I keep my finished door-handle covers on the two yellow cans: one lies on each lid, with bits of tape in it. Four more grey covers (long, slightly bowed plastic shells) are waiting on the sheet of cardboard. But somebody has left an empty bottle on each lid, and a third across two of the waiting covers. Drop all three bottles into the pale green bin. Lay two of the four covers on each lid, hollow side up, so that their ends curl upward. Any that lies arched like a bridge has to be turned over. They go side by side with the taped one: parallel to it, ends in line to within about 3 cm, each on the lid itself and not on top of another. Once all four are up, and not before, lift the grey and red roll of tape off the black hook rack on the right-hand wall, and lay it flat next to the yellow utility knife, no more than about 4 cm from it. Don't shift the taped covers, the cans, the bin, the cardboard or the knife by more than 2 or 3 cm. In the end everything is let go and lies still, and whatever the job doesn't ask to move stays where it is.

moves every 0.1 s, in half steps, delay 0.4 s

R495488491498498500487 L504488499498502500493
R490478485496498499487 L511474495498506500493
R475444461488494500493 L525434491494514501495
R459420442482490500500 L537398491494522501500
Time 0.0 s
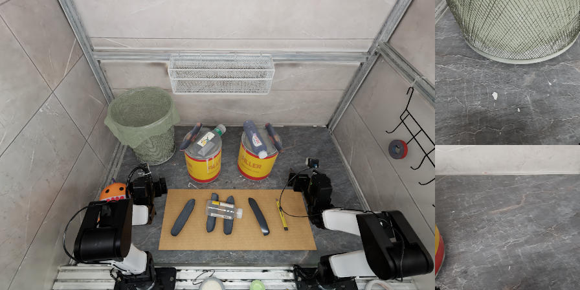C549 R587690375511529595599495490093 L428706376477553582597506523093

R446398431474488501500 L554368487488530502500
R445402424464488499500 L567366478478536501500
R442430430450490496500 L573382463467540502500
R444452434444492493500 L574396453461540503500
R440462452443492491500 L577408449459542503500
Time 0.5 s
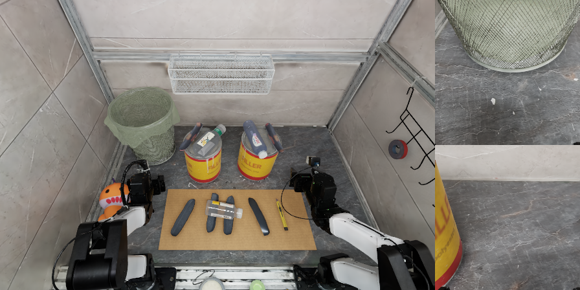C549 R581673369504528596600496497080 L431691376482551584598507517086

R440458468447494491500 L581406452459542503500
R434454494451494492500 L587412463461542503500
R430448509455494492500 L594420472463540503500
R424450531459492493500 L603440483463540503500
R418452542460492495500 L606448489465538504500
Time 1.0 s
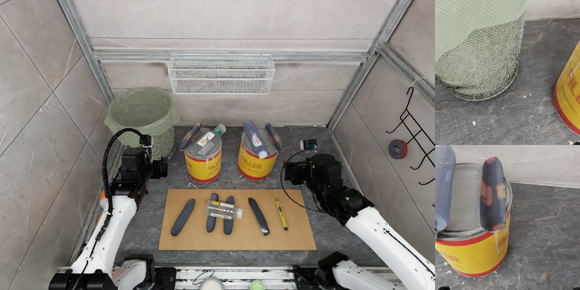C549 R564651362492547588599496511080 L444660372500559580599508494086

R424464543462490495500 L613456502469538504500
R431474536466490496500 L616462511473536505500
R456490513472492496500 L605476515475532503500
R472498498476494497500 L593484516479526503500
R488508482480496496500 L564494506484518502500
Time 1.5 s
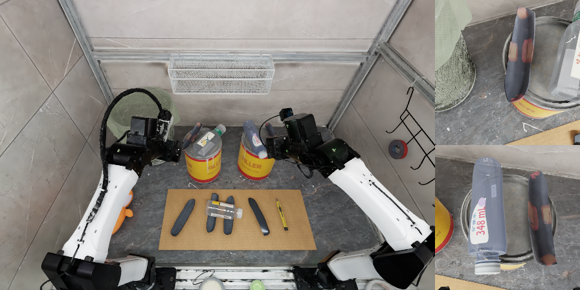C549 R546635374487564576598497519080 L464642373518572567594507468086

R494506483486498496500 L546496500488514502500
R498510482490500497500 L523498491492510501500
R498508486494500499500 L513494492496506499500
R497504492 L509496491
R497504494 L509494493
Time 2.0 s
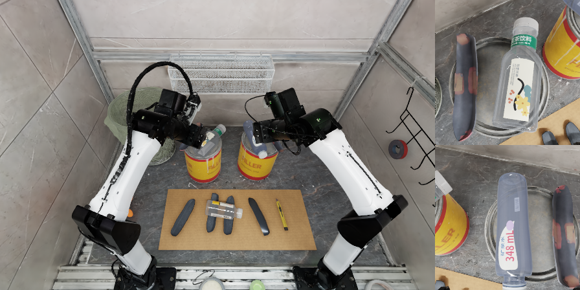C549 R540632378486572568597498522080 L481638378526579556588504453086

R497502494 L511492495
R497502496 L511492495
L508492497
L506494499
hold
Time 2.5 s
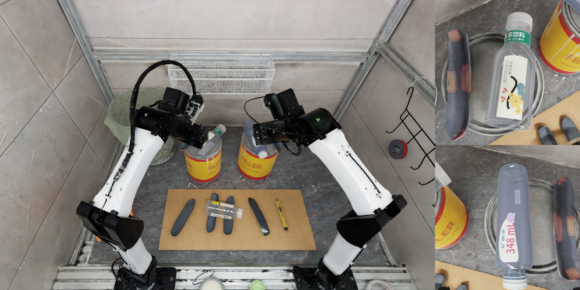C549 R540633377486573567597498522080 L481638377526580554588503452086

hold
hold
hold
hold
hold
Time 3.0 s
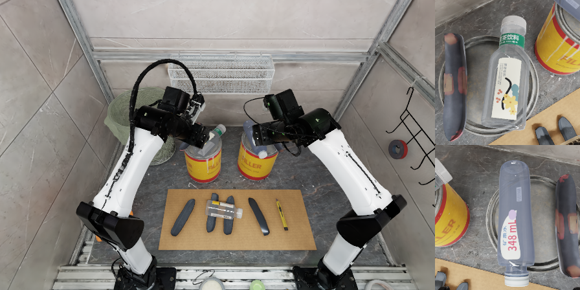C549 R540633377486574566597498522080 L483637377528580554587503451086

hold
R499512508498500500500 L503508506500502500500
R500526516 L508516513498504502500
R497566538492500499500 L520542533496508503500
R496606560488500497500 L532562552494510503500
R498620566488500497500 L540580568494514503500
R496616564492500497500 L545588574496516503500
R494588548 L537576559500512502500
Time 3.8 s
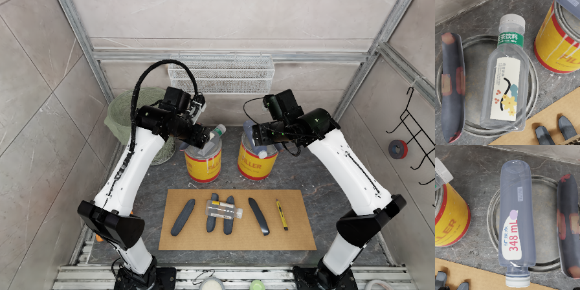C549 R539635377485574565597499523080 L483639378528581552586503449086

R493562539508496503500 L527562542504508501500
R496544532510496503500 L519548527506504499500
R498536528508498501500 L516544520506502497500
R501516522508498501500 L512536518506502497500
R504506517506498501500 L508530515506500497500
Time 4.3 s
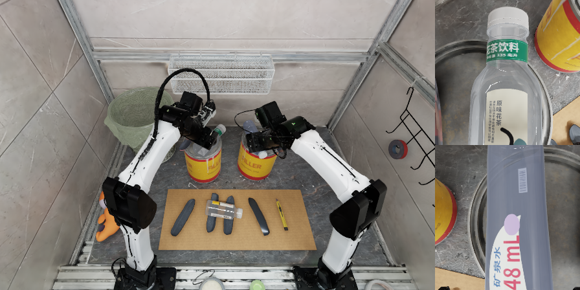C549 R538658386488581558598499522080 L489657388528585544582502443086

R507508511 L506512513506500497500
R509510507 L505504509506500497500
R509510507 L503498506
R509512505
R507510505
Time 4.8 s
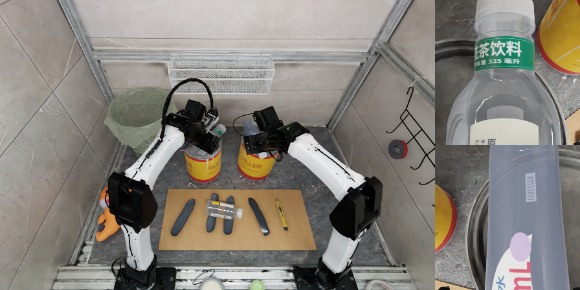C549 R537661388486578560597500522080 L491665391529585544581502442086

R504508502
hold
L500496498
L500492498
L498490498
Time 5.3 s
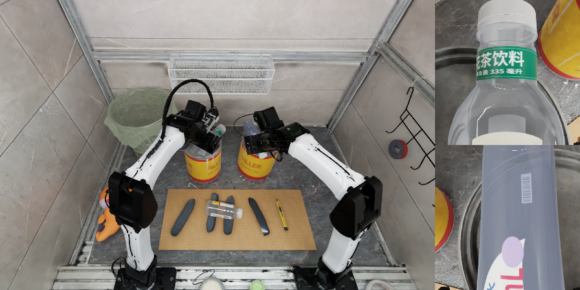C549 R538662389487579560597499523080 L492665392529584545581503442086

L498490498
L499490496
L498492498
L498496498
hold
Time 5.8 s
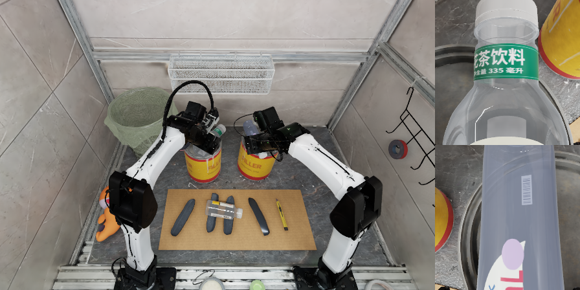C549 R538662389487578561597499523080 L492666392530584545581503442086

hold
hold
hold
hold
R500500498500500500460 L500502500498500500460
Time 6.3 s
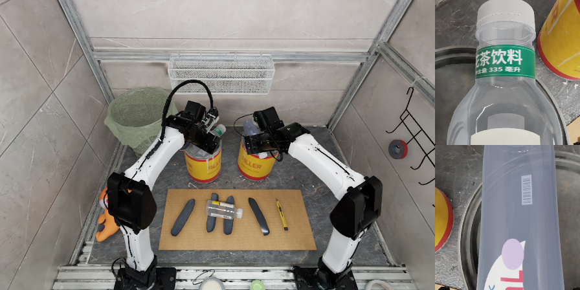C549 R538662389487578561597499523080 L492665391530583546581503442086

R500500498500500500460 L500502500498500500460
R500500498500500500460 L500500500498500500460
R500498500500500500460 L500500500500500502460
R500498500502500500460 L500500500500500502460
R500498500500500500460 L500500502500500500460
R500498500500500500460
hold
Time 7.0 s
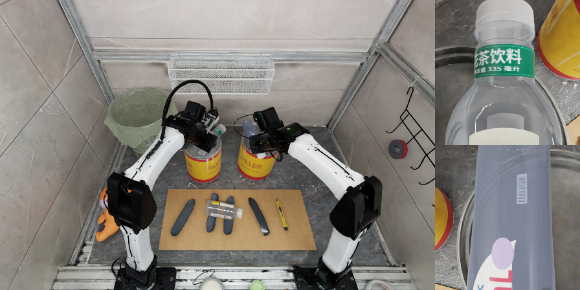C549 R538662389487579560597499523041 L492665391530584546581503442055

hold
L500484502
L500468502
R502484498 L496440501
R500468498 L490428503500498500490
R499444494502496500490 L454420496504490499490
R495424491504490502490 L418416492508484497490
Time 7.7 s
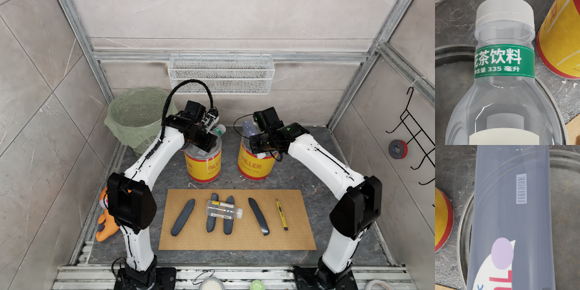C549 R538662389487578561597499523041 L492662391530583546581503442055

R487426472507470507490 L386412492513476496490
R482436453507452509490 L370384496523474491490
R475448430511432511490 L375374516532474488490
R468440415516418516490 L385384536534476486490
R459434410520408519490 L392418575532478488490
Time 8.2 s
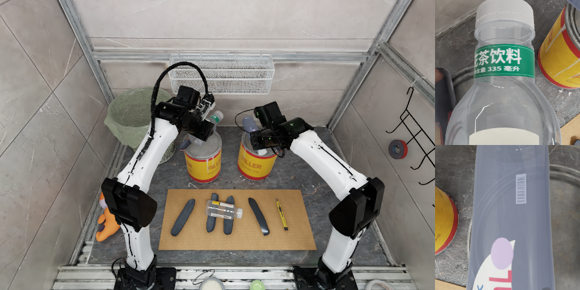C549 R537654389484577561596499527041 L484646392529580552585504447055

R450430415525404523490 L394450606530480488490
R446434415525402525490 L389480627530480488490
R447442409523400525490 L382502632530478488490
R448442405523400525490 L372510619532478488490
R453442397521400525490 L365508608538478489490
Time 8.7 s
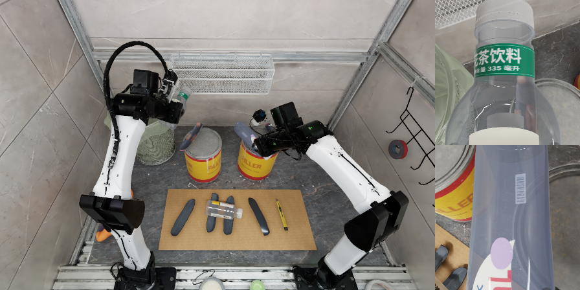C549 R536648375454574549576504565041 L459624401522565573594506466055

R458442402521410523490 L375508593536482488490
R465440413519420523490 L388506585536484488490
R472458434512438518490 L423500569530490490490
R478474449506454515490 L447498554523494493490
R487486462501470510490 L473494537517496494490
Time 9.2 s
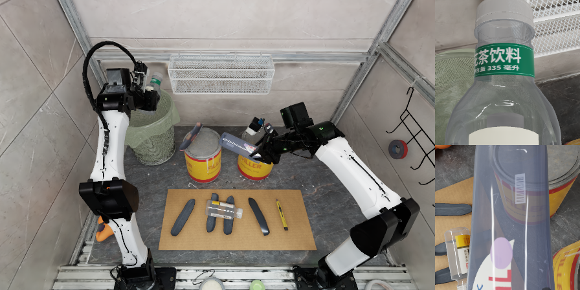C549 R530642363426563522530503595040 L434629421513553584598504482055

R492484471499480508490 L485496524513498496490
R493482479499486508490 L488498519509498495490
R494482483499490508490 L488504517506498497490
R494484485499492508490 L488506515504498497490
R496484485499494508490 L488508513
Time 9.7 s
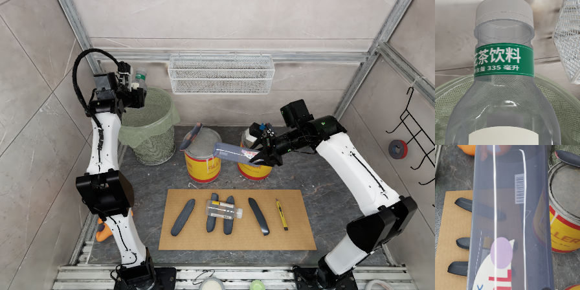C549 R527639356419558506506498600040 L424629429510543590599503488056

R495486489499496506490 L489510511
R497488492 L491512509
R499490494 L495510507
R501494496 L499506504
R500496498 L502502500
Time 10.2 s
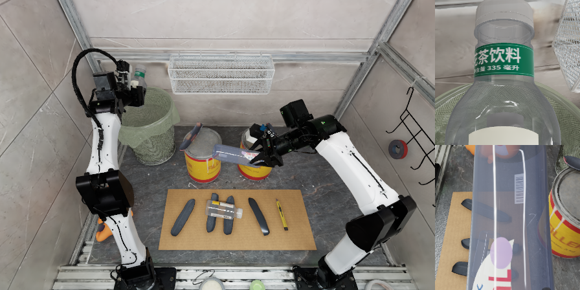C549 R527638355418557503502499600040 L423628430510540591599503488056

R500496498
hold
hold
hold
hold
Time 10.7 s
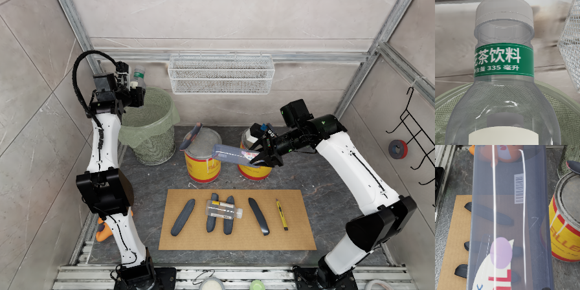C549 R527637355417555502501499600040 L423630431510540591599502489056

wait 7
L500498498500500500536
L500498498500500500536
L500498498500500500530
hold
hold
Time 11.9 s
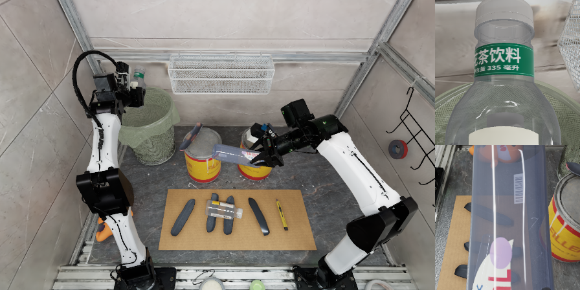C549 R527637354417555502501498600040 L423630431510540591599502489060

hold
hold
hold
hold
L512498487500506500500
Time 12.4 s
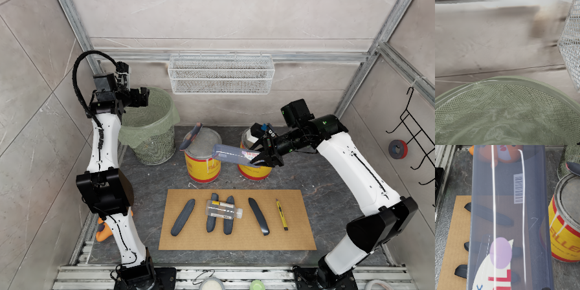C549 R527637354417555502501498600040 L423630431510540591599502489090

L521498476500512500500
L551494444502530500500
L579476415506546501500
L605460386512562502500
L621450374516572502500
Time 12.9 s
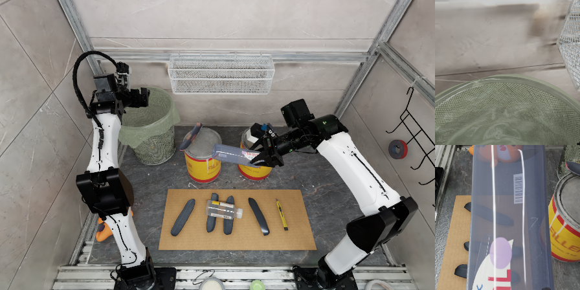C549 R527637354417555502502498600040 L424633430512543590599500487090

L632462367514578502500
L636476366510582501500
L636492364506584501500
L643500359504586501500
L642502353502586500500
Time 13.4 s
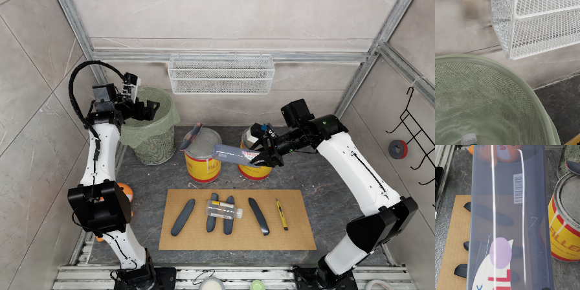C549 R527637354417556502502498600040 L440630410541540582590499456090

L638500348502586498500
L634498346500584498500
L631496343501584496500
L627488345502582496500
L620488348503578494500
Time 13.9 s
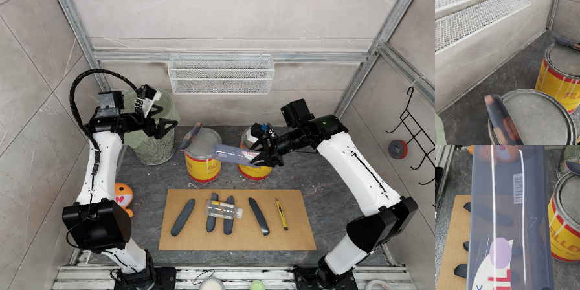C549 R527637355417556502502498600040 L464629385575539554558501418090

L605500384499560496500
L593516421495542495500
L582522460493522495500
L577526482495510495500
L573514493
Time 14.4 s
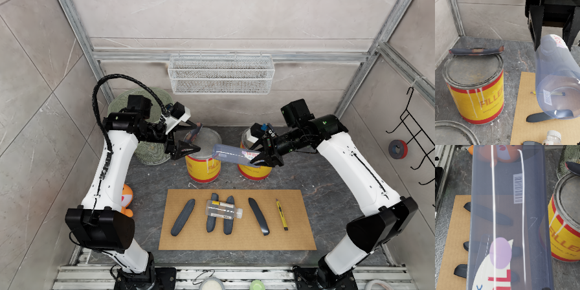C549 R527637355417556502502498600040 L487627359592538512512504401090

L572504501
L560500506504496499500
L547500510502494498500
L525498511502494500500
L513498510500494500500
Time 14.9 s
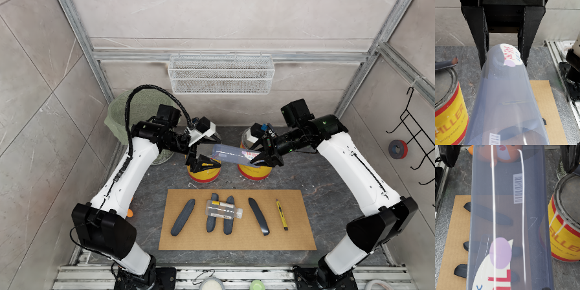C549 R527637355417556502502498600040 L503634352593537499499500400090

L505496505
hold
hold
hold
hold
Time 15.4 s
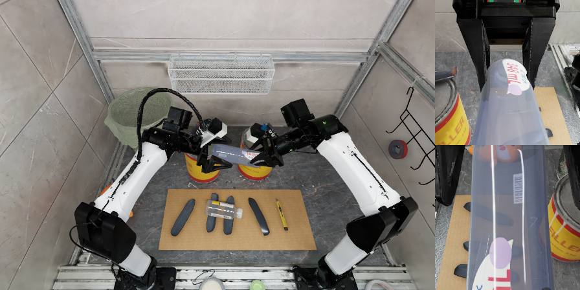C549 R527637355417556502502498600040 L509634353593536501501501400090

hold
hold
hold
hold
hold
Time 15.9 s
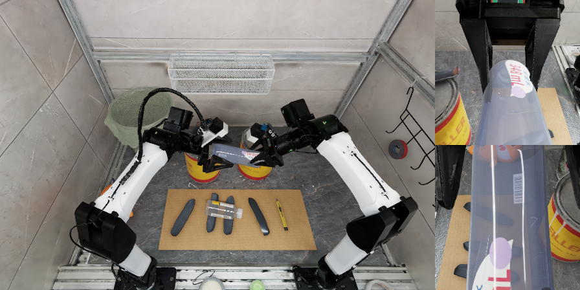C549 R527637355417556502502498600040 L509635353593536502502501400090

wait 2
L500502500500500500460
L500500500500500500460
L500500500500500500460
L498498502500500500460
L498498504500500500460
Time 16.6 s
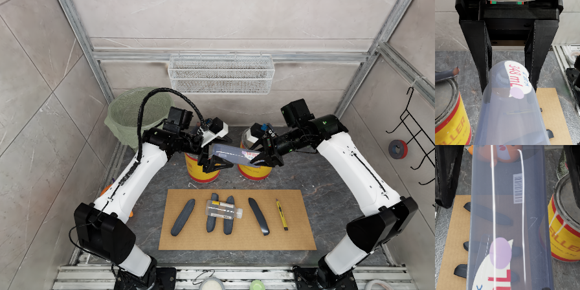C549 R527637355417556502502498600040 L509634353593536502502501400072

L498500504500500500460
L498500502500500500460
L498498502500500500460
R500500498498498500532
R500500498498498500532
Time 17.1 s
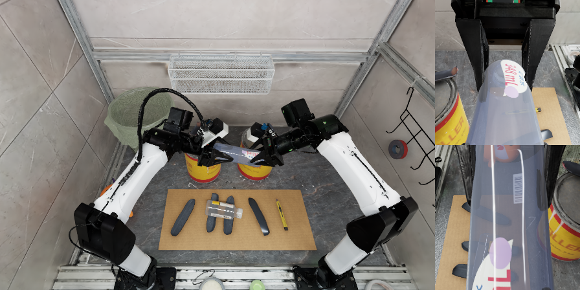C549 R527637355417556503502498600040 L510635353593536502502501400041

R500500498498498500528
hold
L502496502
L502498502
R498502502
R508496501
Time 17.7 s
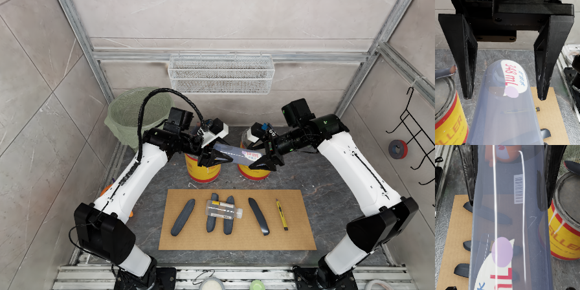C549 R527637354417556503502498600071 L509635352593537501502500400041

R520488501
R547470498500504500500 L488496502
R573458497498506500500 L473490503
R591478485492526497500 L440478515500492500490
R594504472487540492500 L410468523498488500490
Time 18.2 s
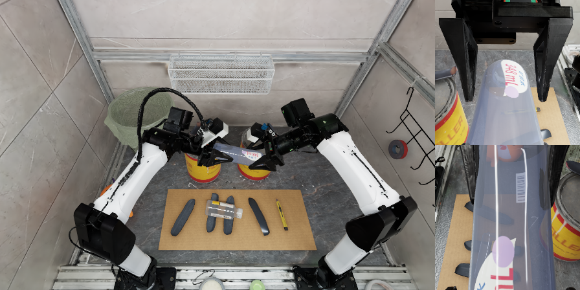C549 R527636354417556502501498600071 L509634352593537502502500400041

R592536455481558490500 L391462547494472499490
R592540459486572486500 L385458564492460499490
R592542473490580485500 L388460576488450497490
R592544489490584483500 L388458589488444497490
R582544504492578485521 L385458598486438498490
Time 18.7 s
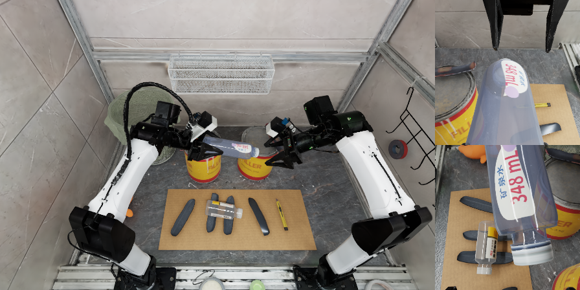C549 R543634352419557512518503598071 L497628359592537513512505401041

R575542510492572485521 L381458608488434498490
R559532513494556487511 L379458614488432498490
R547522514497544490500 L377460613490430497490
R534514516501530494500 L377490613490428497490
R525510513503522494500 L377520609490426497490
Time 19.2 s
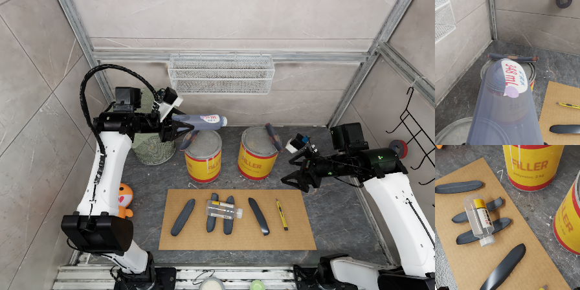C549 R557641342435566538556508582091 L474617377582536545546504411041

R519504512504516497500 L371546611492426497490
R515502512504514497500 L364558616494424497490
R513502510504512497500 L354554621496424498490
R513504510504510497500 L348544620498424498490
R511502507504508497500 L362530603502432498490
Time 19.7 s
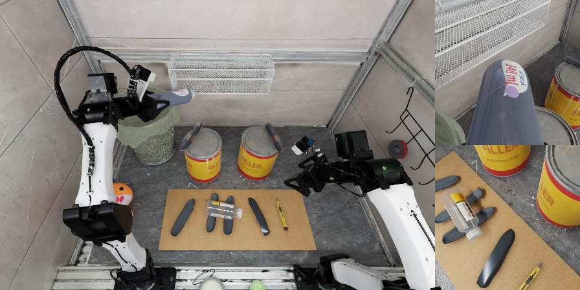C549 R560643343443569545568508573091 L453615396557538573578502437041

R507500505504506497500 L376514587504438499490
R505500505 L408494561508452501490
L432480542510464501490
L455480524508474501490
L468484516508482499490
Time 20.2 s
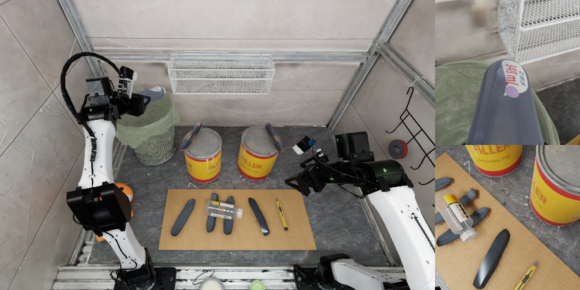C549 R562644343446569549571506570091 L430628417525544586596500472041

L474490513506486499490
L478494511504490499490
L481496510504490499490
L483496510504492499490
L485496508504492499490
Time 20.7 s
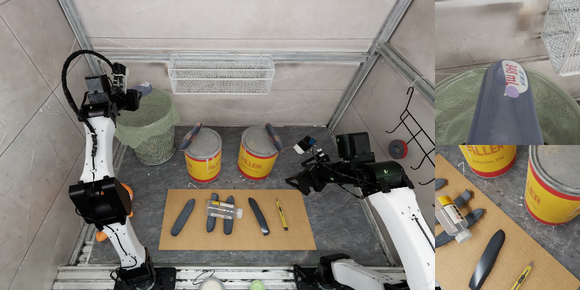C549 R562644344447569550572505569091 L424626421513542590599502484041

L489500505
L496502503
L498506502
L500510500
L502510500
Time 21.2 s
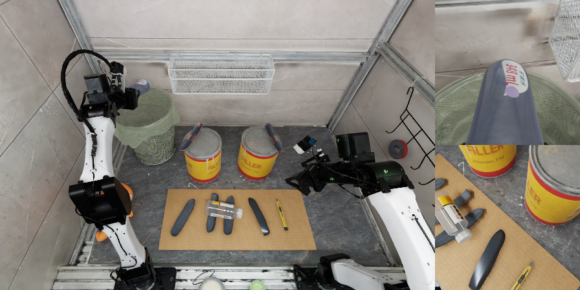C549 R562644344447569550572505569091 L422625423510540591599502488041

L502510500
L502506498
L502504498
hold
hold
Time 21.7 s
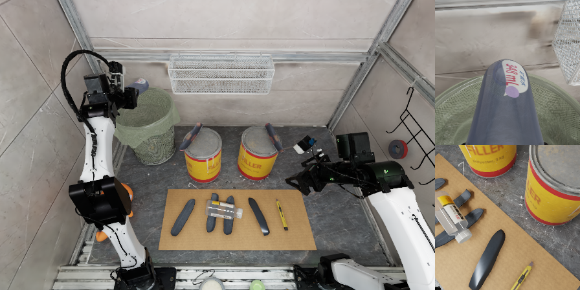C549 R562644344447569550572505569091 L421625423509540591599502489041

hold
L502498498500502500540
L502498498500502500540
L502498498500502500540
L502498498500502500513
L502498498500502500508
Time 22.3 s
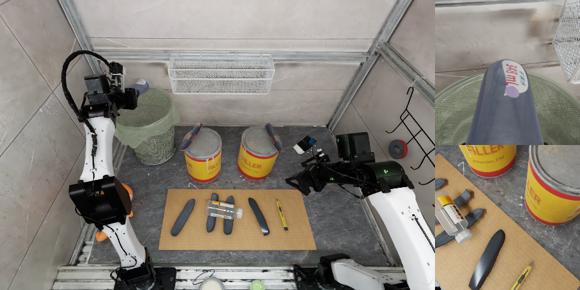C549 R562644344447569550572505569091 L421626423509540591599502489046

hold
hold
hold
hold
hold
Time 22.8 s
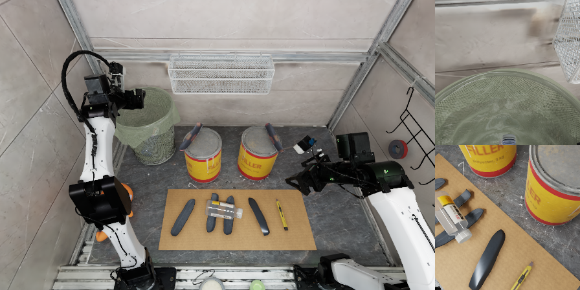C549 R562644344447569550572505569091 L421626423509540591599502489090

hold
L509500489498504504500
L521500480495508505500
L550504454490522515500
L580502427487532523500
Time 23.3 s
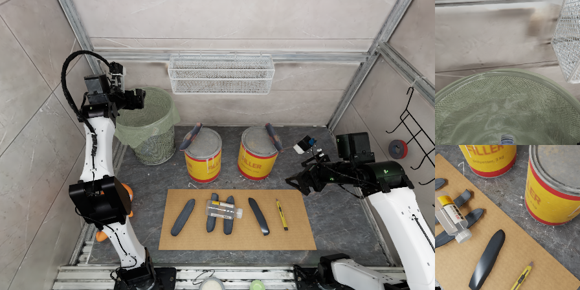C549 R562644344447569550572505569091 L421626423510540591599501488090

L608500395484546530500
L635498376482556534500
L642510369479560536500
L638530368473560537500
L629554369469560538500
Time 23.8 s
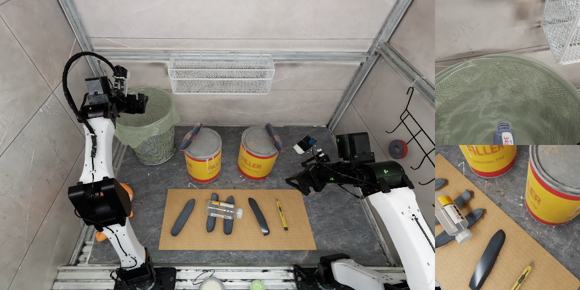C549 R562644344447569550572505569091 L427629415517548586597507477090

L621566370467560538500
L613574371469560538500
L607580372469558540500
L598590375470556543500
L592594381472556543500
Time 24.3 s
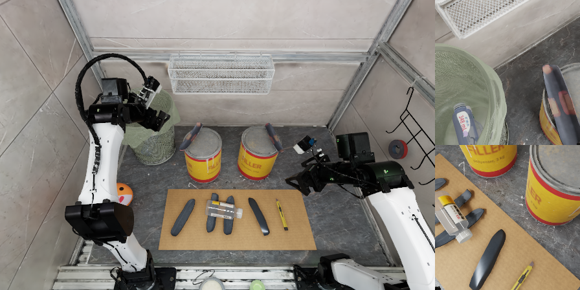C549 R562644344447569550572505569091 L453630393535563569578521441090

L583604384472554543500
L577608389474554543500
L572610392476554543500
L570610394479554542500
L567608400479552540500
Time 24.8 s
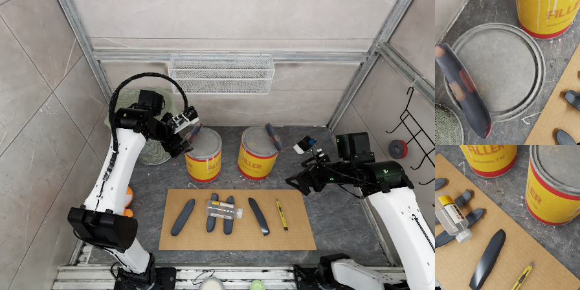C549 R562644344447569550572505569091 L474645370541582540544520413090

L566612406479550540500
L554602420479544538500
L543596431481538536500
L523570448486526529500
L509550459491520523500
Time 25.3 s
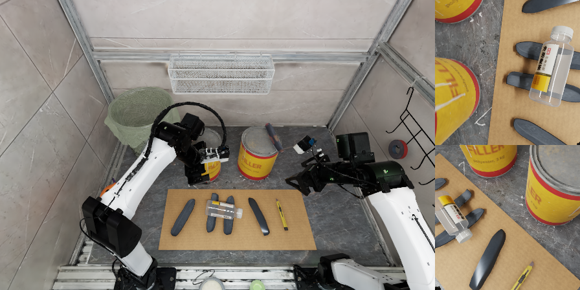C549 R562644344447569550572505569091 L490664351532594514505513401090

L495530473494512517500
L489522478494506513500
L486520482495504511500
L486518482495504511500
L486518482495504511500
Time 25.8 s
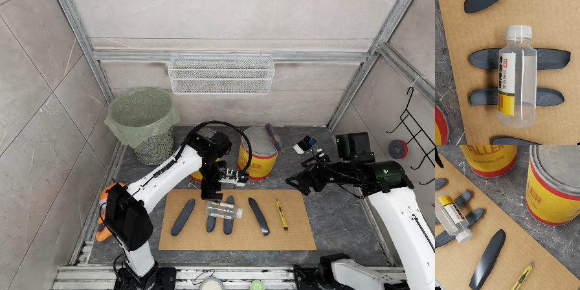C549 R562644344447569550572505569091 L498674343522598502486506401090

L486518482495504511500
L488516482495504509500
L494510487495502507500
L497506494
hold
hold
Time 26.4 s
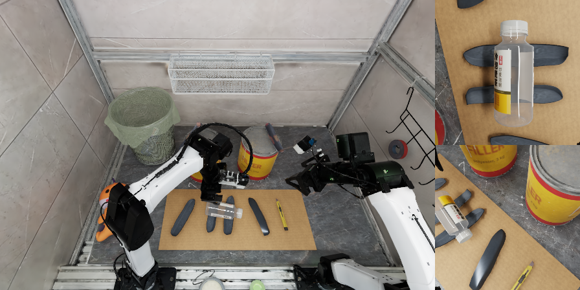C549 R562644344447569550572505569091 L496676342518598501484504401090

L502496500
L502496500
L502496500
L502496502
L502496502
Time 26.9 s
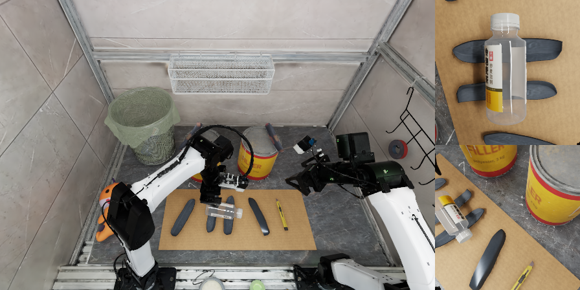C549 R562644344447569550572505569091 L495677341516599499484502401090

L502496502
L502496502
L502496502
L504508502
L506520501
L510556501502500502500
L514590500501500506500
L518620502503500508500
L523632509505498509500
L520616515507498505500
L520592519508496501500
L516568518510496497500
L512560516508496497500
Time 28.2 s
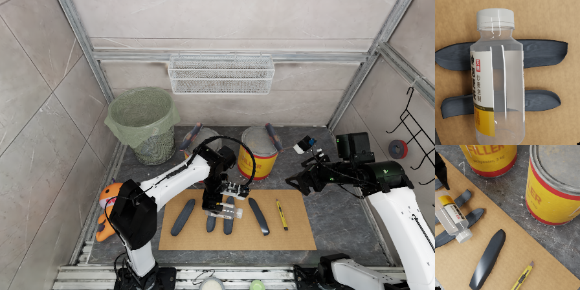C549 R562644344447569550572505569091 L496693339510599497481499402090

L509554509504496499500
L505548507
L503532504
L500520500
L498514500
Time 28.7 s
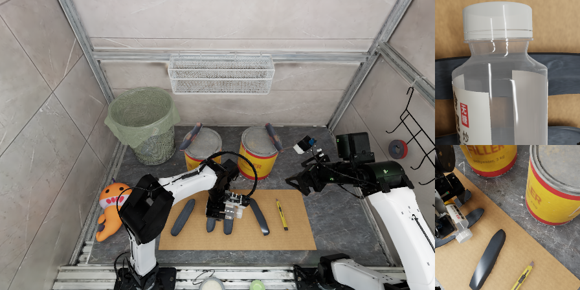C549 R562644344447569550572505569091 L499707340509600499482501402090

L496514498
L495514495
L495514495
L495512495
L496508498
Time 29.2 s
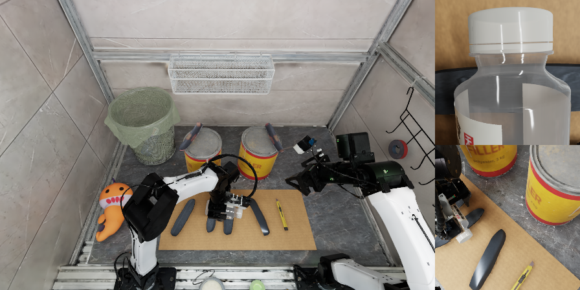C549 R562644344447569550572505569091 L500709341511599501482503402090

L498504498
hold
hold
hold
R497514496494504499474 L500500500500500500460
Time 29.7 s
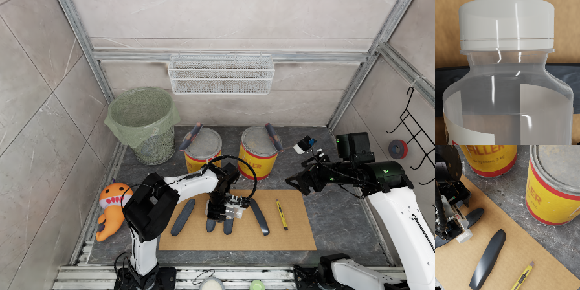C549 R562644344447569550572505569091 L499711341510600500483502401090

R491528491488506498474 L500500500500502500460
R480566481474518495486 L500500500500502500460
R473596472465530490500 L500500500500500500460
R470622468458542485500 L500484500500500500460
R473628472456554482500 L500468500500502500460
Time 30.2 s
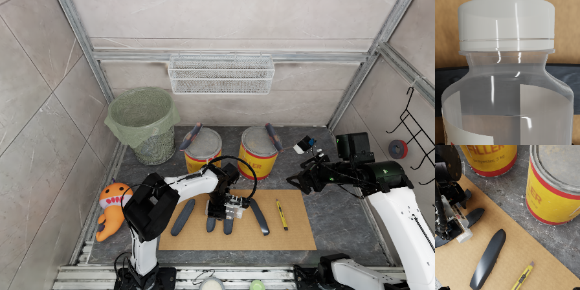C549 R562645343447570548572507569066 L499711341510600500483502401057

R482612484462556483500 L498436502502500498460
R485598494468554486500 L499406508504498497490
R491566505479546489500 L485368526512486485490
R493544509489536493500 L466338542517474478490
R498516514499524496500 L449320554522462471490
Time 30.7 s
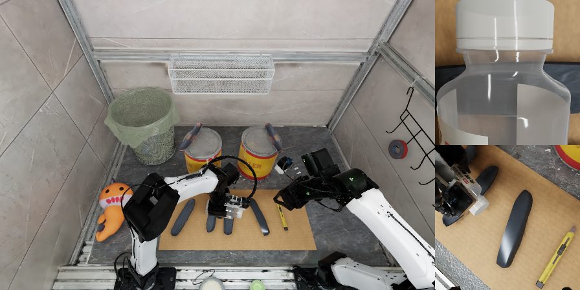C549 R552669333460587529582520554066 L499710340508600499483501401056

R502506514502516496500 L438318561522454469490
R504500513504510497500 L440324557520454466490
R505500511504506497500 L443328551519456464490
R503500510504504497500 L445328552519456464490
R503500510506504497500 L445326550519456462490
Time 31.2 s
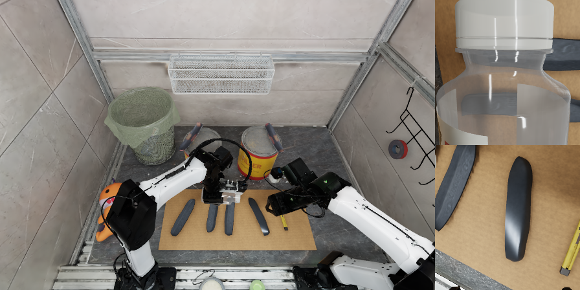C549 R550678331469592524591522535066 L494685349518598513499513401056

R503500508504502497500 L446322548521456462490
R501500506 L444322545521456460490
L437334549523456461490
L433350554521458462490
L425384567517458464490
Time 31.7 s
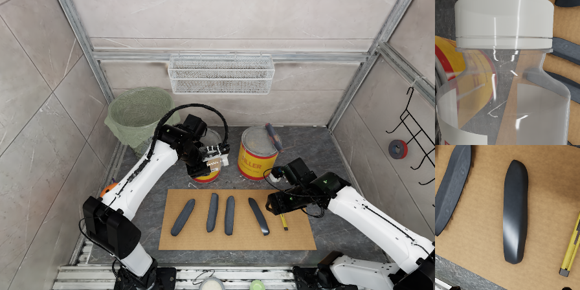C549 R550678332470592526592521533066 L484656362528590533532524408056

L421404581517458464490
L410426593519458462490
L402432603523460463490
L397438614529460461490
L395440626535460462490
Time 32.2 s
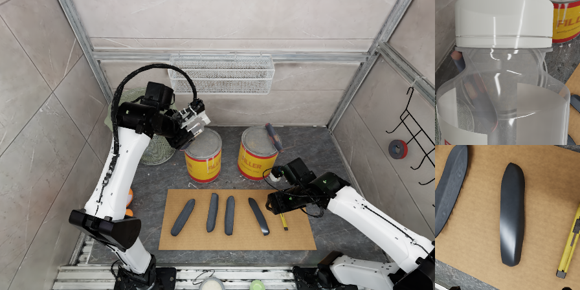C549 R550678333471592526592519533066 L470630377531577556563527427056

L393446630539460463490
L392450634543460463490
L388460633543460465490
L388466635543460465490
L400466620540464471490
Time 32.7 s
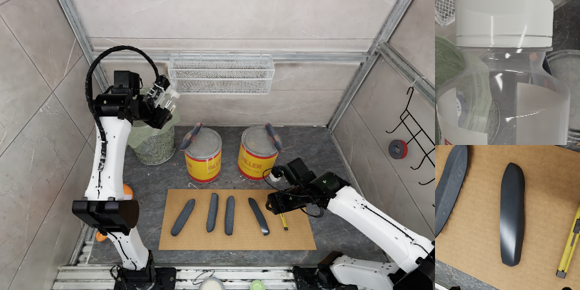C549 R550678333471592526592519533066 L449627398525567570587518453056

L410464606539468475490
L434456574535476482490
L449448554532482488490
L464444532527488493490
L473442519524492499490
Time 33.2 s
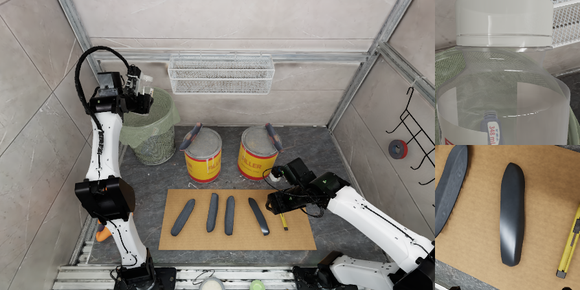C549 R550678333471592526592519533066 L430632422515553583598505480056

L479442509522494501490
L481444508522496503490
L481446506520496503490
L481450506518496502490
L484454502516496504490
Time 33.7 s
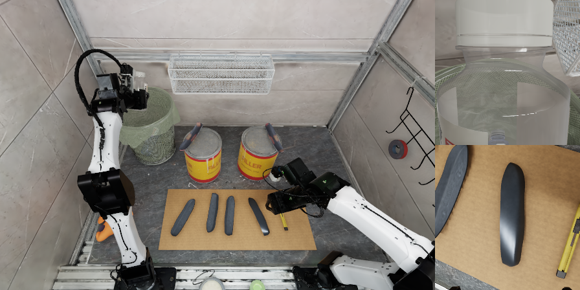C549 R550678333471592526592519533066 L426633428512548587599499486056

L490462501514498504490
L498474500508498503490
L500484498
L501490496
L502496496
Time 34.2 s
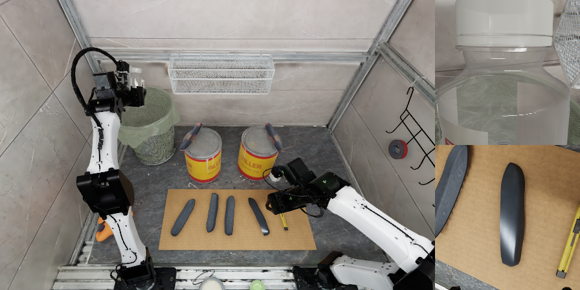C549 R550678333471592526592519533066 L424628430510542590599501488056

L502500496
L502500496
L504500497
L504500497
L502500496
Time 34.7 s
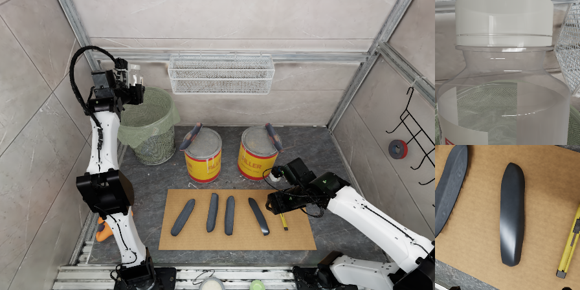C549 R550678333471592526592520533066 L423626430510541591599502489056

L502500496
L501500496
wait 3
L502496498
L500496498
L500496498
R495514505 L500496498502500500535
R490526513 L500496498502502500535
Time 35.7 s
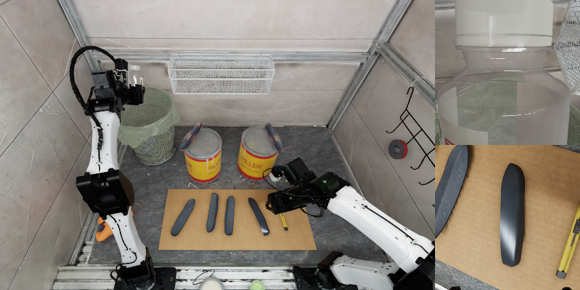C549 R550678333471592526592520533066 L423627430510541591599502489056

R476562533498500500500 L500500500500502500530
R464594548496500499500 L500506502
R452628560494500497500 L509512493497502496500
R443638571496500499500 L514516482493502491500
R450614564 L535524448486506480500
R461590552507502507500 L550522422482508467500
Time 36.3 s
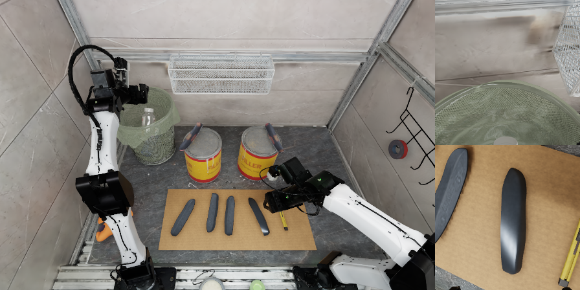C549 R548684337472593524592519533066 L423625429509540591599502489090

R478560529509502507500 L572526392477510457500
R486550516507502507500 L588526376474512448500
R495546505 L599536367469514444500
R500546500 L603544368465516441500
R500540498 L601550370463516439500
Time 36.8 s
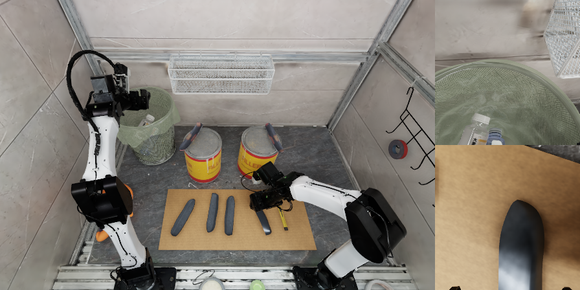C549 R540707346474594520593518533066 L428628418514546588599491489090

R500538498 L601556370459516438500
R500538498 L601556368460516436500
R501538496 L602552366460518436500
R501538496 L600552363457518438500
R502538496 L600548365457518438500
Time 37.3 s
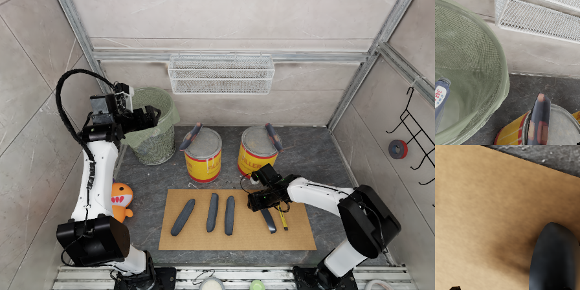C549 R539709347473594522593519532066 L445630390535550579590459487090

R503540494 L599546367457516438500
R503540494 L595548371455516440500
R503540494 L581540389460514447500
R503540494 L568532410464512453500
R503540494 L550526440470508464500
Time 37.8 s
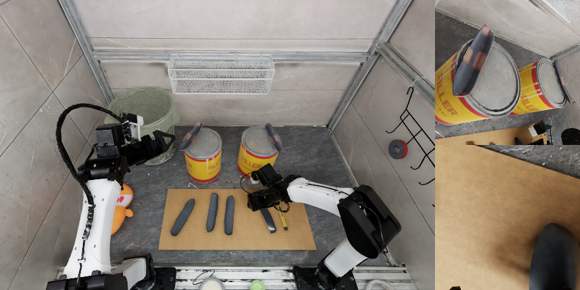C549 R539709348473593523593519532066 L463634362558548566570429490090

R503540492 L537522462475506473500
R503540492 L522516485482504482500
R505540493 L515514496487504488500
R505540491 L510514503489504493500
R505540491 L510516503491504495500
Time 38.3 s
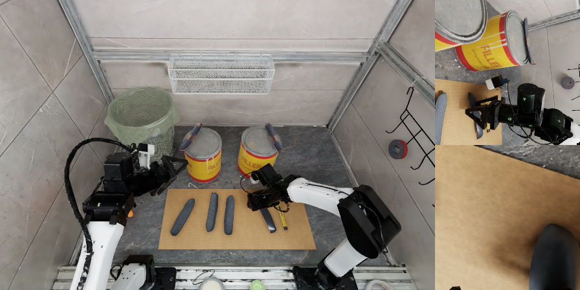C549 R539709348472593523593519532066 L475637342572540556550413499090

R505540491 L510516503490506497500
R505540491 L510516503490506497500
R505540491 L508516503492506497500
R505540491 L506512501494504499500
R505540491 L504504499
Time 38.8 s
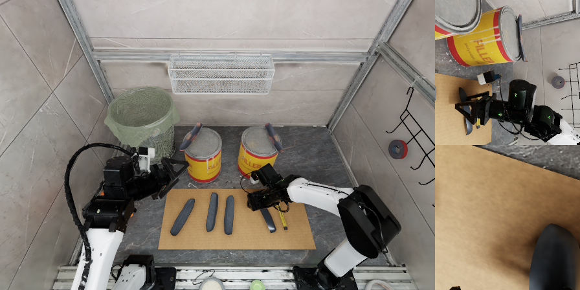C549 R539709348472593524593519532066 L476636342573539556546411500090

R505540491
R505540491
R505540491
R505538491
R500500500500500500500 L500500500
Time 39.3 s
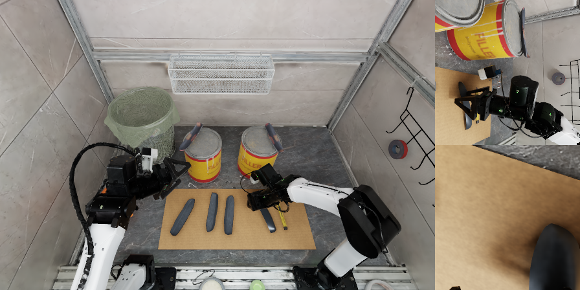C549 R539709348472593524593519532066 L477638342575540552545411502090

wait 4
R502490500
R504476501
R522470503508500503500
R540468505515502506500
R546492504519500506500
R548520504519500506500
R528540506514498504500
R511542505512496503500
R498532512512496503500
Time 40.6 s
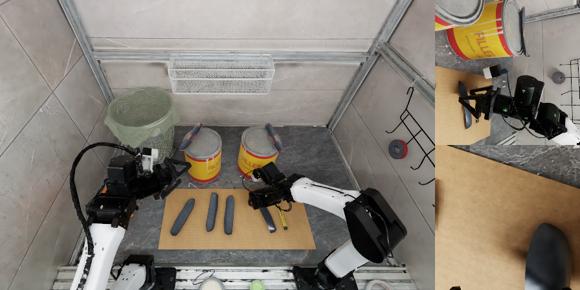C549 R542705349471591529593520532066 L477638342575540552545411503090

R499534510508496503500
R501526504
R504516502
R506514499
R507514495
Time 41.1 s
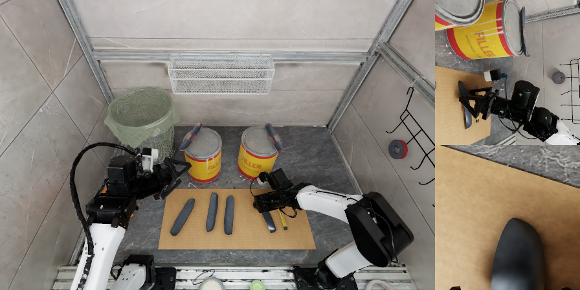C549 R545712349470589533592519533066 L477638342575540552545411503090

R509514493
R509514491
R509514491
R509514491
R509512489
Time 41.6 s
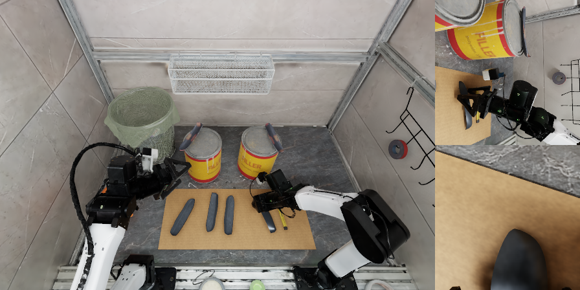C549 R544713350468588535592519534066 L477638342575540552546411503090

R509514489
R509512489
R509512489
R509512489
R509512489494502497460
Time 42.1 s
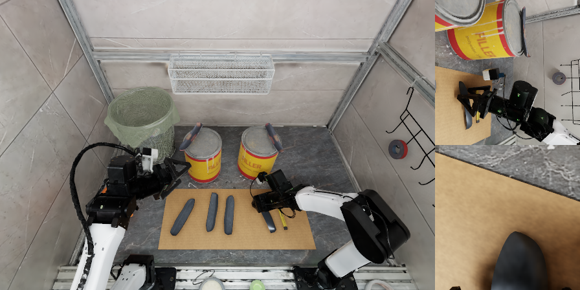C549 R544713351468588536592519535066 L477638342575540552546411503090

R509512489494502497460
R507510491496500498460
R505506493496500498464
R505506493496500498464
R505506493496500498464
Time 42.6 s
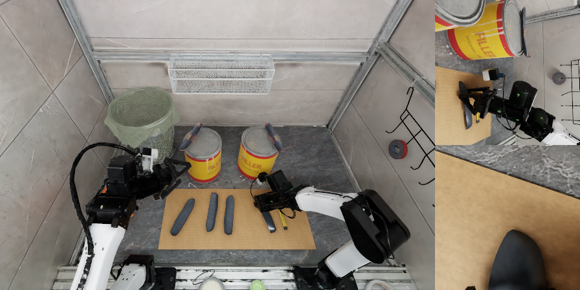C549 R545713350468588535592519535037 L477638342575540552546411503090

R505506493
R505506493
R505506493
R505506495
R503490494
R502474496
R501442494498502502490
R499410494497502506490
R483362492500508532490
R467324494503514559490
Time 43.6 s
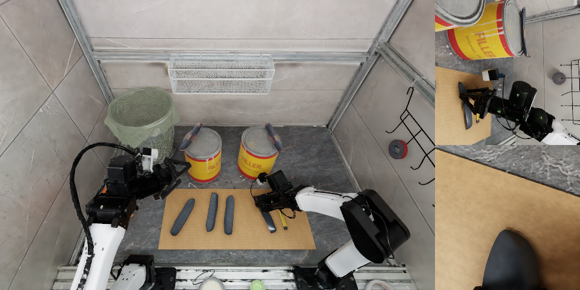C549 R545713350468588535592519535037 L477638342575540552546411503090

R454302484500518581490
R445294475494520592490
R432298481490518597490
R422300492489518601490
R409306519491518604490 L514502504501502494500
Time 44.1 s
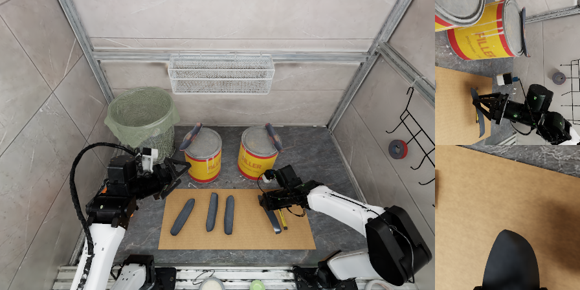C549 R546695345457585532590535528037 L477638342575540552546411503090

R402304542495518606490 L530504506502502488500
R392308571501518607490 L567508511502504472500
R386312586503518607490 L595516516499502458500
R392332585504516597490 L612504504498502439500
R405338579509514590490 L615478496499500425500
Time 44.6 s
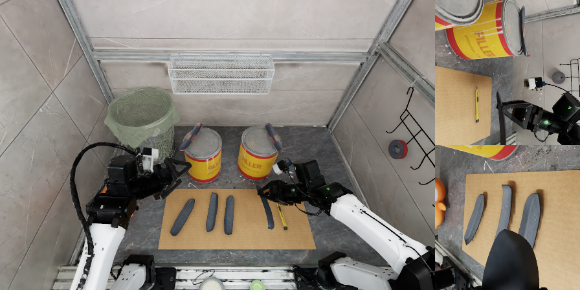C549 R537670344425557534562578506037 L479638342577539551544410501090

R434344560517512575490 L597456510502494434500
R454352545520512561490 L579444528505490444500
R475366525524508545490 L562440550509486461500
R484378514526506534490 L557462556505486474500
R489392507527504526490 L556470551504488482500
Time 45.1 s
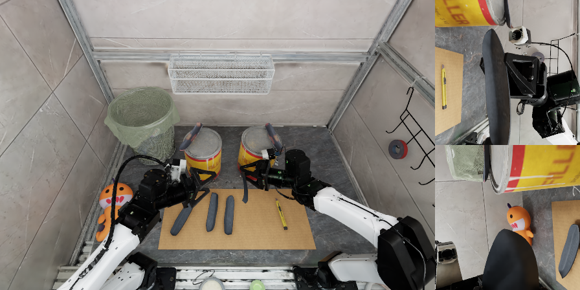C549 R519657358412524541521597489037 L502645336590520539520402504090

R489404505526502521490 L556458547508490483500
R490408503526500519490 L543456540510492485500
R490410503524500517490 L534468533507492489500
R492420501522500515490 L515476522505494491500
R496442499519500512490 L506480513505496491500
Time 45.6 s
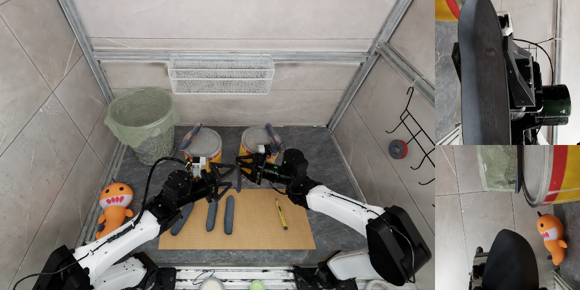C549 R517651361411513545509599489037 L516642345590511542509401505090

R502466498511500507490 L499484508503496492500
R502480496507500505490 L497488506503496494500
R502490496 L497492506501496494500
R502494496 L499492506
L499494504
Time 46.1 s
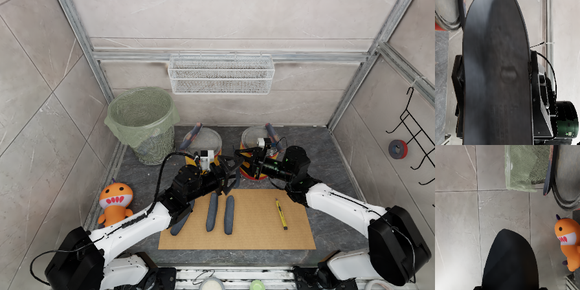C549 R516642362411503545502600498037 L520639348590507544506400502090

R502504498
R502508500
R500508500 L500506500
R500508500 L500506500
R500508500 L500508500
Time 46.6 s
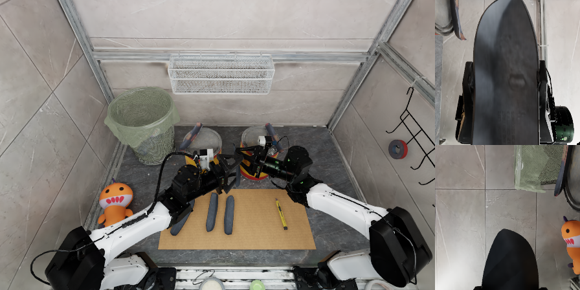C549 R516640362411500545500600501037 L520638349589504546504400501090

R500508500 L500508500
R500508500 L500506498
R500508500 L500506498
R500508500 L500506498
R500508500 L500504498
R500508500 L500504498500502502460
R500506500 L500504498500502502460
R500506500 L500504500500500502460
R500504500 L500504500500500502477
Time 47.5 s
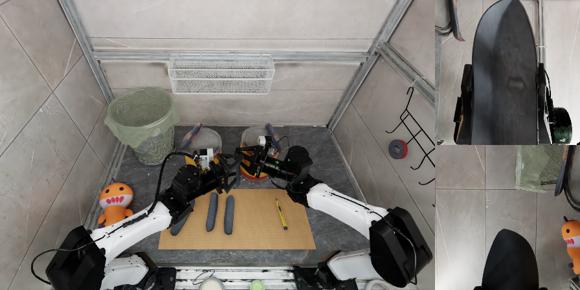C549 R516640362411500545500600501037 L520638350589504546503400501090

R500504500 L500504500500500502486
R500504500 L500502500500500502490
R500504500 L500502500500500502491
R500504500 L498502500500500502491
R500504500
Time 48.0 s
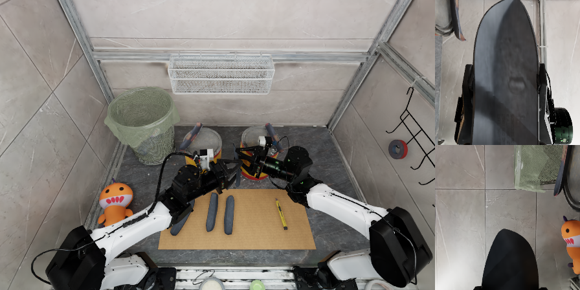C549 R516640362411500545500600501037 L520638350589504546504400502039

R500504500
R500504500
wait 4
R500502500500500498532
R500502500500500498532
R500500502500502498528
R502494502 L500488500
R500492500 L500484500505500495490
R502490500 L500482500505500495490
R515490494 L489484495505500495490
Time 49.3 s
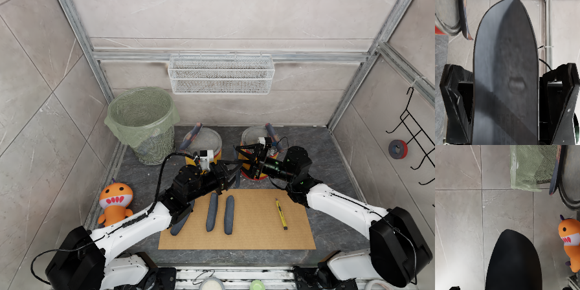C549 R516642362411503545502600498067 L520640349589508546507400504039

R528490487 L475484487505500495490
R552494470502500498500 L452490482506502503490
R570500458503500492500 L434502484504504513490
R539526446502498470500 L436520514507510539490
R496552439501498448500 L449542540508516564490
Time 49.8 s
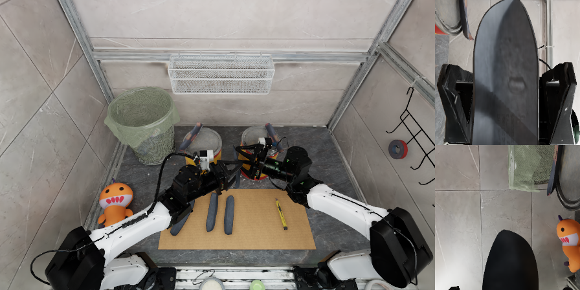C549 R517642361411503546502600499067 L519639349589506546506400502039

R455582438497500425500 L462554560508522582490
R443598444497506411500 L468558560509526588490
R447600453500512405500 L465568554509528592490
R459606460503518400500 L459576551508528594490
R464614467503520398500 L453576553506528594490
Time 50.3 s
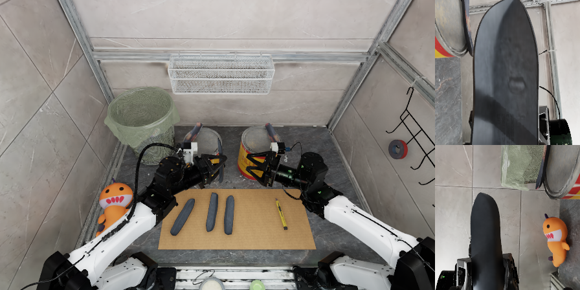C549 R521644350413516546519598502067 L506636356586519548525404492039

R472616470503522396500 L447572552508526596490
R475608471505524396500 L441570555508522596490
R480598469509524398500 L436570556510520598490
R482590467511524401500 L432568560508518596490
R488586466510524403500 L428566561508516596490
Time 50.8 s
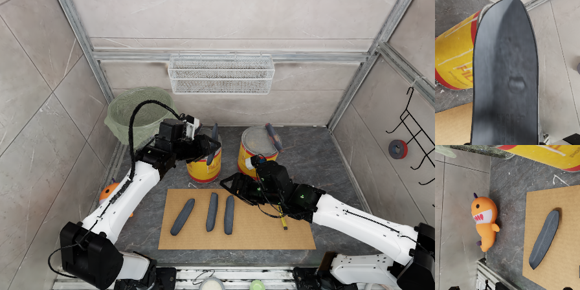C549 R504660337434559546569573505067 L500642371571556543568431476039

R499574474509524412500 L431562552505512585490
R509564477510522423500 L436554542505510575490
R528544485508520438500 L450546526501508559490
R532528490508516453500 L462536517498506544490
R537514497506514469500 L475528507496502528490
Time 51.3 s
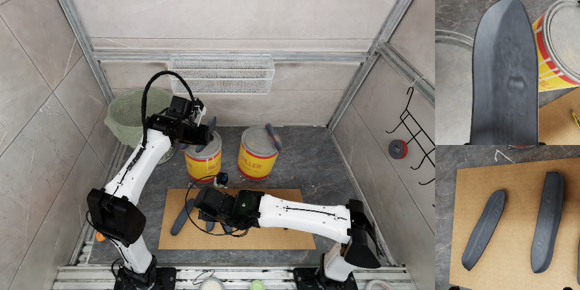C549 R489676327478582552597524505067 L490650386539580546590478461039

R532506502505512478500 L486524500494502517490
R526506503504510484500 L492522499493500511490
R520506504505508489500 L496520498493500507490
R516508504505506491500 L498520500493498505490
R514510504503506490500 L500522500491498505490
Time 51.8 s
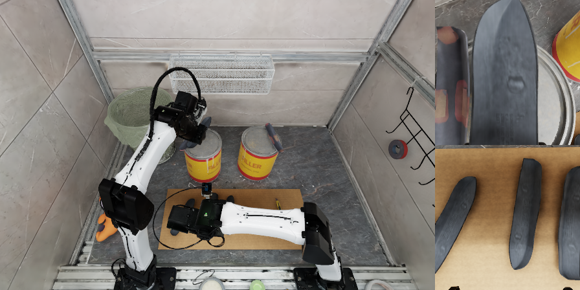C549 R489682324500584554600500500067 L483654390521585548590501457039

R512510503503506490500 L500520498492498503490
R506508501501504494500 L502514498494500503490
L502506496
R500494500 L502498498
R498494500 L502496500
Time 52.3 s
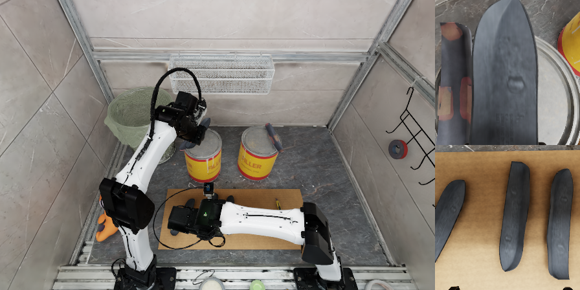C549 R490683325505583555600496497067 L482656390519587546590503457039

R498494500
R498496500
R498496500
R498496500
R498496500
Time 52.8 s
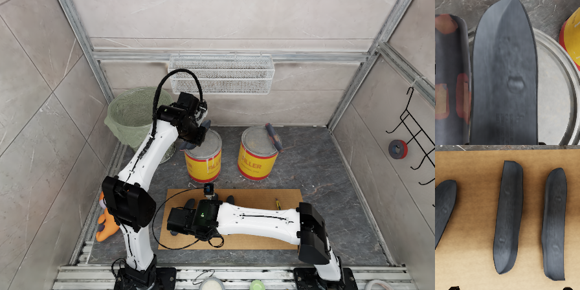C549 R491683325507583556600495496067 L482657390518588545590503457039

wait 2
R499508506500502500500 L503514504
R500520514 L505526511
R504554533498510500500 L506540515498500500490
R506588551496514498500 L508550517496502501490
R513628570495520493500 L506546517
R514654578491524491500 L506538515
R509638558493518495500 L505530511498500500490
R502610534494512499500 L505526511
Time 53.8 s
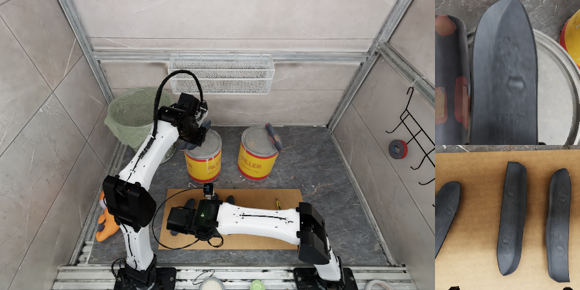C549 R490685327506583556600497494067 L483660391518588544590503457038

R498580512496506503500 L505528509
R494568501496502503500 L503530506
R500568498494502501500 L503526504
R504570497492502499500 L503518504
R509558495492502497500 L502514502
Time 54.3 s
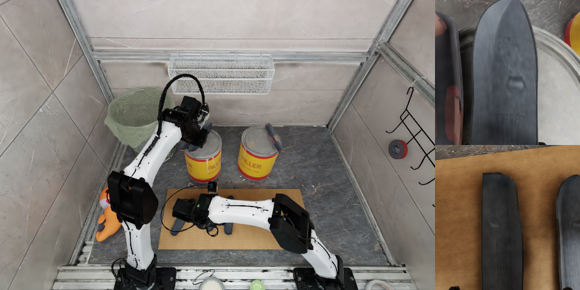C549 R492706339516583554598492483067 L483664393518588543590503457038

R509546495492502497500 L502514502
R509536495492502497500 L502512500
R511536495492502497500 L502512500
R513536494492502497500 L500512500
R513536494492502497500 L500508500
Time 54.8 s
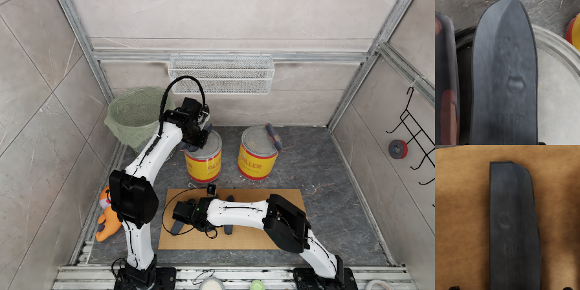C549 R491711340514583554598494483067 L484665393518588543590503457038

R511532493493502495500 L500504500
R507522495
R502508498
R502508498
R502508498
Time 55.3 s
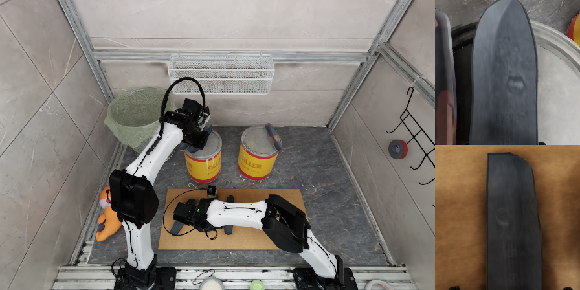C549 R492714339515584552598493483067 L484667393518589543590503457038

R502508498
R502508498
R502508498
R502506498
R502508498
R502508498
R502506498
R502506500
R502506500
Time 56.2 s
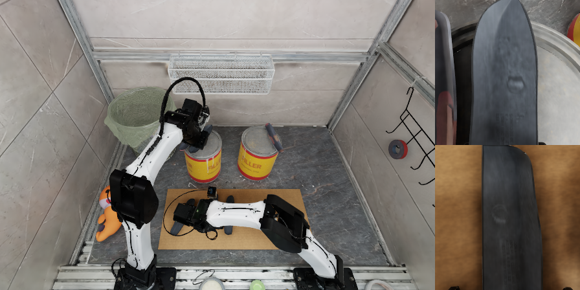C549 R492714339515584552598493483067 L484667394518589543590503457038

R502508500 L500500500498500502514
R502508500 L500500500498500502507
R502508500
R502508500 L500494500
R502508500 L500490500
R502508500 L502490500
R502508500500500500460 L500496500
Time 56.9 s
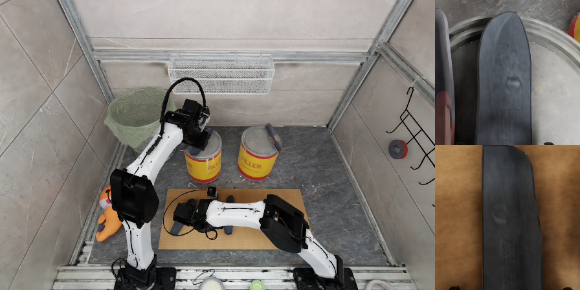C549 R492714339516584552598493483067 L484668393517589542590503457045

R502508500500500500460
R512508498499500496460
R517506496499500494463
R517506496499500494463
R517506496499500494463
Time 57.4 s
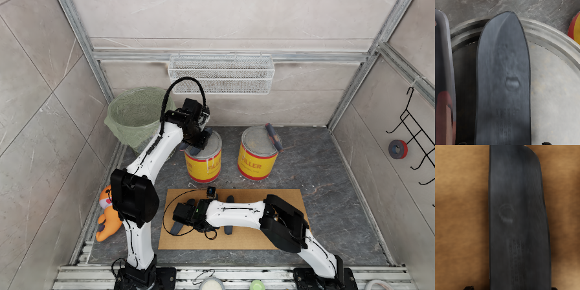C549 R490714339513584552598496482038 L484667393517589542590503457045

R517506496499500494490
R517506496499500494490
R517506496499500494490
R517506496499500494490
R517492496499500494490
R517478496499500494490
R516450498499500494490 L500488498
R518422498499498494490 L500478498
R533380508501496494490 L499468496
R535340523506492501490 L497466494
R542298538511486509490 L492464471
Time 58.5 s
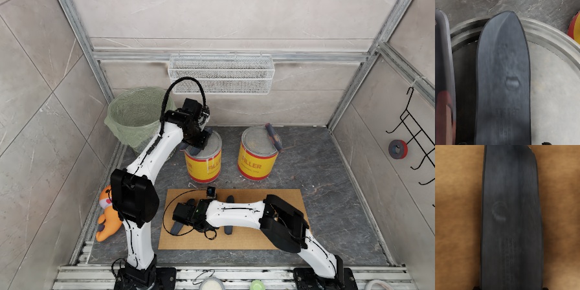C549 R490714339514585552598495482038 L484667393517589542590503457045

R545270546514484516490 L484458452496500503500
R551266547516482516490 L471468410495500505500
R557278542515480512490 L462464374
R564292536513478506490 L453490347
R568296535514478504490 L451522347506500503500
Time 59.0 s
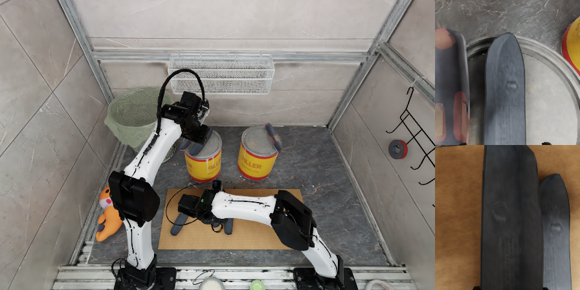C549 R501699341519586547598486485038 L483659393518589543590503457045

R572304537514478504490 L453558359505498505521
R578312538513478506490 L458572374508496503521
R581334545513476506490 L460572382510496501512
R583352549513476506490 L459566382512496502500
R579378558515476506490 L460564382512494502500
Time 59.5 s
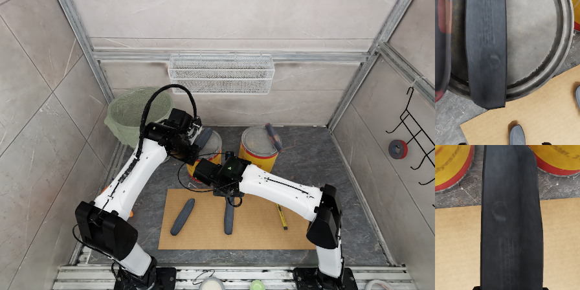C549 R511668351513586550599489492038 L474662363515591539589505455054

R574394566515474506490 L460566382510494501500
R571418578517474506490 L461564396506492501500
R566430587521474509490 L463558411504492502500
R556454600523474511490 L470546438499490504500
R548470611525472511490 L474540454498492504500
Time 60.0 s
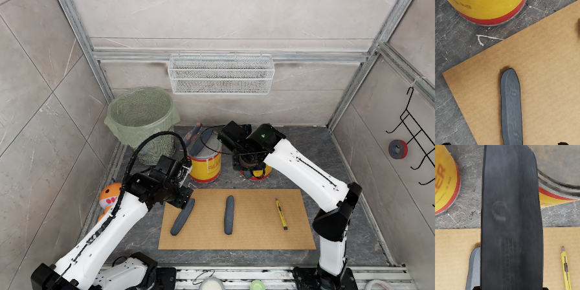C549 R528653364511587548599488500038 L466677335513590542588509454066

R535478605527474511490 L479530475498490504500
R521478601527476509490 L484524486498492504500
R502474579527478507490 L489516493498494504500
R492468562525482507490 L489514495498494504500
R487452541527486507490 L491514495498494504500
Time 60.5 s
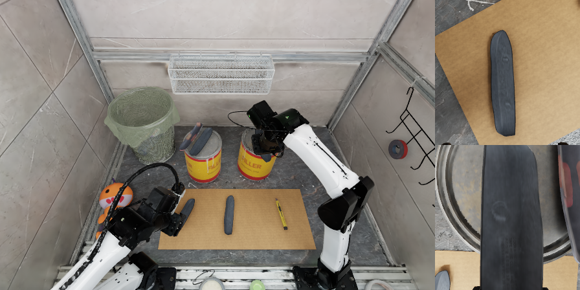C549 R545656382506588547599489508038 L462683323514588546589510455066

R486440529527490507490 L491514495
R489440521525494507490 L493512495
R492440517524496505490 L494508497
R494440517524498505490 L496502498
R494440517524498505490
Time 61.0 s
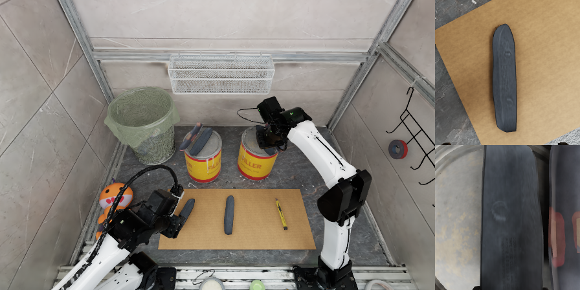C549 R547661390500588548598491516038 L462684322512588545589510456066

R494442515522498505490
R497446510520500504490
R501450504516500504490
R504458502512502502490
R504474501508502501490
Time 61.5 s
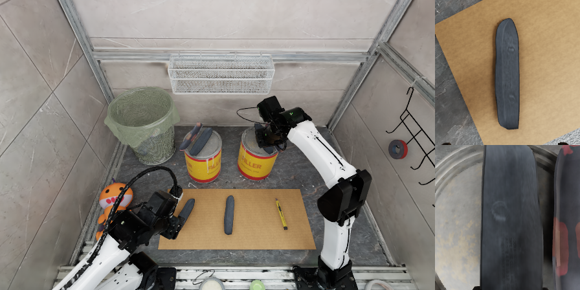C549 R546660392499586551598491518038 L461685322511589545590511458066

R502496500
R502512498
R500518498
R500518498
R500518498
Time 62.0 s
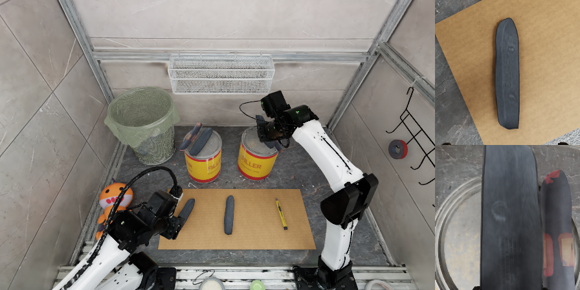C549 R546652393497581559598492516038 L461685322511589545590511458066

R500514498
R500510500
R500508500
R500508500
R498506500
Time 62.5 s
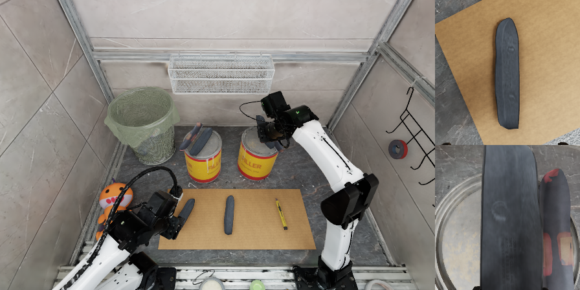C549 R546653393498582558598491516038 L461685322511589545590511458066

hold
hold
hold
R501514506498496500490 L503512506
R504526513496494499490 L504524513
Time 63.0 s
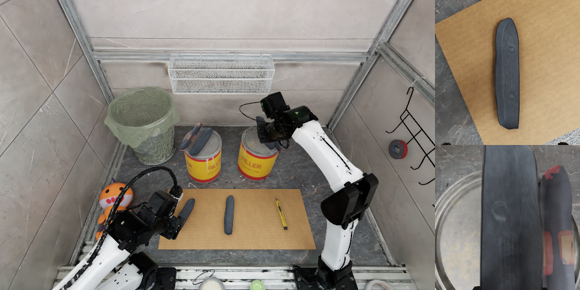C549 R546653392498582557598491516038 L461685322511589545590511458066

R502540516496490499490 L510556534502502498500
R501546520496488499490 L517580555
R497542520496490501490 L525602572507504495500
R492530517498492502490 L536604585509506491500
R490524517498492502490 L539576577516506488500
R490526513498494502490 L536546569520506486500
R491528511496494501490 L531522554522504485500
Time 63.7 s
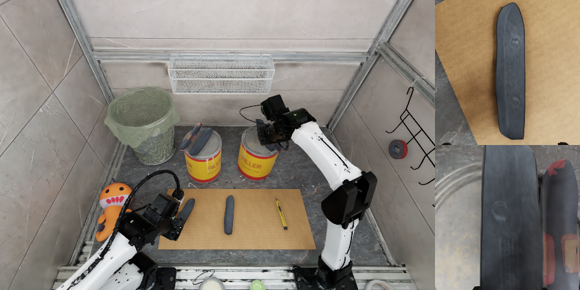C549 R548659394498583555598490519038 L460700324506591540590513458066

R493530511496496501490 L526514546520502486500
R493524509496496501490 L518518533513502490500
R495518507 L513520524511502491500
R496514503 L512508520509502493500
R496512503 L506504513507502495500
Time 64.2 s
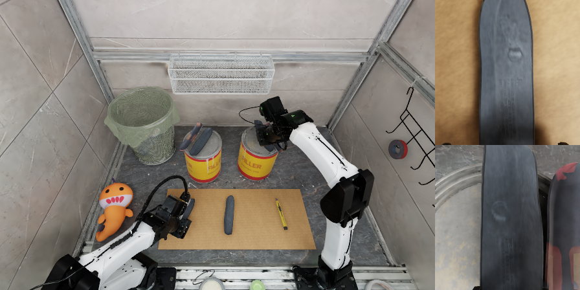C549 R547661396497583555597490520038 L463716331508591541589512457066

R496512503 L503504506
R496512503 L499506504
R498510504 L500506502
R498506502 L500506502
L498506500
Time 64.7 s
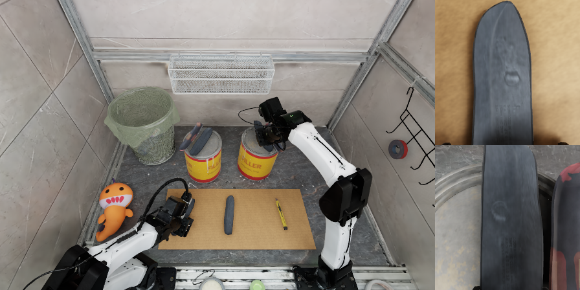C549 R547663396496583555597491521038 L464718334511588546590511457066

L498504498
L497504496
L497504496
L497504496
L497504496
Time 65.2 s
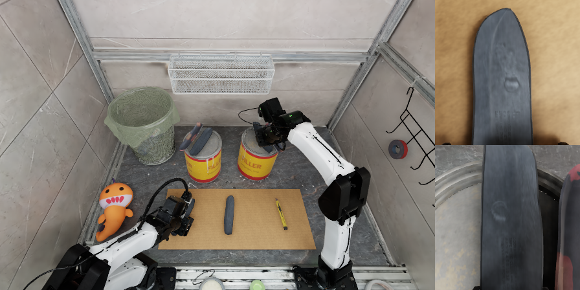C549 R546664397495584554597491522038 L465718335512588546589510457066

L497504496
R500498500500500500514 L497506496
R500498500500500500507 L499508496
R500498500500500500506 L499508496
L499506496
R500488498 L499504496
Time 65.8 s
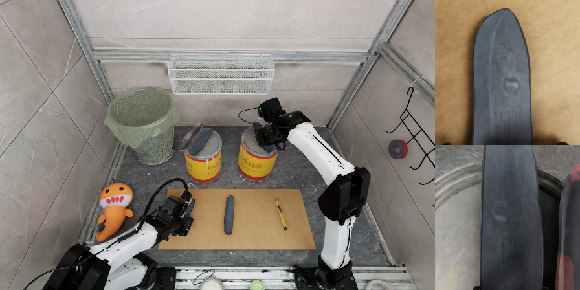C549 R546664397495584554597491522038 L465718335513588546589510456066

R500478498 L499504496
R501466496 L499504496498500502460
R503464490 L499504496498500502460
R493472473494502499500 L496504498498498502460
R483480458492504499500 L494502497498498502463
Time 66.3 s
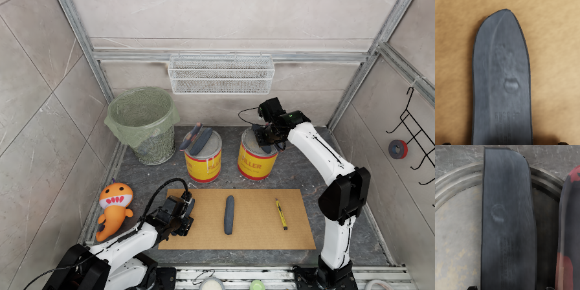C549 R546663397495584554597492522044 L465718335513588546589510456066

R450494419488512500500 L496502499500498502463
R419496389488520502500 L496502499500498502463
R402494365487524506500 L496488498
R411490356489530507500 L496472499
R435492359493538507521 L494446497
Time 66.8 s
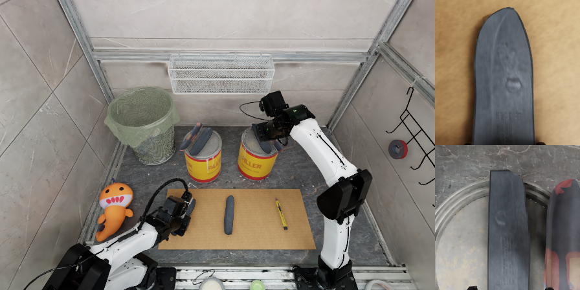C549 R544657395494584554597493521044 L465718334514588546589509456038

R451502363495540505521 L498416502
R465520363497540506512 L510370513504500497490
R470532367501540506500 L516338520509500493490
R482544371507540507500 L514324514507500493490
R481550379513540510500 L512322503505500495490
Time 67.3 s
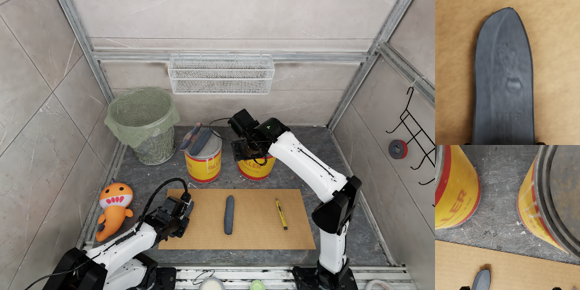C549 R519659369495588548599498514064 L463716331509590542589511456038

R486556385517538512500 L510328497
R488558392518536514500 L511332495
R493548410518534514500 L515350506
R495536427518532514500 L520364517501498496490
R500516456516528514500 L532386536503498494490
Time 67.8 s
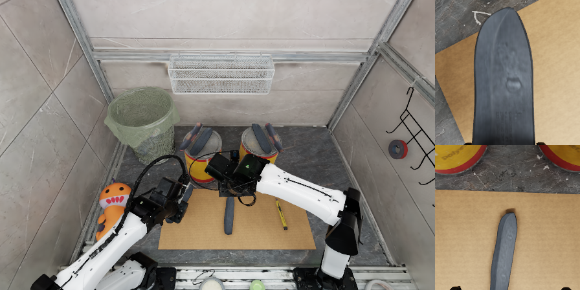C549 R511672340502589546600498500065 L465684336511588546589512456038

R505506474515524510500 L540398551505498493490
R513494492513518506500 L551418573507498491490
R518490500512512503500 L559430590509498491490
R520490503510508499500 L571450612511498489490
R522490503508506497500 L579462627514498488490
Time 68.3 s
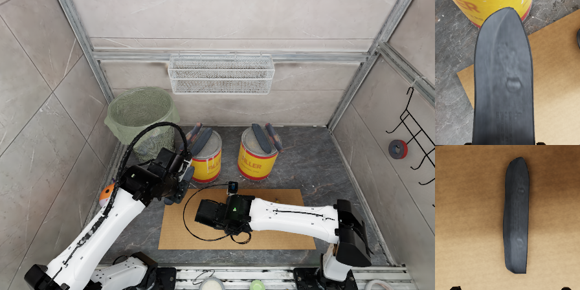C549 R507683324502587549599504488065 L469661342509590543589512456038

R520486503508504497500 L585472638516498486490
R520486503508504497500 L588472648518498484490
R520488501508504497500 L581468637520498484490
R516490500504502497500 L573464622522498483490
R512496500 L555460588520498484490
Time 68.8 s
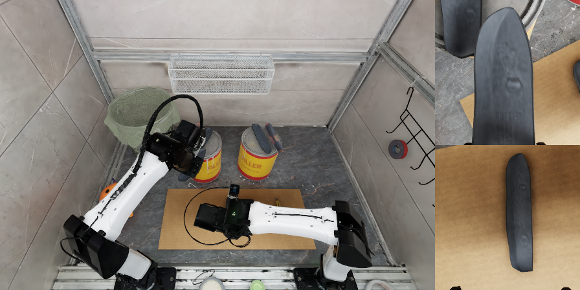C549 R506684324502586551599507484065 L480659361507592540589513456038

R508500501 L542456566520498484490
R504502501 L529454542518498486490
L521454529516498486490
L517456524516498486490
L517458522516498488490
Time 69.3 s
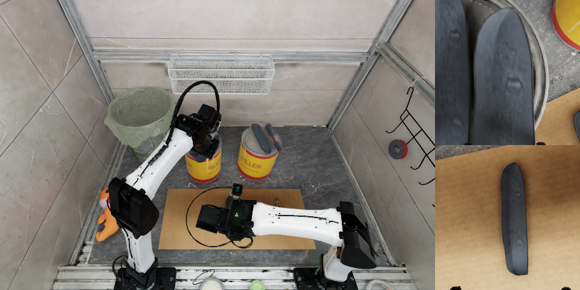C549 R508682324503584554598507483065 L491662381508591541589513456038

L518460520514500488490
L517460522514500488490
L516464520514498488490
L512478514509500491490
L509490507505500495490
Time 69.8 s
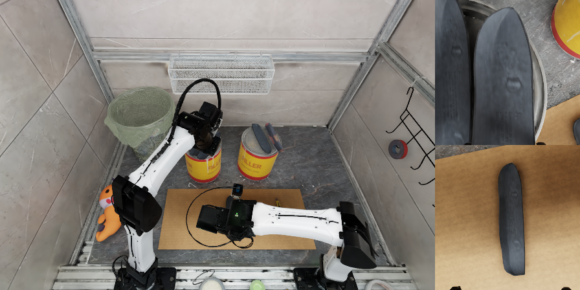C549 R509682324504584553598506483065 L492661382508590543589512456038

L506494501
L504496499
hold
hold
hold
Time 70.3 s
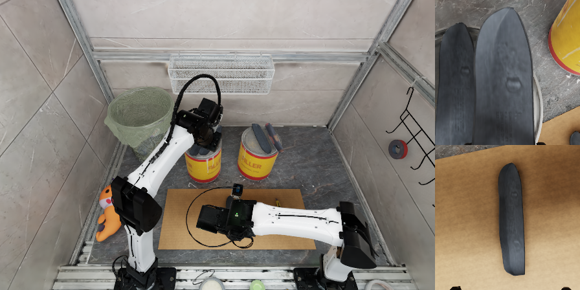C549 R509682324504584553598506483065 L494657385512587548590511458038

R499514506 L502512502
R498526512 L503524508498500500490
R500562530 L505536511496500501490
R504594547 L506546513494500503490
R502624561500496500500 L507550511494500503490
R494638566500494502500 L505550511492500503490
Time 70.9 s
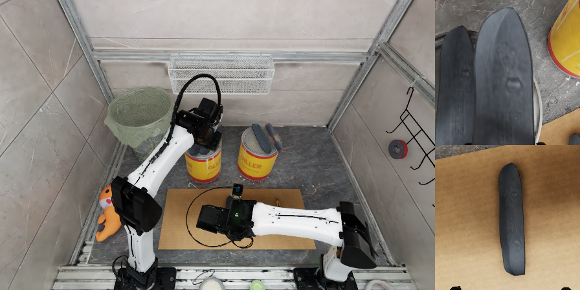C549 R508682324503584554598507483065 L494657386512586549590511458038

R482616550501492506500 L503546506492500503490
R474588533501492508500 L503538508494500503490
R470560516503492510500 L501538508494500503490
R475550509501494510500 L499540506494500503490
R484548502499494506500 L498538504494500503490
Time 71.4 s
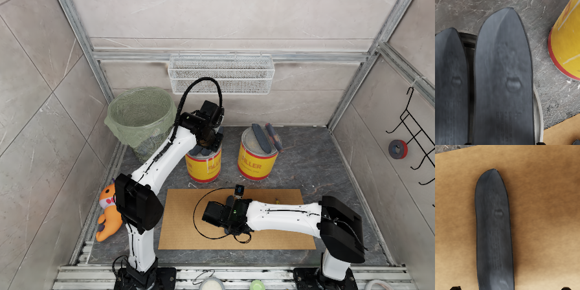C549 R514704334509584553598501481065 L496662387512587548590511457038

R490548499 L496532501494500503490
R492538497 L496526501496500503490
R494526497 L496524501496498503490
R494518497 L494526501493498505490
R497518496 L494524499493500505490
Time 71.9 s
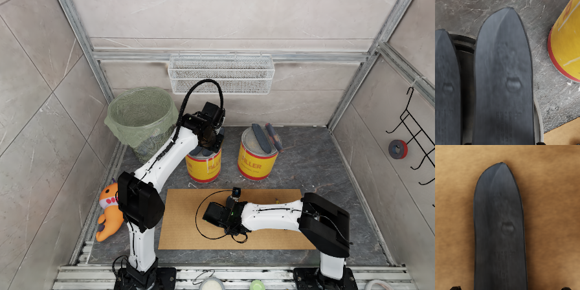C549 R511712337505584554598505483065 L496664388513587547590510457038

R499518494 L494524499494500503490
R501518494 L494516497
R503516494 L496506498
R502512496
R502512496
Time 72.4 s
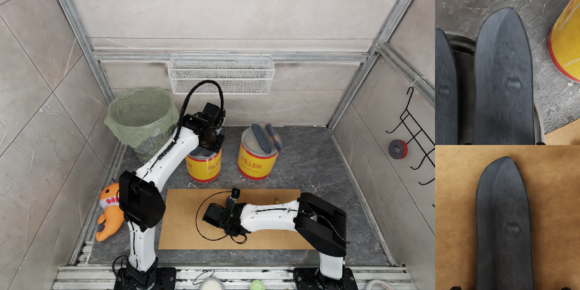C549 R510714337504584555598506484065 L496666389512588546590510457038

R502512496
R503512494
R503512494
R503512494
R502512496
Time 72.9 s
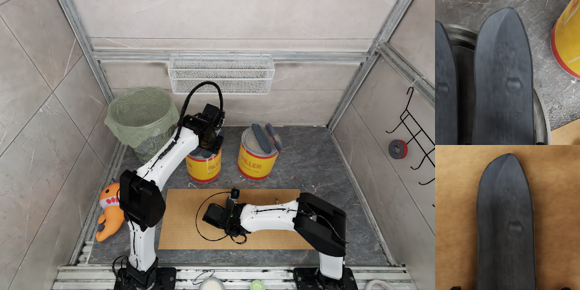C549 R510714337503584555599506485065 L496667389511588545590510458038

R502512496 L500496500
R503512494 L500496500
R503512494 L500496502
R503512494498502500460 L500496502502500500514
R502512496498502500460 L500496502502500500507
R497510496496502503460 L500496502502500500506
R497510496496502503462 L500496502
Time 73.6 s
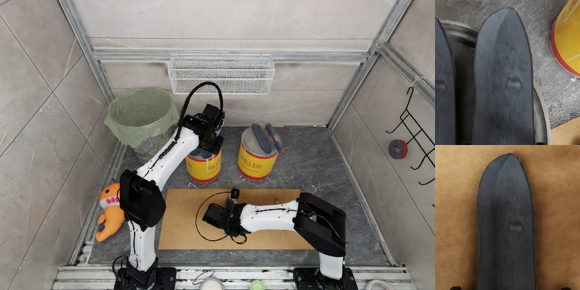C549 R510714337503584555599506485065 L496668388511589545590510457038

R497508496496502503462 L500496502
R497508496498502504462 L500496500
R497508496 L502496500
R497508496 L502496500
R496508498 L502496500
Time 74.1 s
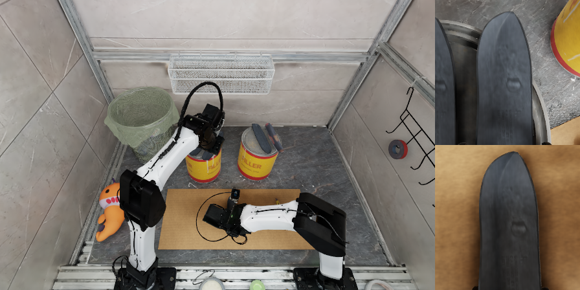C549 R511714337504583555599505485038 L496668388511589545590510457045

R496508498 L500486500
R496508498 L500476498
R496492498 L501466496
R496476498 L497468490
R496444498 L476476481496496503500
R498410500498500502490 L457484472496492503500
R499360508499496504490 L411488452502484500500
R503312521505492505490 L369476437511476495500
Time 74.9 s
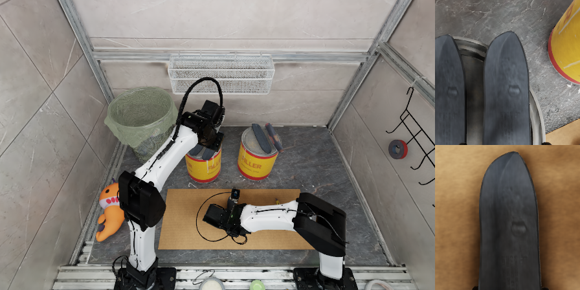C549 R511714337504583555599505485038 L496660389513586549590510458045

R511282528508488503490 L341454432521468491500
R523278529508486499490 L346436444530468488500
R535294529507484493490 L355444451532468488540
R547310526505482489490 L359464452528470489540
R558332538504480486490 L363476450524472489529
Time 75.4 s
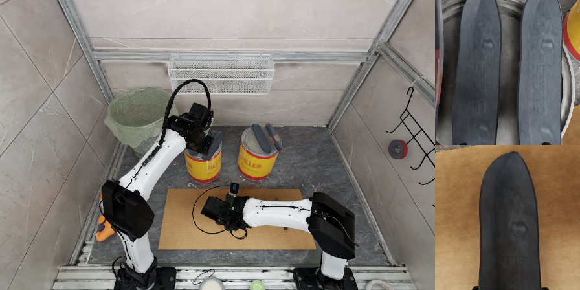C549 R507696338499585553599509488038 L479659380508587549594510467045

R563346546506480487490 L369474449522476489509
R571372563505480489490 L391474456521482491505
R571394576505478489490 L412478463517488492500
R573430592503476488490 L447490475511496493500
R569452606503474488490 L470500484507500495500
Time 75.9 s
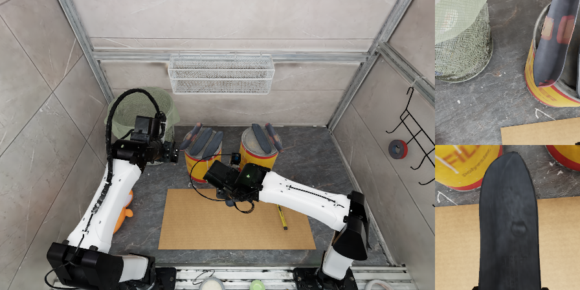C549 R510664348494584554599510496038 L447649370499576565600507494092

R568476619503472490490 L493506493505506495500
R562486629507472493490 L504508497502506496500
R551484619508472497490 L506506499502506498500
R539478610512474500490 L506504499
R520466577514476502490 L506506499
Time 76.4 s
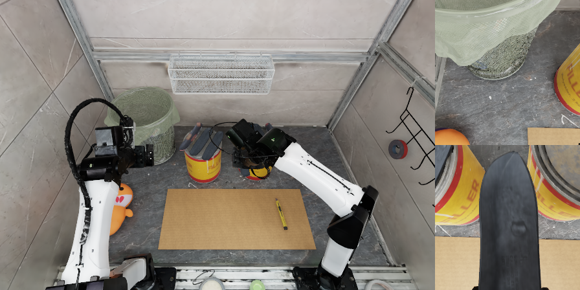C549 R523654369492584553600507503038 L433645365495570571600504503092

R511458554516482502490 L504506499
R503454525514486502490 L504504499
R498452514514490502490
R501454508514494502490
R501456506512496502490
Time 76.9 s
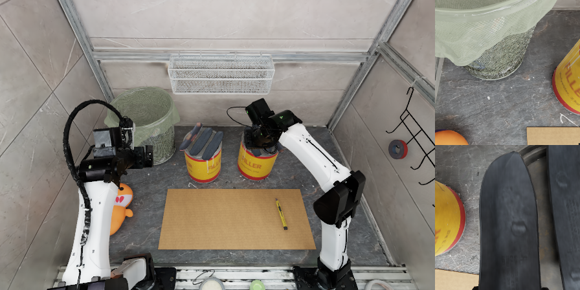C549 R533659389489586550599505512038 L434646365497570571600503501092

R503456504512498502490
R503458504512498502490
R506464503510500501490
R506472501508500501490
R506474501508500501490
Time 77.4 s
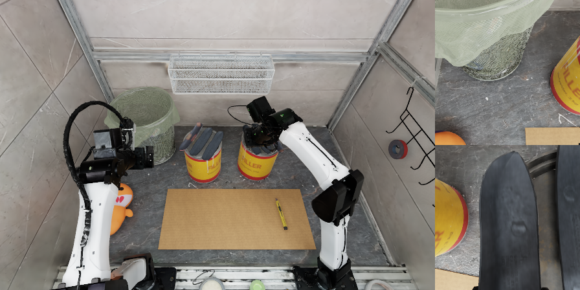C549 R532658390486585551598506517038 L434646365498569572600503501092

R506476499506502501490
R506478499506502501490
R506480499506502501490
R506486499
R504494501
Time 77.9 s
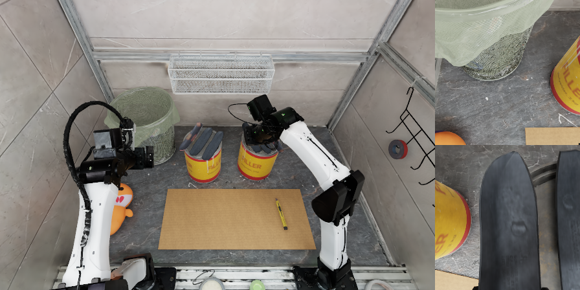C549 R532656391486584552598506518038 L434646365498569572600503501092

R502504502
R500510502
R500510502
R500510502
R500510502
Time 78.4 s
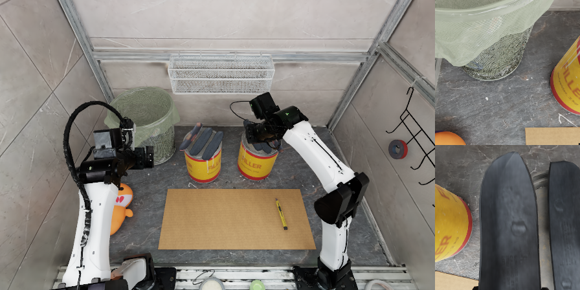C549 R533652390485582555598506518038 L434646365498569572600503501092

R500510502
R500510500
R500510500
R498510500
R499522506
R501534510494500499490
R502544514494500499490
R500544518
R494544517494498499490
R490538515494496499490
R488532513496496501490
R489526511496496501490
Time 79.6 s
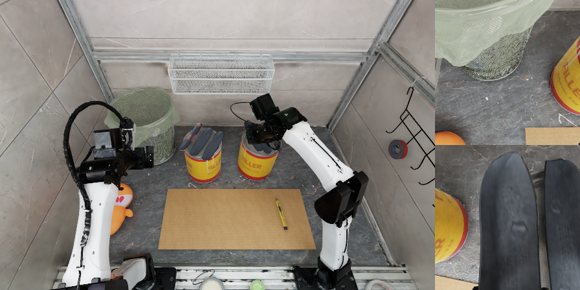C549 R534656392487583555599505516038 L434646365498569572600503501092

R491524509496496501490
R489528507496496501490
R489526505496496501490
R490524503494496501490
R492518501496496501490
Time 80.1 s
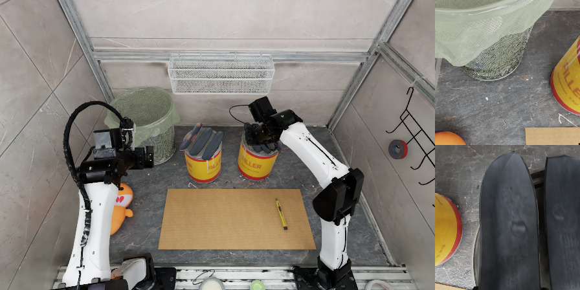C549 R534660394488583554599504516038 L434646365498569572600503501092

R492516501496496501490
R492514501496496501490
R492514499496496501490
R492514499496496501490
R494510499
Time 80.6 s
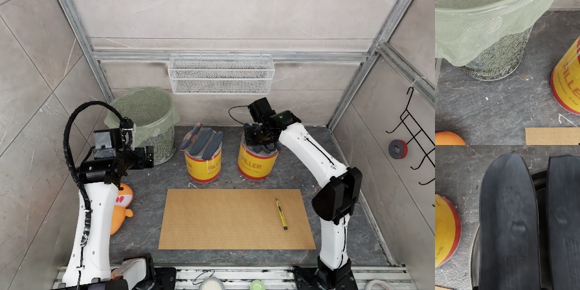C549 R534662395488583554599504516038 L434646365498569572600503501092

R496506499
hold
hold
hold
hold
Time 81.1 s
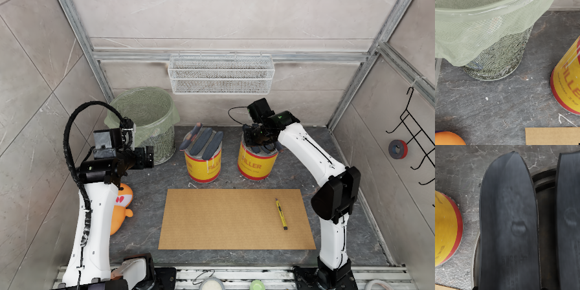C549 R533663395486584552598505518038 L434646365498569572600503501092

R502500500500500500514
R502500500500500500507
R502502500500500500506
R500500498
hold
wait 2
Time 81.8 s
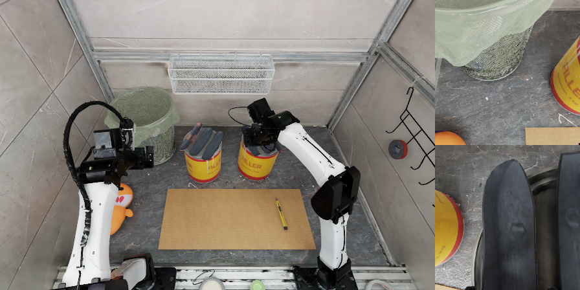C549 R533663395486584552598506518045 L434646365498569572600503501092

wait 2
R500488498
R501478496
R501464494
R501454494
R517452490502508496500
R535456482503514492500
R584454472514534482500
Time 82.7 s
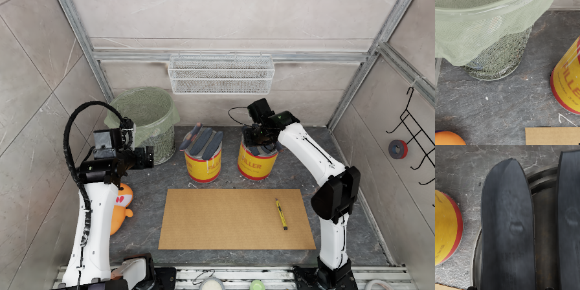C549 R533662395486584552598506518045 L434646365498569572600503501092

R627436468529552475500
R664428460544564471500
R679418472558572471500
R684430479562574472540
R681444487562576470540
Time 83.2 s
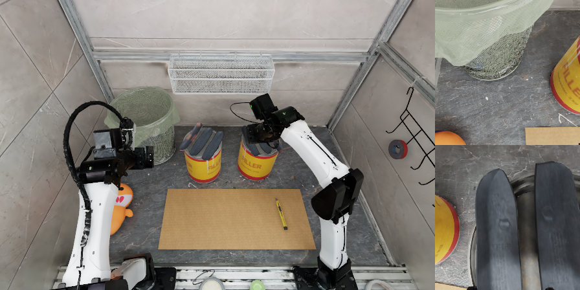C549 R540658392496584554599498510045 L434646365498569572600503501092

R681454485562576470529
R680450482565576468508
R680444476567576468500
R679438472569574466500
R675442468569574466500
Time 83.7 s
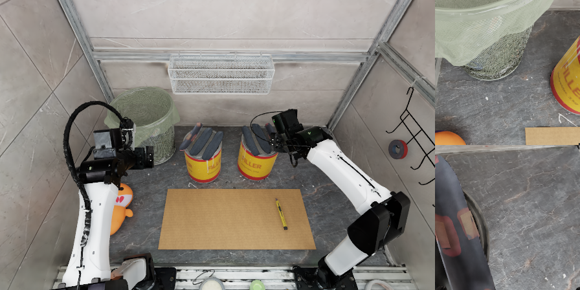C549 R572655384536564568593480469088 L434646365498569572600503501092

R672448463567572464500
R664456464567570464500
R656462461565568464500
R633462466563560468500
R610468472556552473500
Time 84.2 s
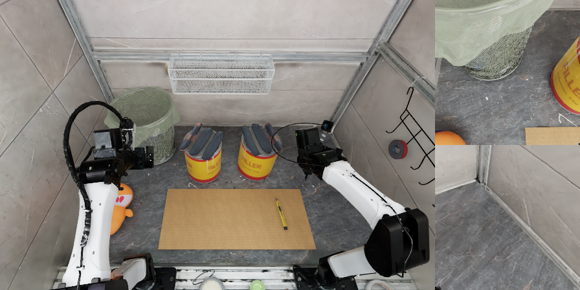C549 R606657379575533558566478428091 L434646365498569572600503501092

R573468477545538479500
R549466480538528485500
R524464483530518490500
R512472487521512495500
R507482489512508498500
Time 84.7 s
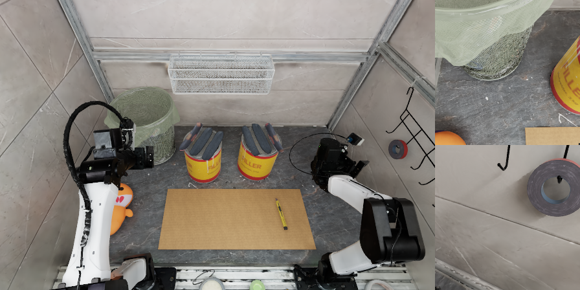C549 R632661376594504533534489406091 L434646365498569572600503501092

R505490491508508499500
R505494491504506499500
R503496490502506498500
R503498492
R502500496
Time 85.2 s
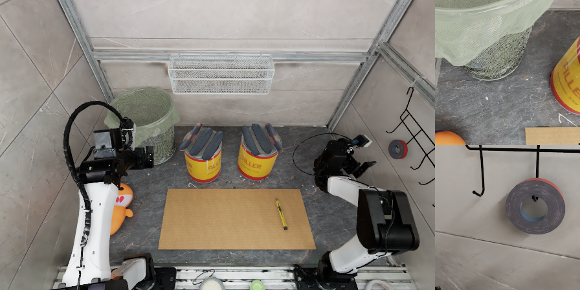C549 R635657375596497528528499404091 L434646365498569572600503501092

hold
hold
hold
hold
hold
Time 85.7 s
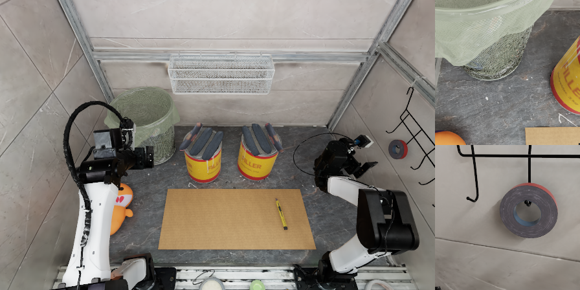C549 R635656374597496526526500403091 L434646365498569572600503501092

R514498502500502500500
R528496504500506500500
R558488507500514500500
R577478516502518500500
R584470521504518501500
R582472520502516500500
R562482516500512500500
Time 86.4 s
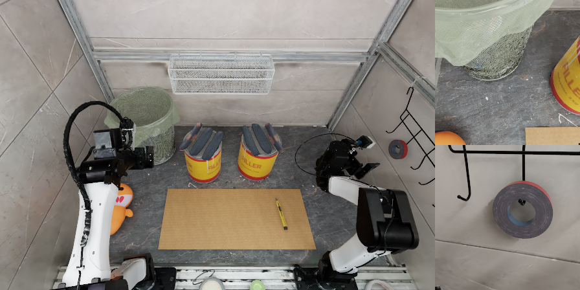C549 R640657373598496521521499402091 L434646365498569572600503501092

R548490516500508500500
R536494515500504500500
R532492514500504498500
R533490512500504498500
R535486512500504498500
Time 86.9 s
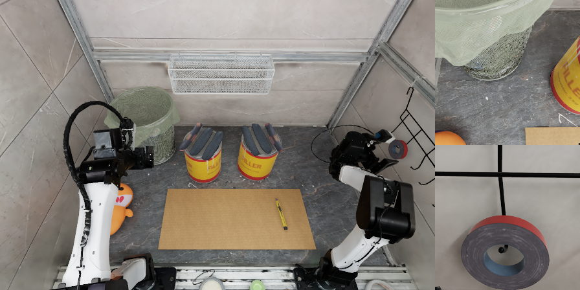C549 R656654375600496506506501400091 L434646365498569572600503501092

R531484510502504498500
R529482510504502497500
R517484512
R508486513
R502484514504496499500
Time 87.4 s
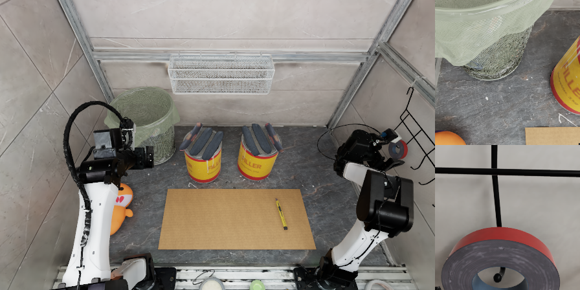C549 R663655375600495500499499400091 L434646365498569572600503501092

R502482514506496499500
R502482514506496499500
R502484514504496499500
R500490512
R499498508
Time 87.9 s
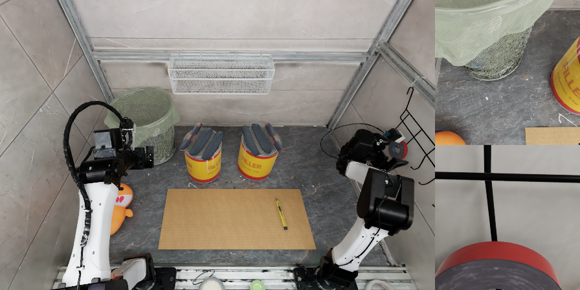C549 R665655375600495498498498400091 L434646365498569572600503501092

R499502506
R499502504
hold
hold
hold
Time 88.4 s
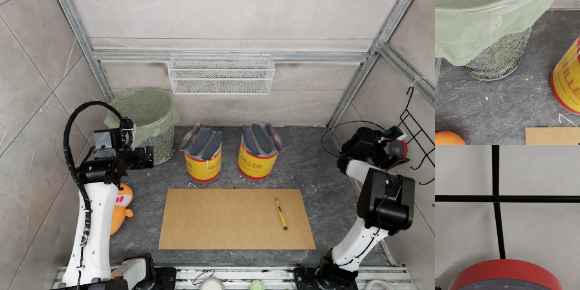C549 R665653376600494499499500400091 L434646365498569572600503501092

hold
R500502498500500500460
R502504498500500500460
R502504498500500500460
R500504498500500500460
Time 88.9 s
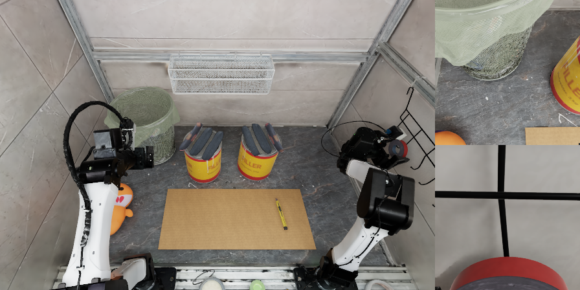C549 R665653376600495499499500400091 L434646365498569572600503501092

R500496498500500500460
R498490498
R498484498
R498478498
R492474497
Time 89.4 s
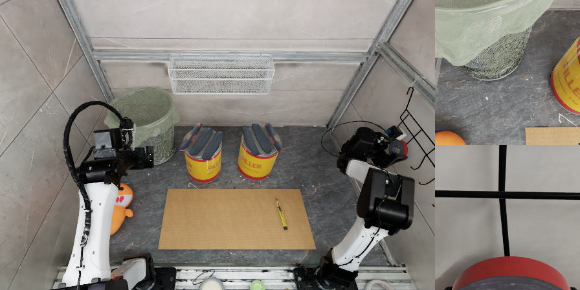C549 R665653376600495500499500400072 L434646365498569572600503501092

R486468496
R475466493
R465464492504502501490
R455462490
R451464490504504501490
R447468489504502502490
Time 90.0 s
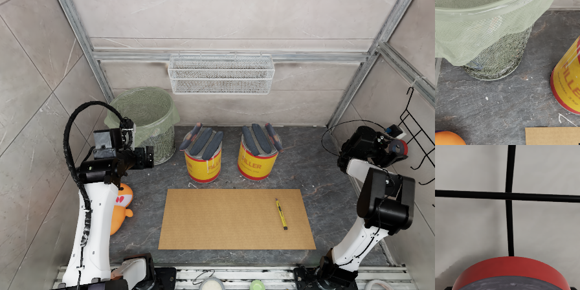C549 R665653377600496500500497400072 L434646365498569572600503501092

R447470487503502504490
R435472488502482514490
R418476492499462522490
R403484500496444532490
R394506507491432537490
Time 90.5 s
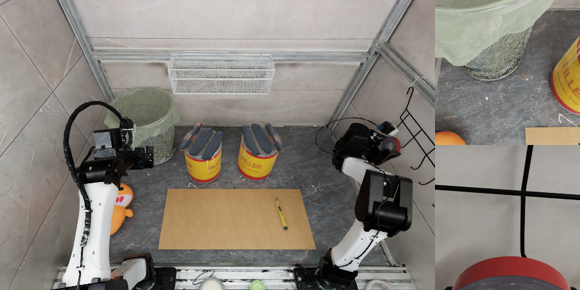C549 R657651379600497503503494400072 L434646365498569572600503501092

R399538505479426538490
R401560502469422536490
R408568490462420529490
R411564483463420525490
R419568470458420515490
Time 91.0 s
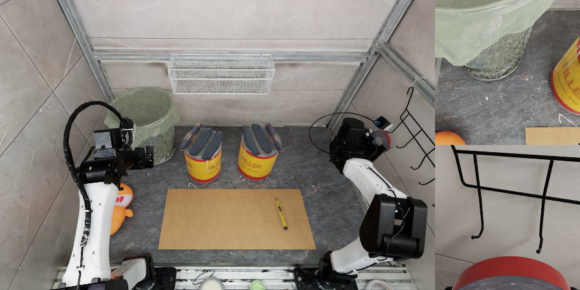C549 R640645379593513535536497407072 L434646365498569572600503501092

R427572458455418506490
R434580447450418498490
R435580443448416493490
R430578447449414489490
R426578446451412490490
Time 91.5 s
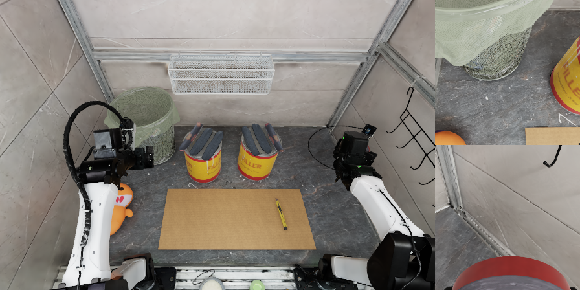C549 R625656374564538567576487436072 L434646365498569572600503501092

R420582448451412488490
R416582445451412490490
R412580447451410490490
R412580445451412490490
R412580445449412489490
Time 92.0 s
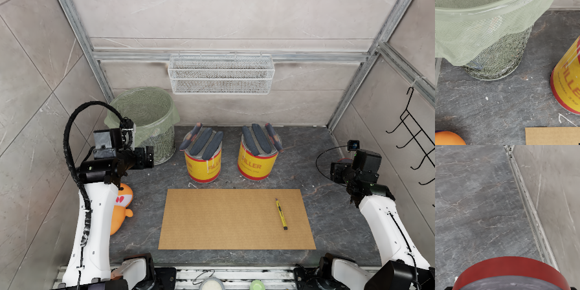C549 R617669362530560574595471484072 L434646365498569572600503501092

R412580445449414489490
R412572445451412490490
R414562447455412490490
R420558448457416491490
R422558446457418492490
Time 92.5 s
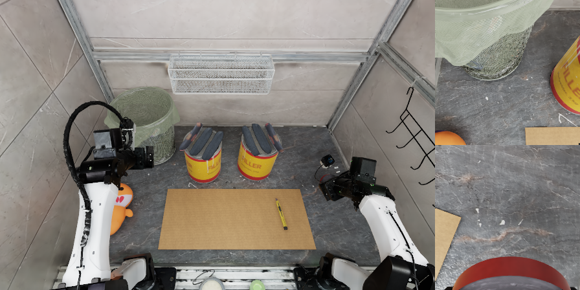C549 R604684353499582557587472542072 L434646365498569572600503501092

R432552447461428493490
R444544451464436495490
R463528461474454497490
R476516469482466498490
R487506476490478499490
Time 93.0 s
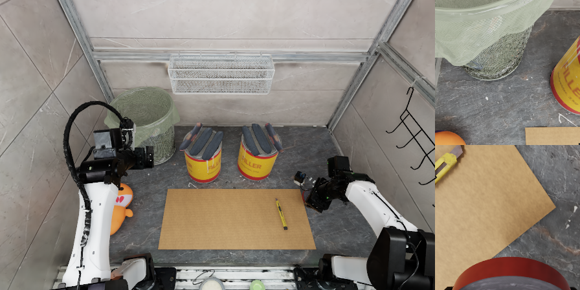C549 R590696346483595525552487584072 L434646365498569572600503501092

R492500481492486499490
R494498483494492499490
R496498483494494499490
R496498483494494499490
R496498483494494499490
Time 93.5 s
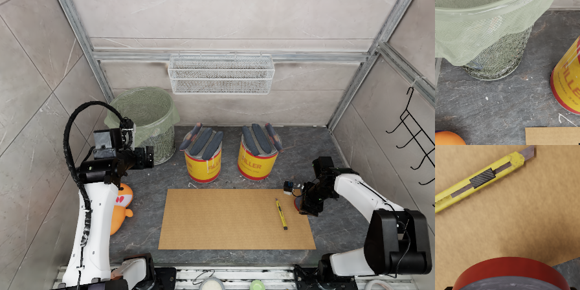C549 R586700343480597512535496594072 L434646365498569572600503501092

R496498485496496499490
R497498490
R501498494
hold
hold
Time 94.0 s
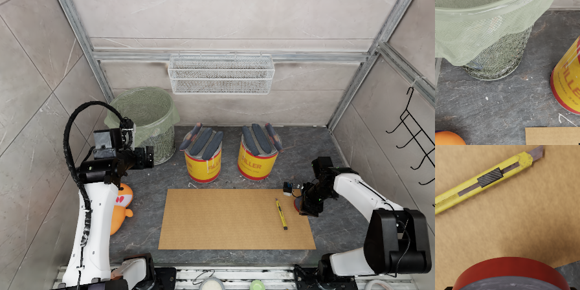C549 R585700342480598509533498594072 L434646365498570572600503501092

hold
hold
hold
hold
hold
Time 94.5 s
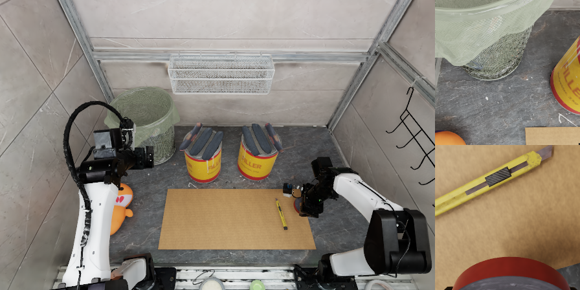C549 R585700341480598509532498595072 L434646365498570572600503501092

hold
R498514500499500496490
R496526501497500494490
R492542503495498489490
R489554507494500487490
R493552509496502487490
R495542509497504490490
R498532512499506490490
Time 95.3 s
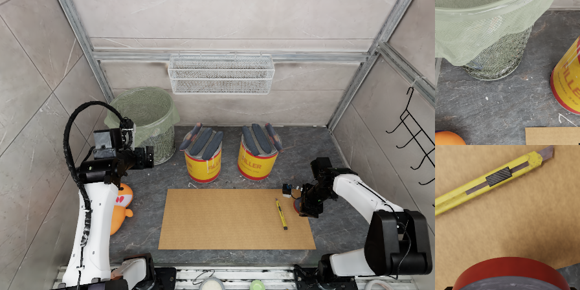C549 R585701341482598508530497595072 L434646365498570572600503501092

R499528510499506492490
R497530506499506494490
R498528504497506494490
R496528503497504494490
R496528503497504494490
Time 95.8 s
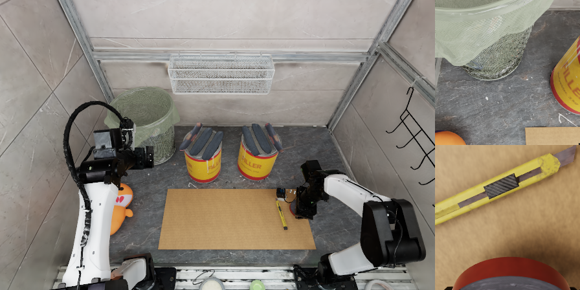C549 R583708342488599506529498596072 L434646365498570572600503501092

R498528504499504494490
R498528504497504494490
R498524502497504496490
R498518502499504496490
R500512502
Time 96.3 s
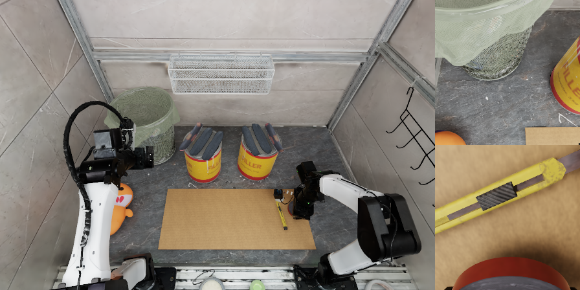C549 R582711342491599505529497596072 L434646365498570572600503501092

R500512500
R500510500
R500510500
R500510500
R500508498
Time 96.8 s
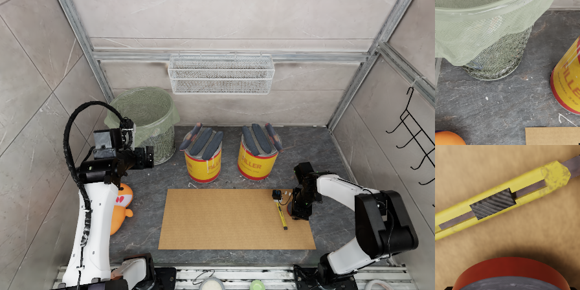C549 R582712343493600505529497596072 L434646365498570572600503501092

R500506498
hold
hold
hold
hold
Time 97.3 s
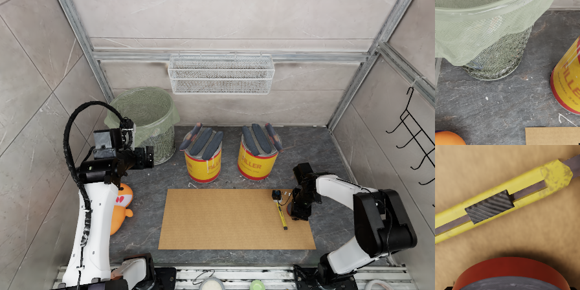C549 R582713343494600505531497595072 L434646365498570572600503501092

R500498500500500500521
R500500500500500500521
R500500500500500500519
hold
hold
hold
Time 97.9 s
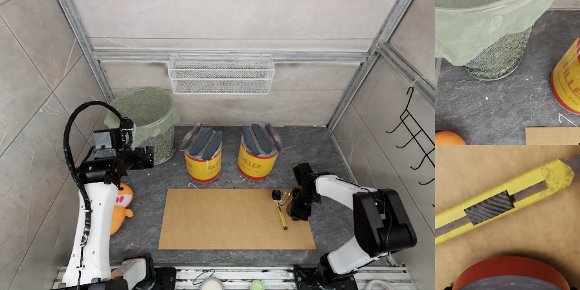C549 R582714343494600505531497595091 L434646365498570572600503501092

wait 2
R500488500
R500478500
R500466500
R500452502
R510432501505500511500
R521418495508500519500
R543394481513500542500
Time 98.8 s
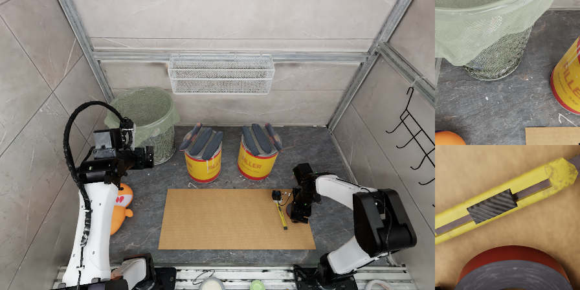C549 R582713342494600503531499595091 L434646365498570572600503501092

R558374471517496561500
R551376466518490567500
R528386467520482565500
R498416467515476554500
R483436474513478544500
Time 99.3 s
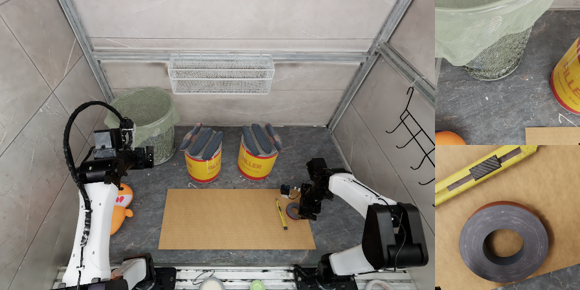C549 R591699341482598511538497592091 L434646365498570572600503501092

R476458481508482531500
R477472489505486523500
R481478494504490515500
R488480498505494511500
R490480501505498509500
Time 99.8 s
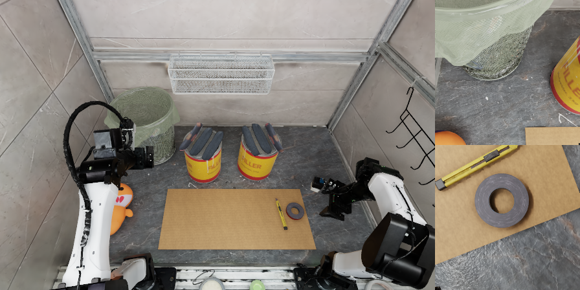C549 R599686337457588517535499594091 L434646365497570572600503501092

R492480501505498509500
R494484501503500508500
R496490499
R496496499
hold
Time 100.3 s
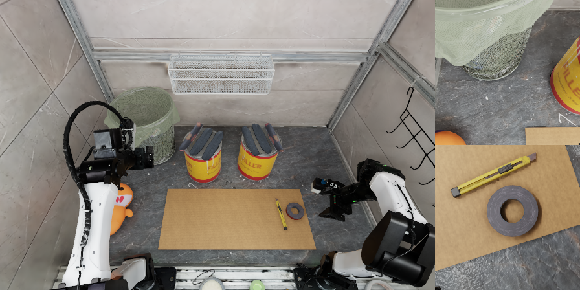C549 R597685337452586516531499595091 L434646365497570572600503501092

hold
hold
hold
hold
hold
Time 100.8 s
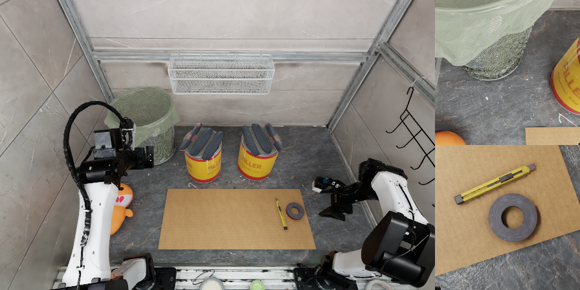C549 R597684337449585517531500595091 L434646365497570572600503501092

hold
hold
hold
hold
hold
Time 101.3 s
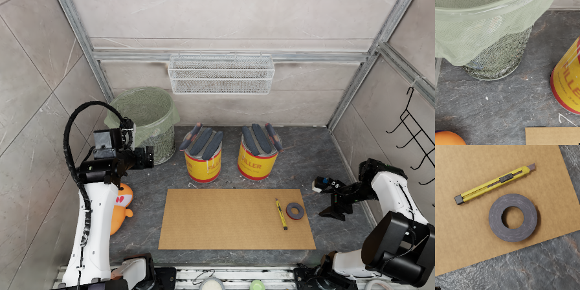C549 R597684337449585517531500595092 L434646365497570572600503501092

hold
hold
hold
hold
hold
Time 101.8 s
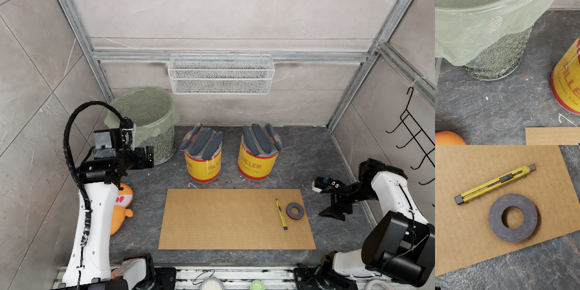C549 R597684337449585517531500595092 L434646365497570572600503501092

done
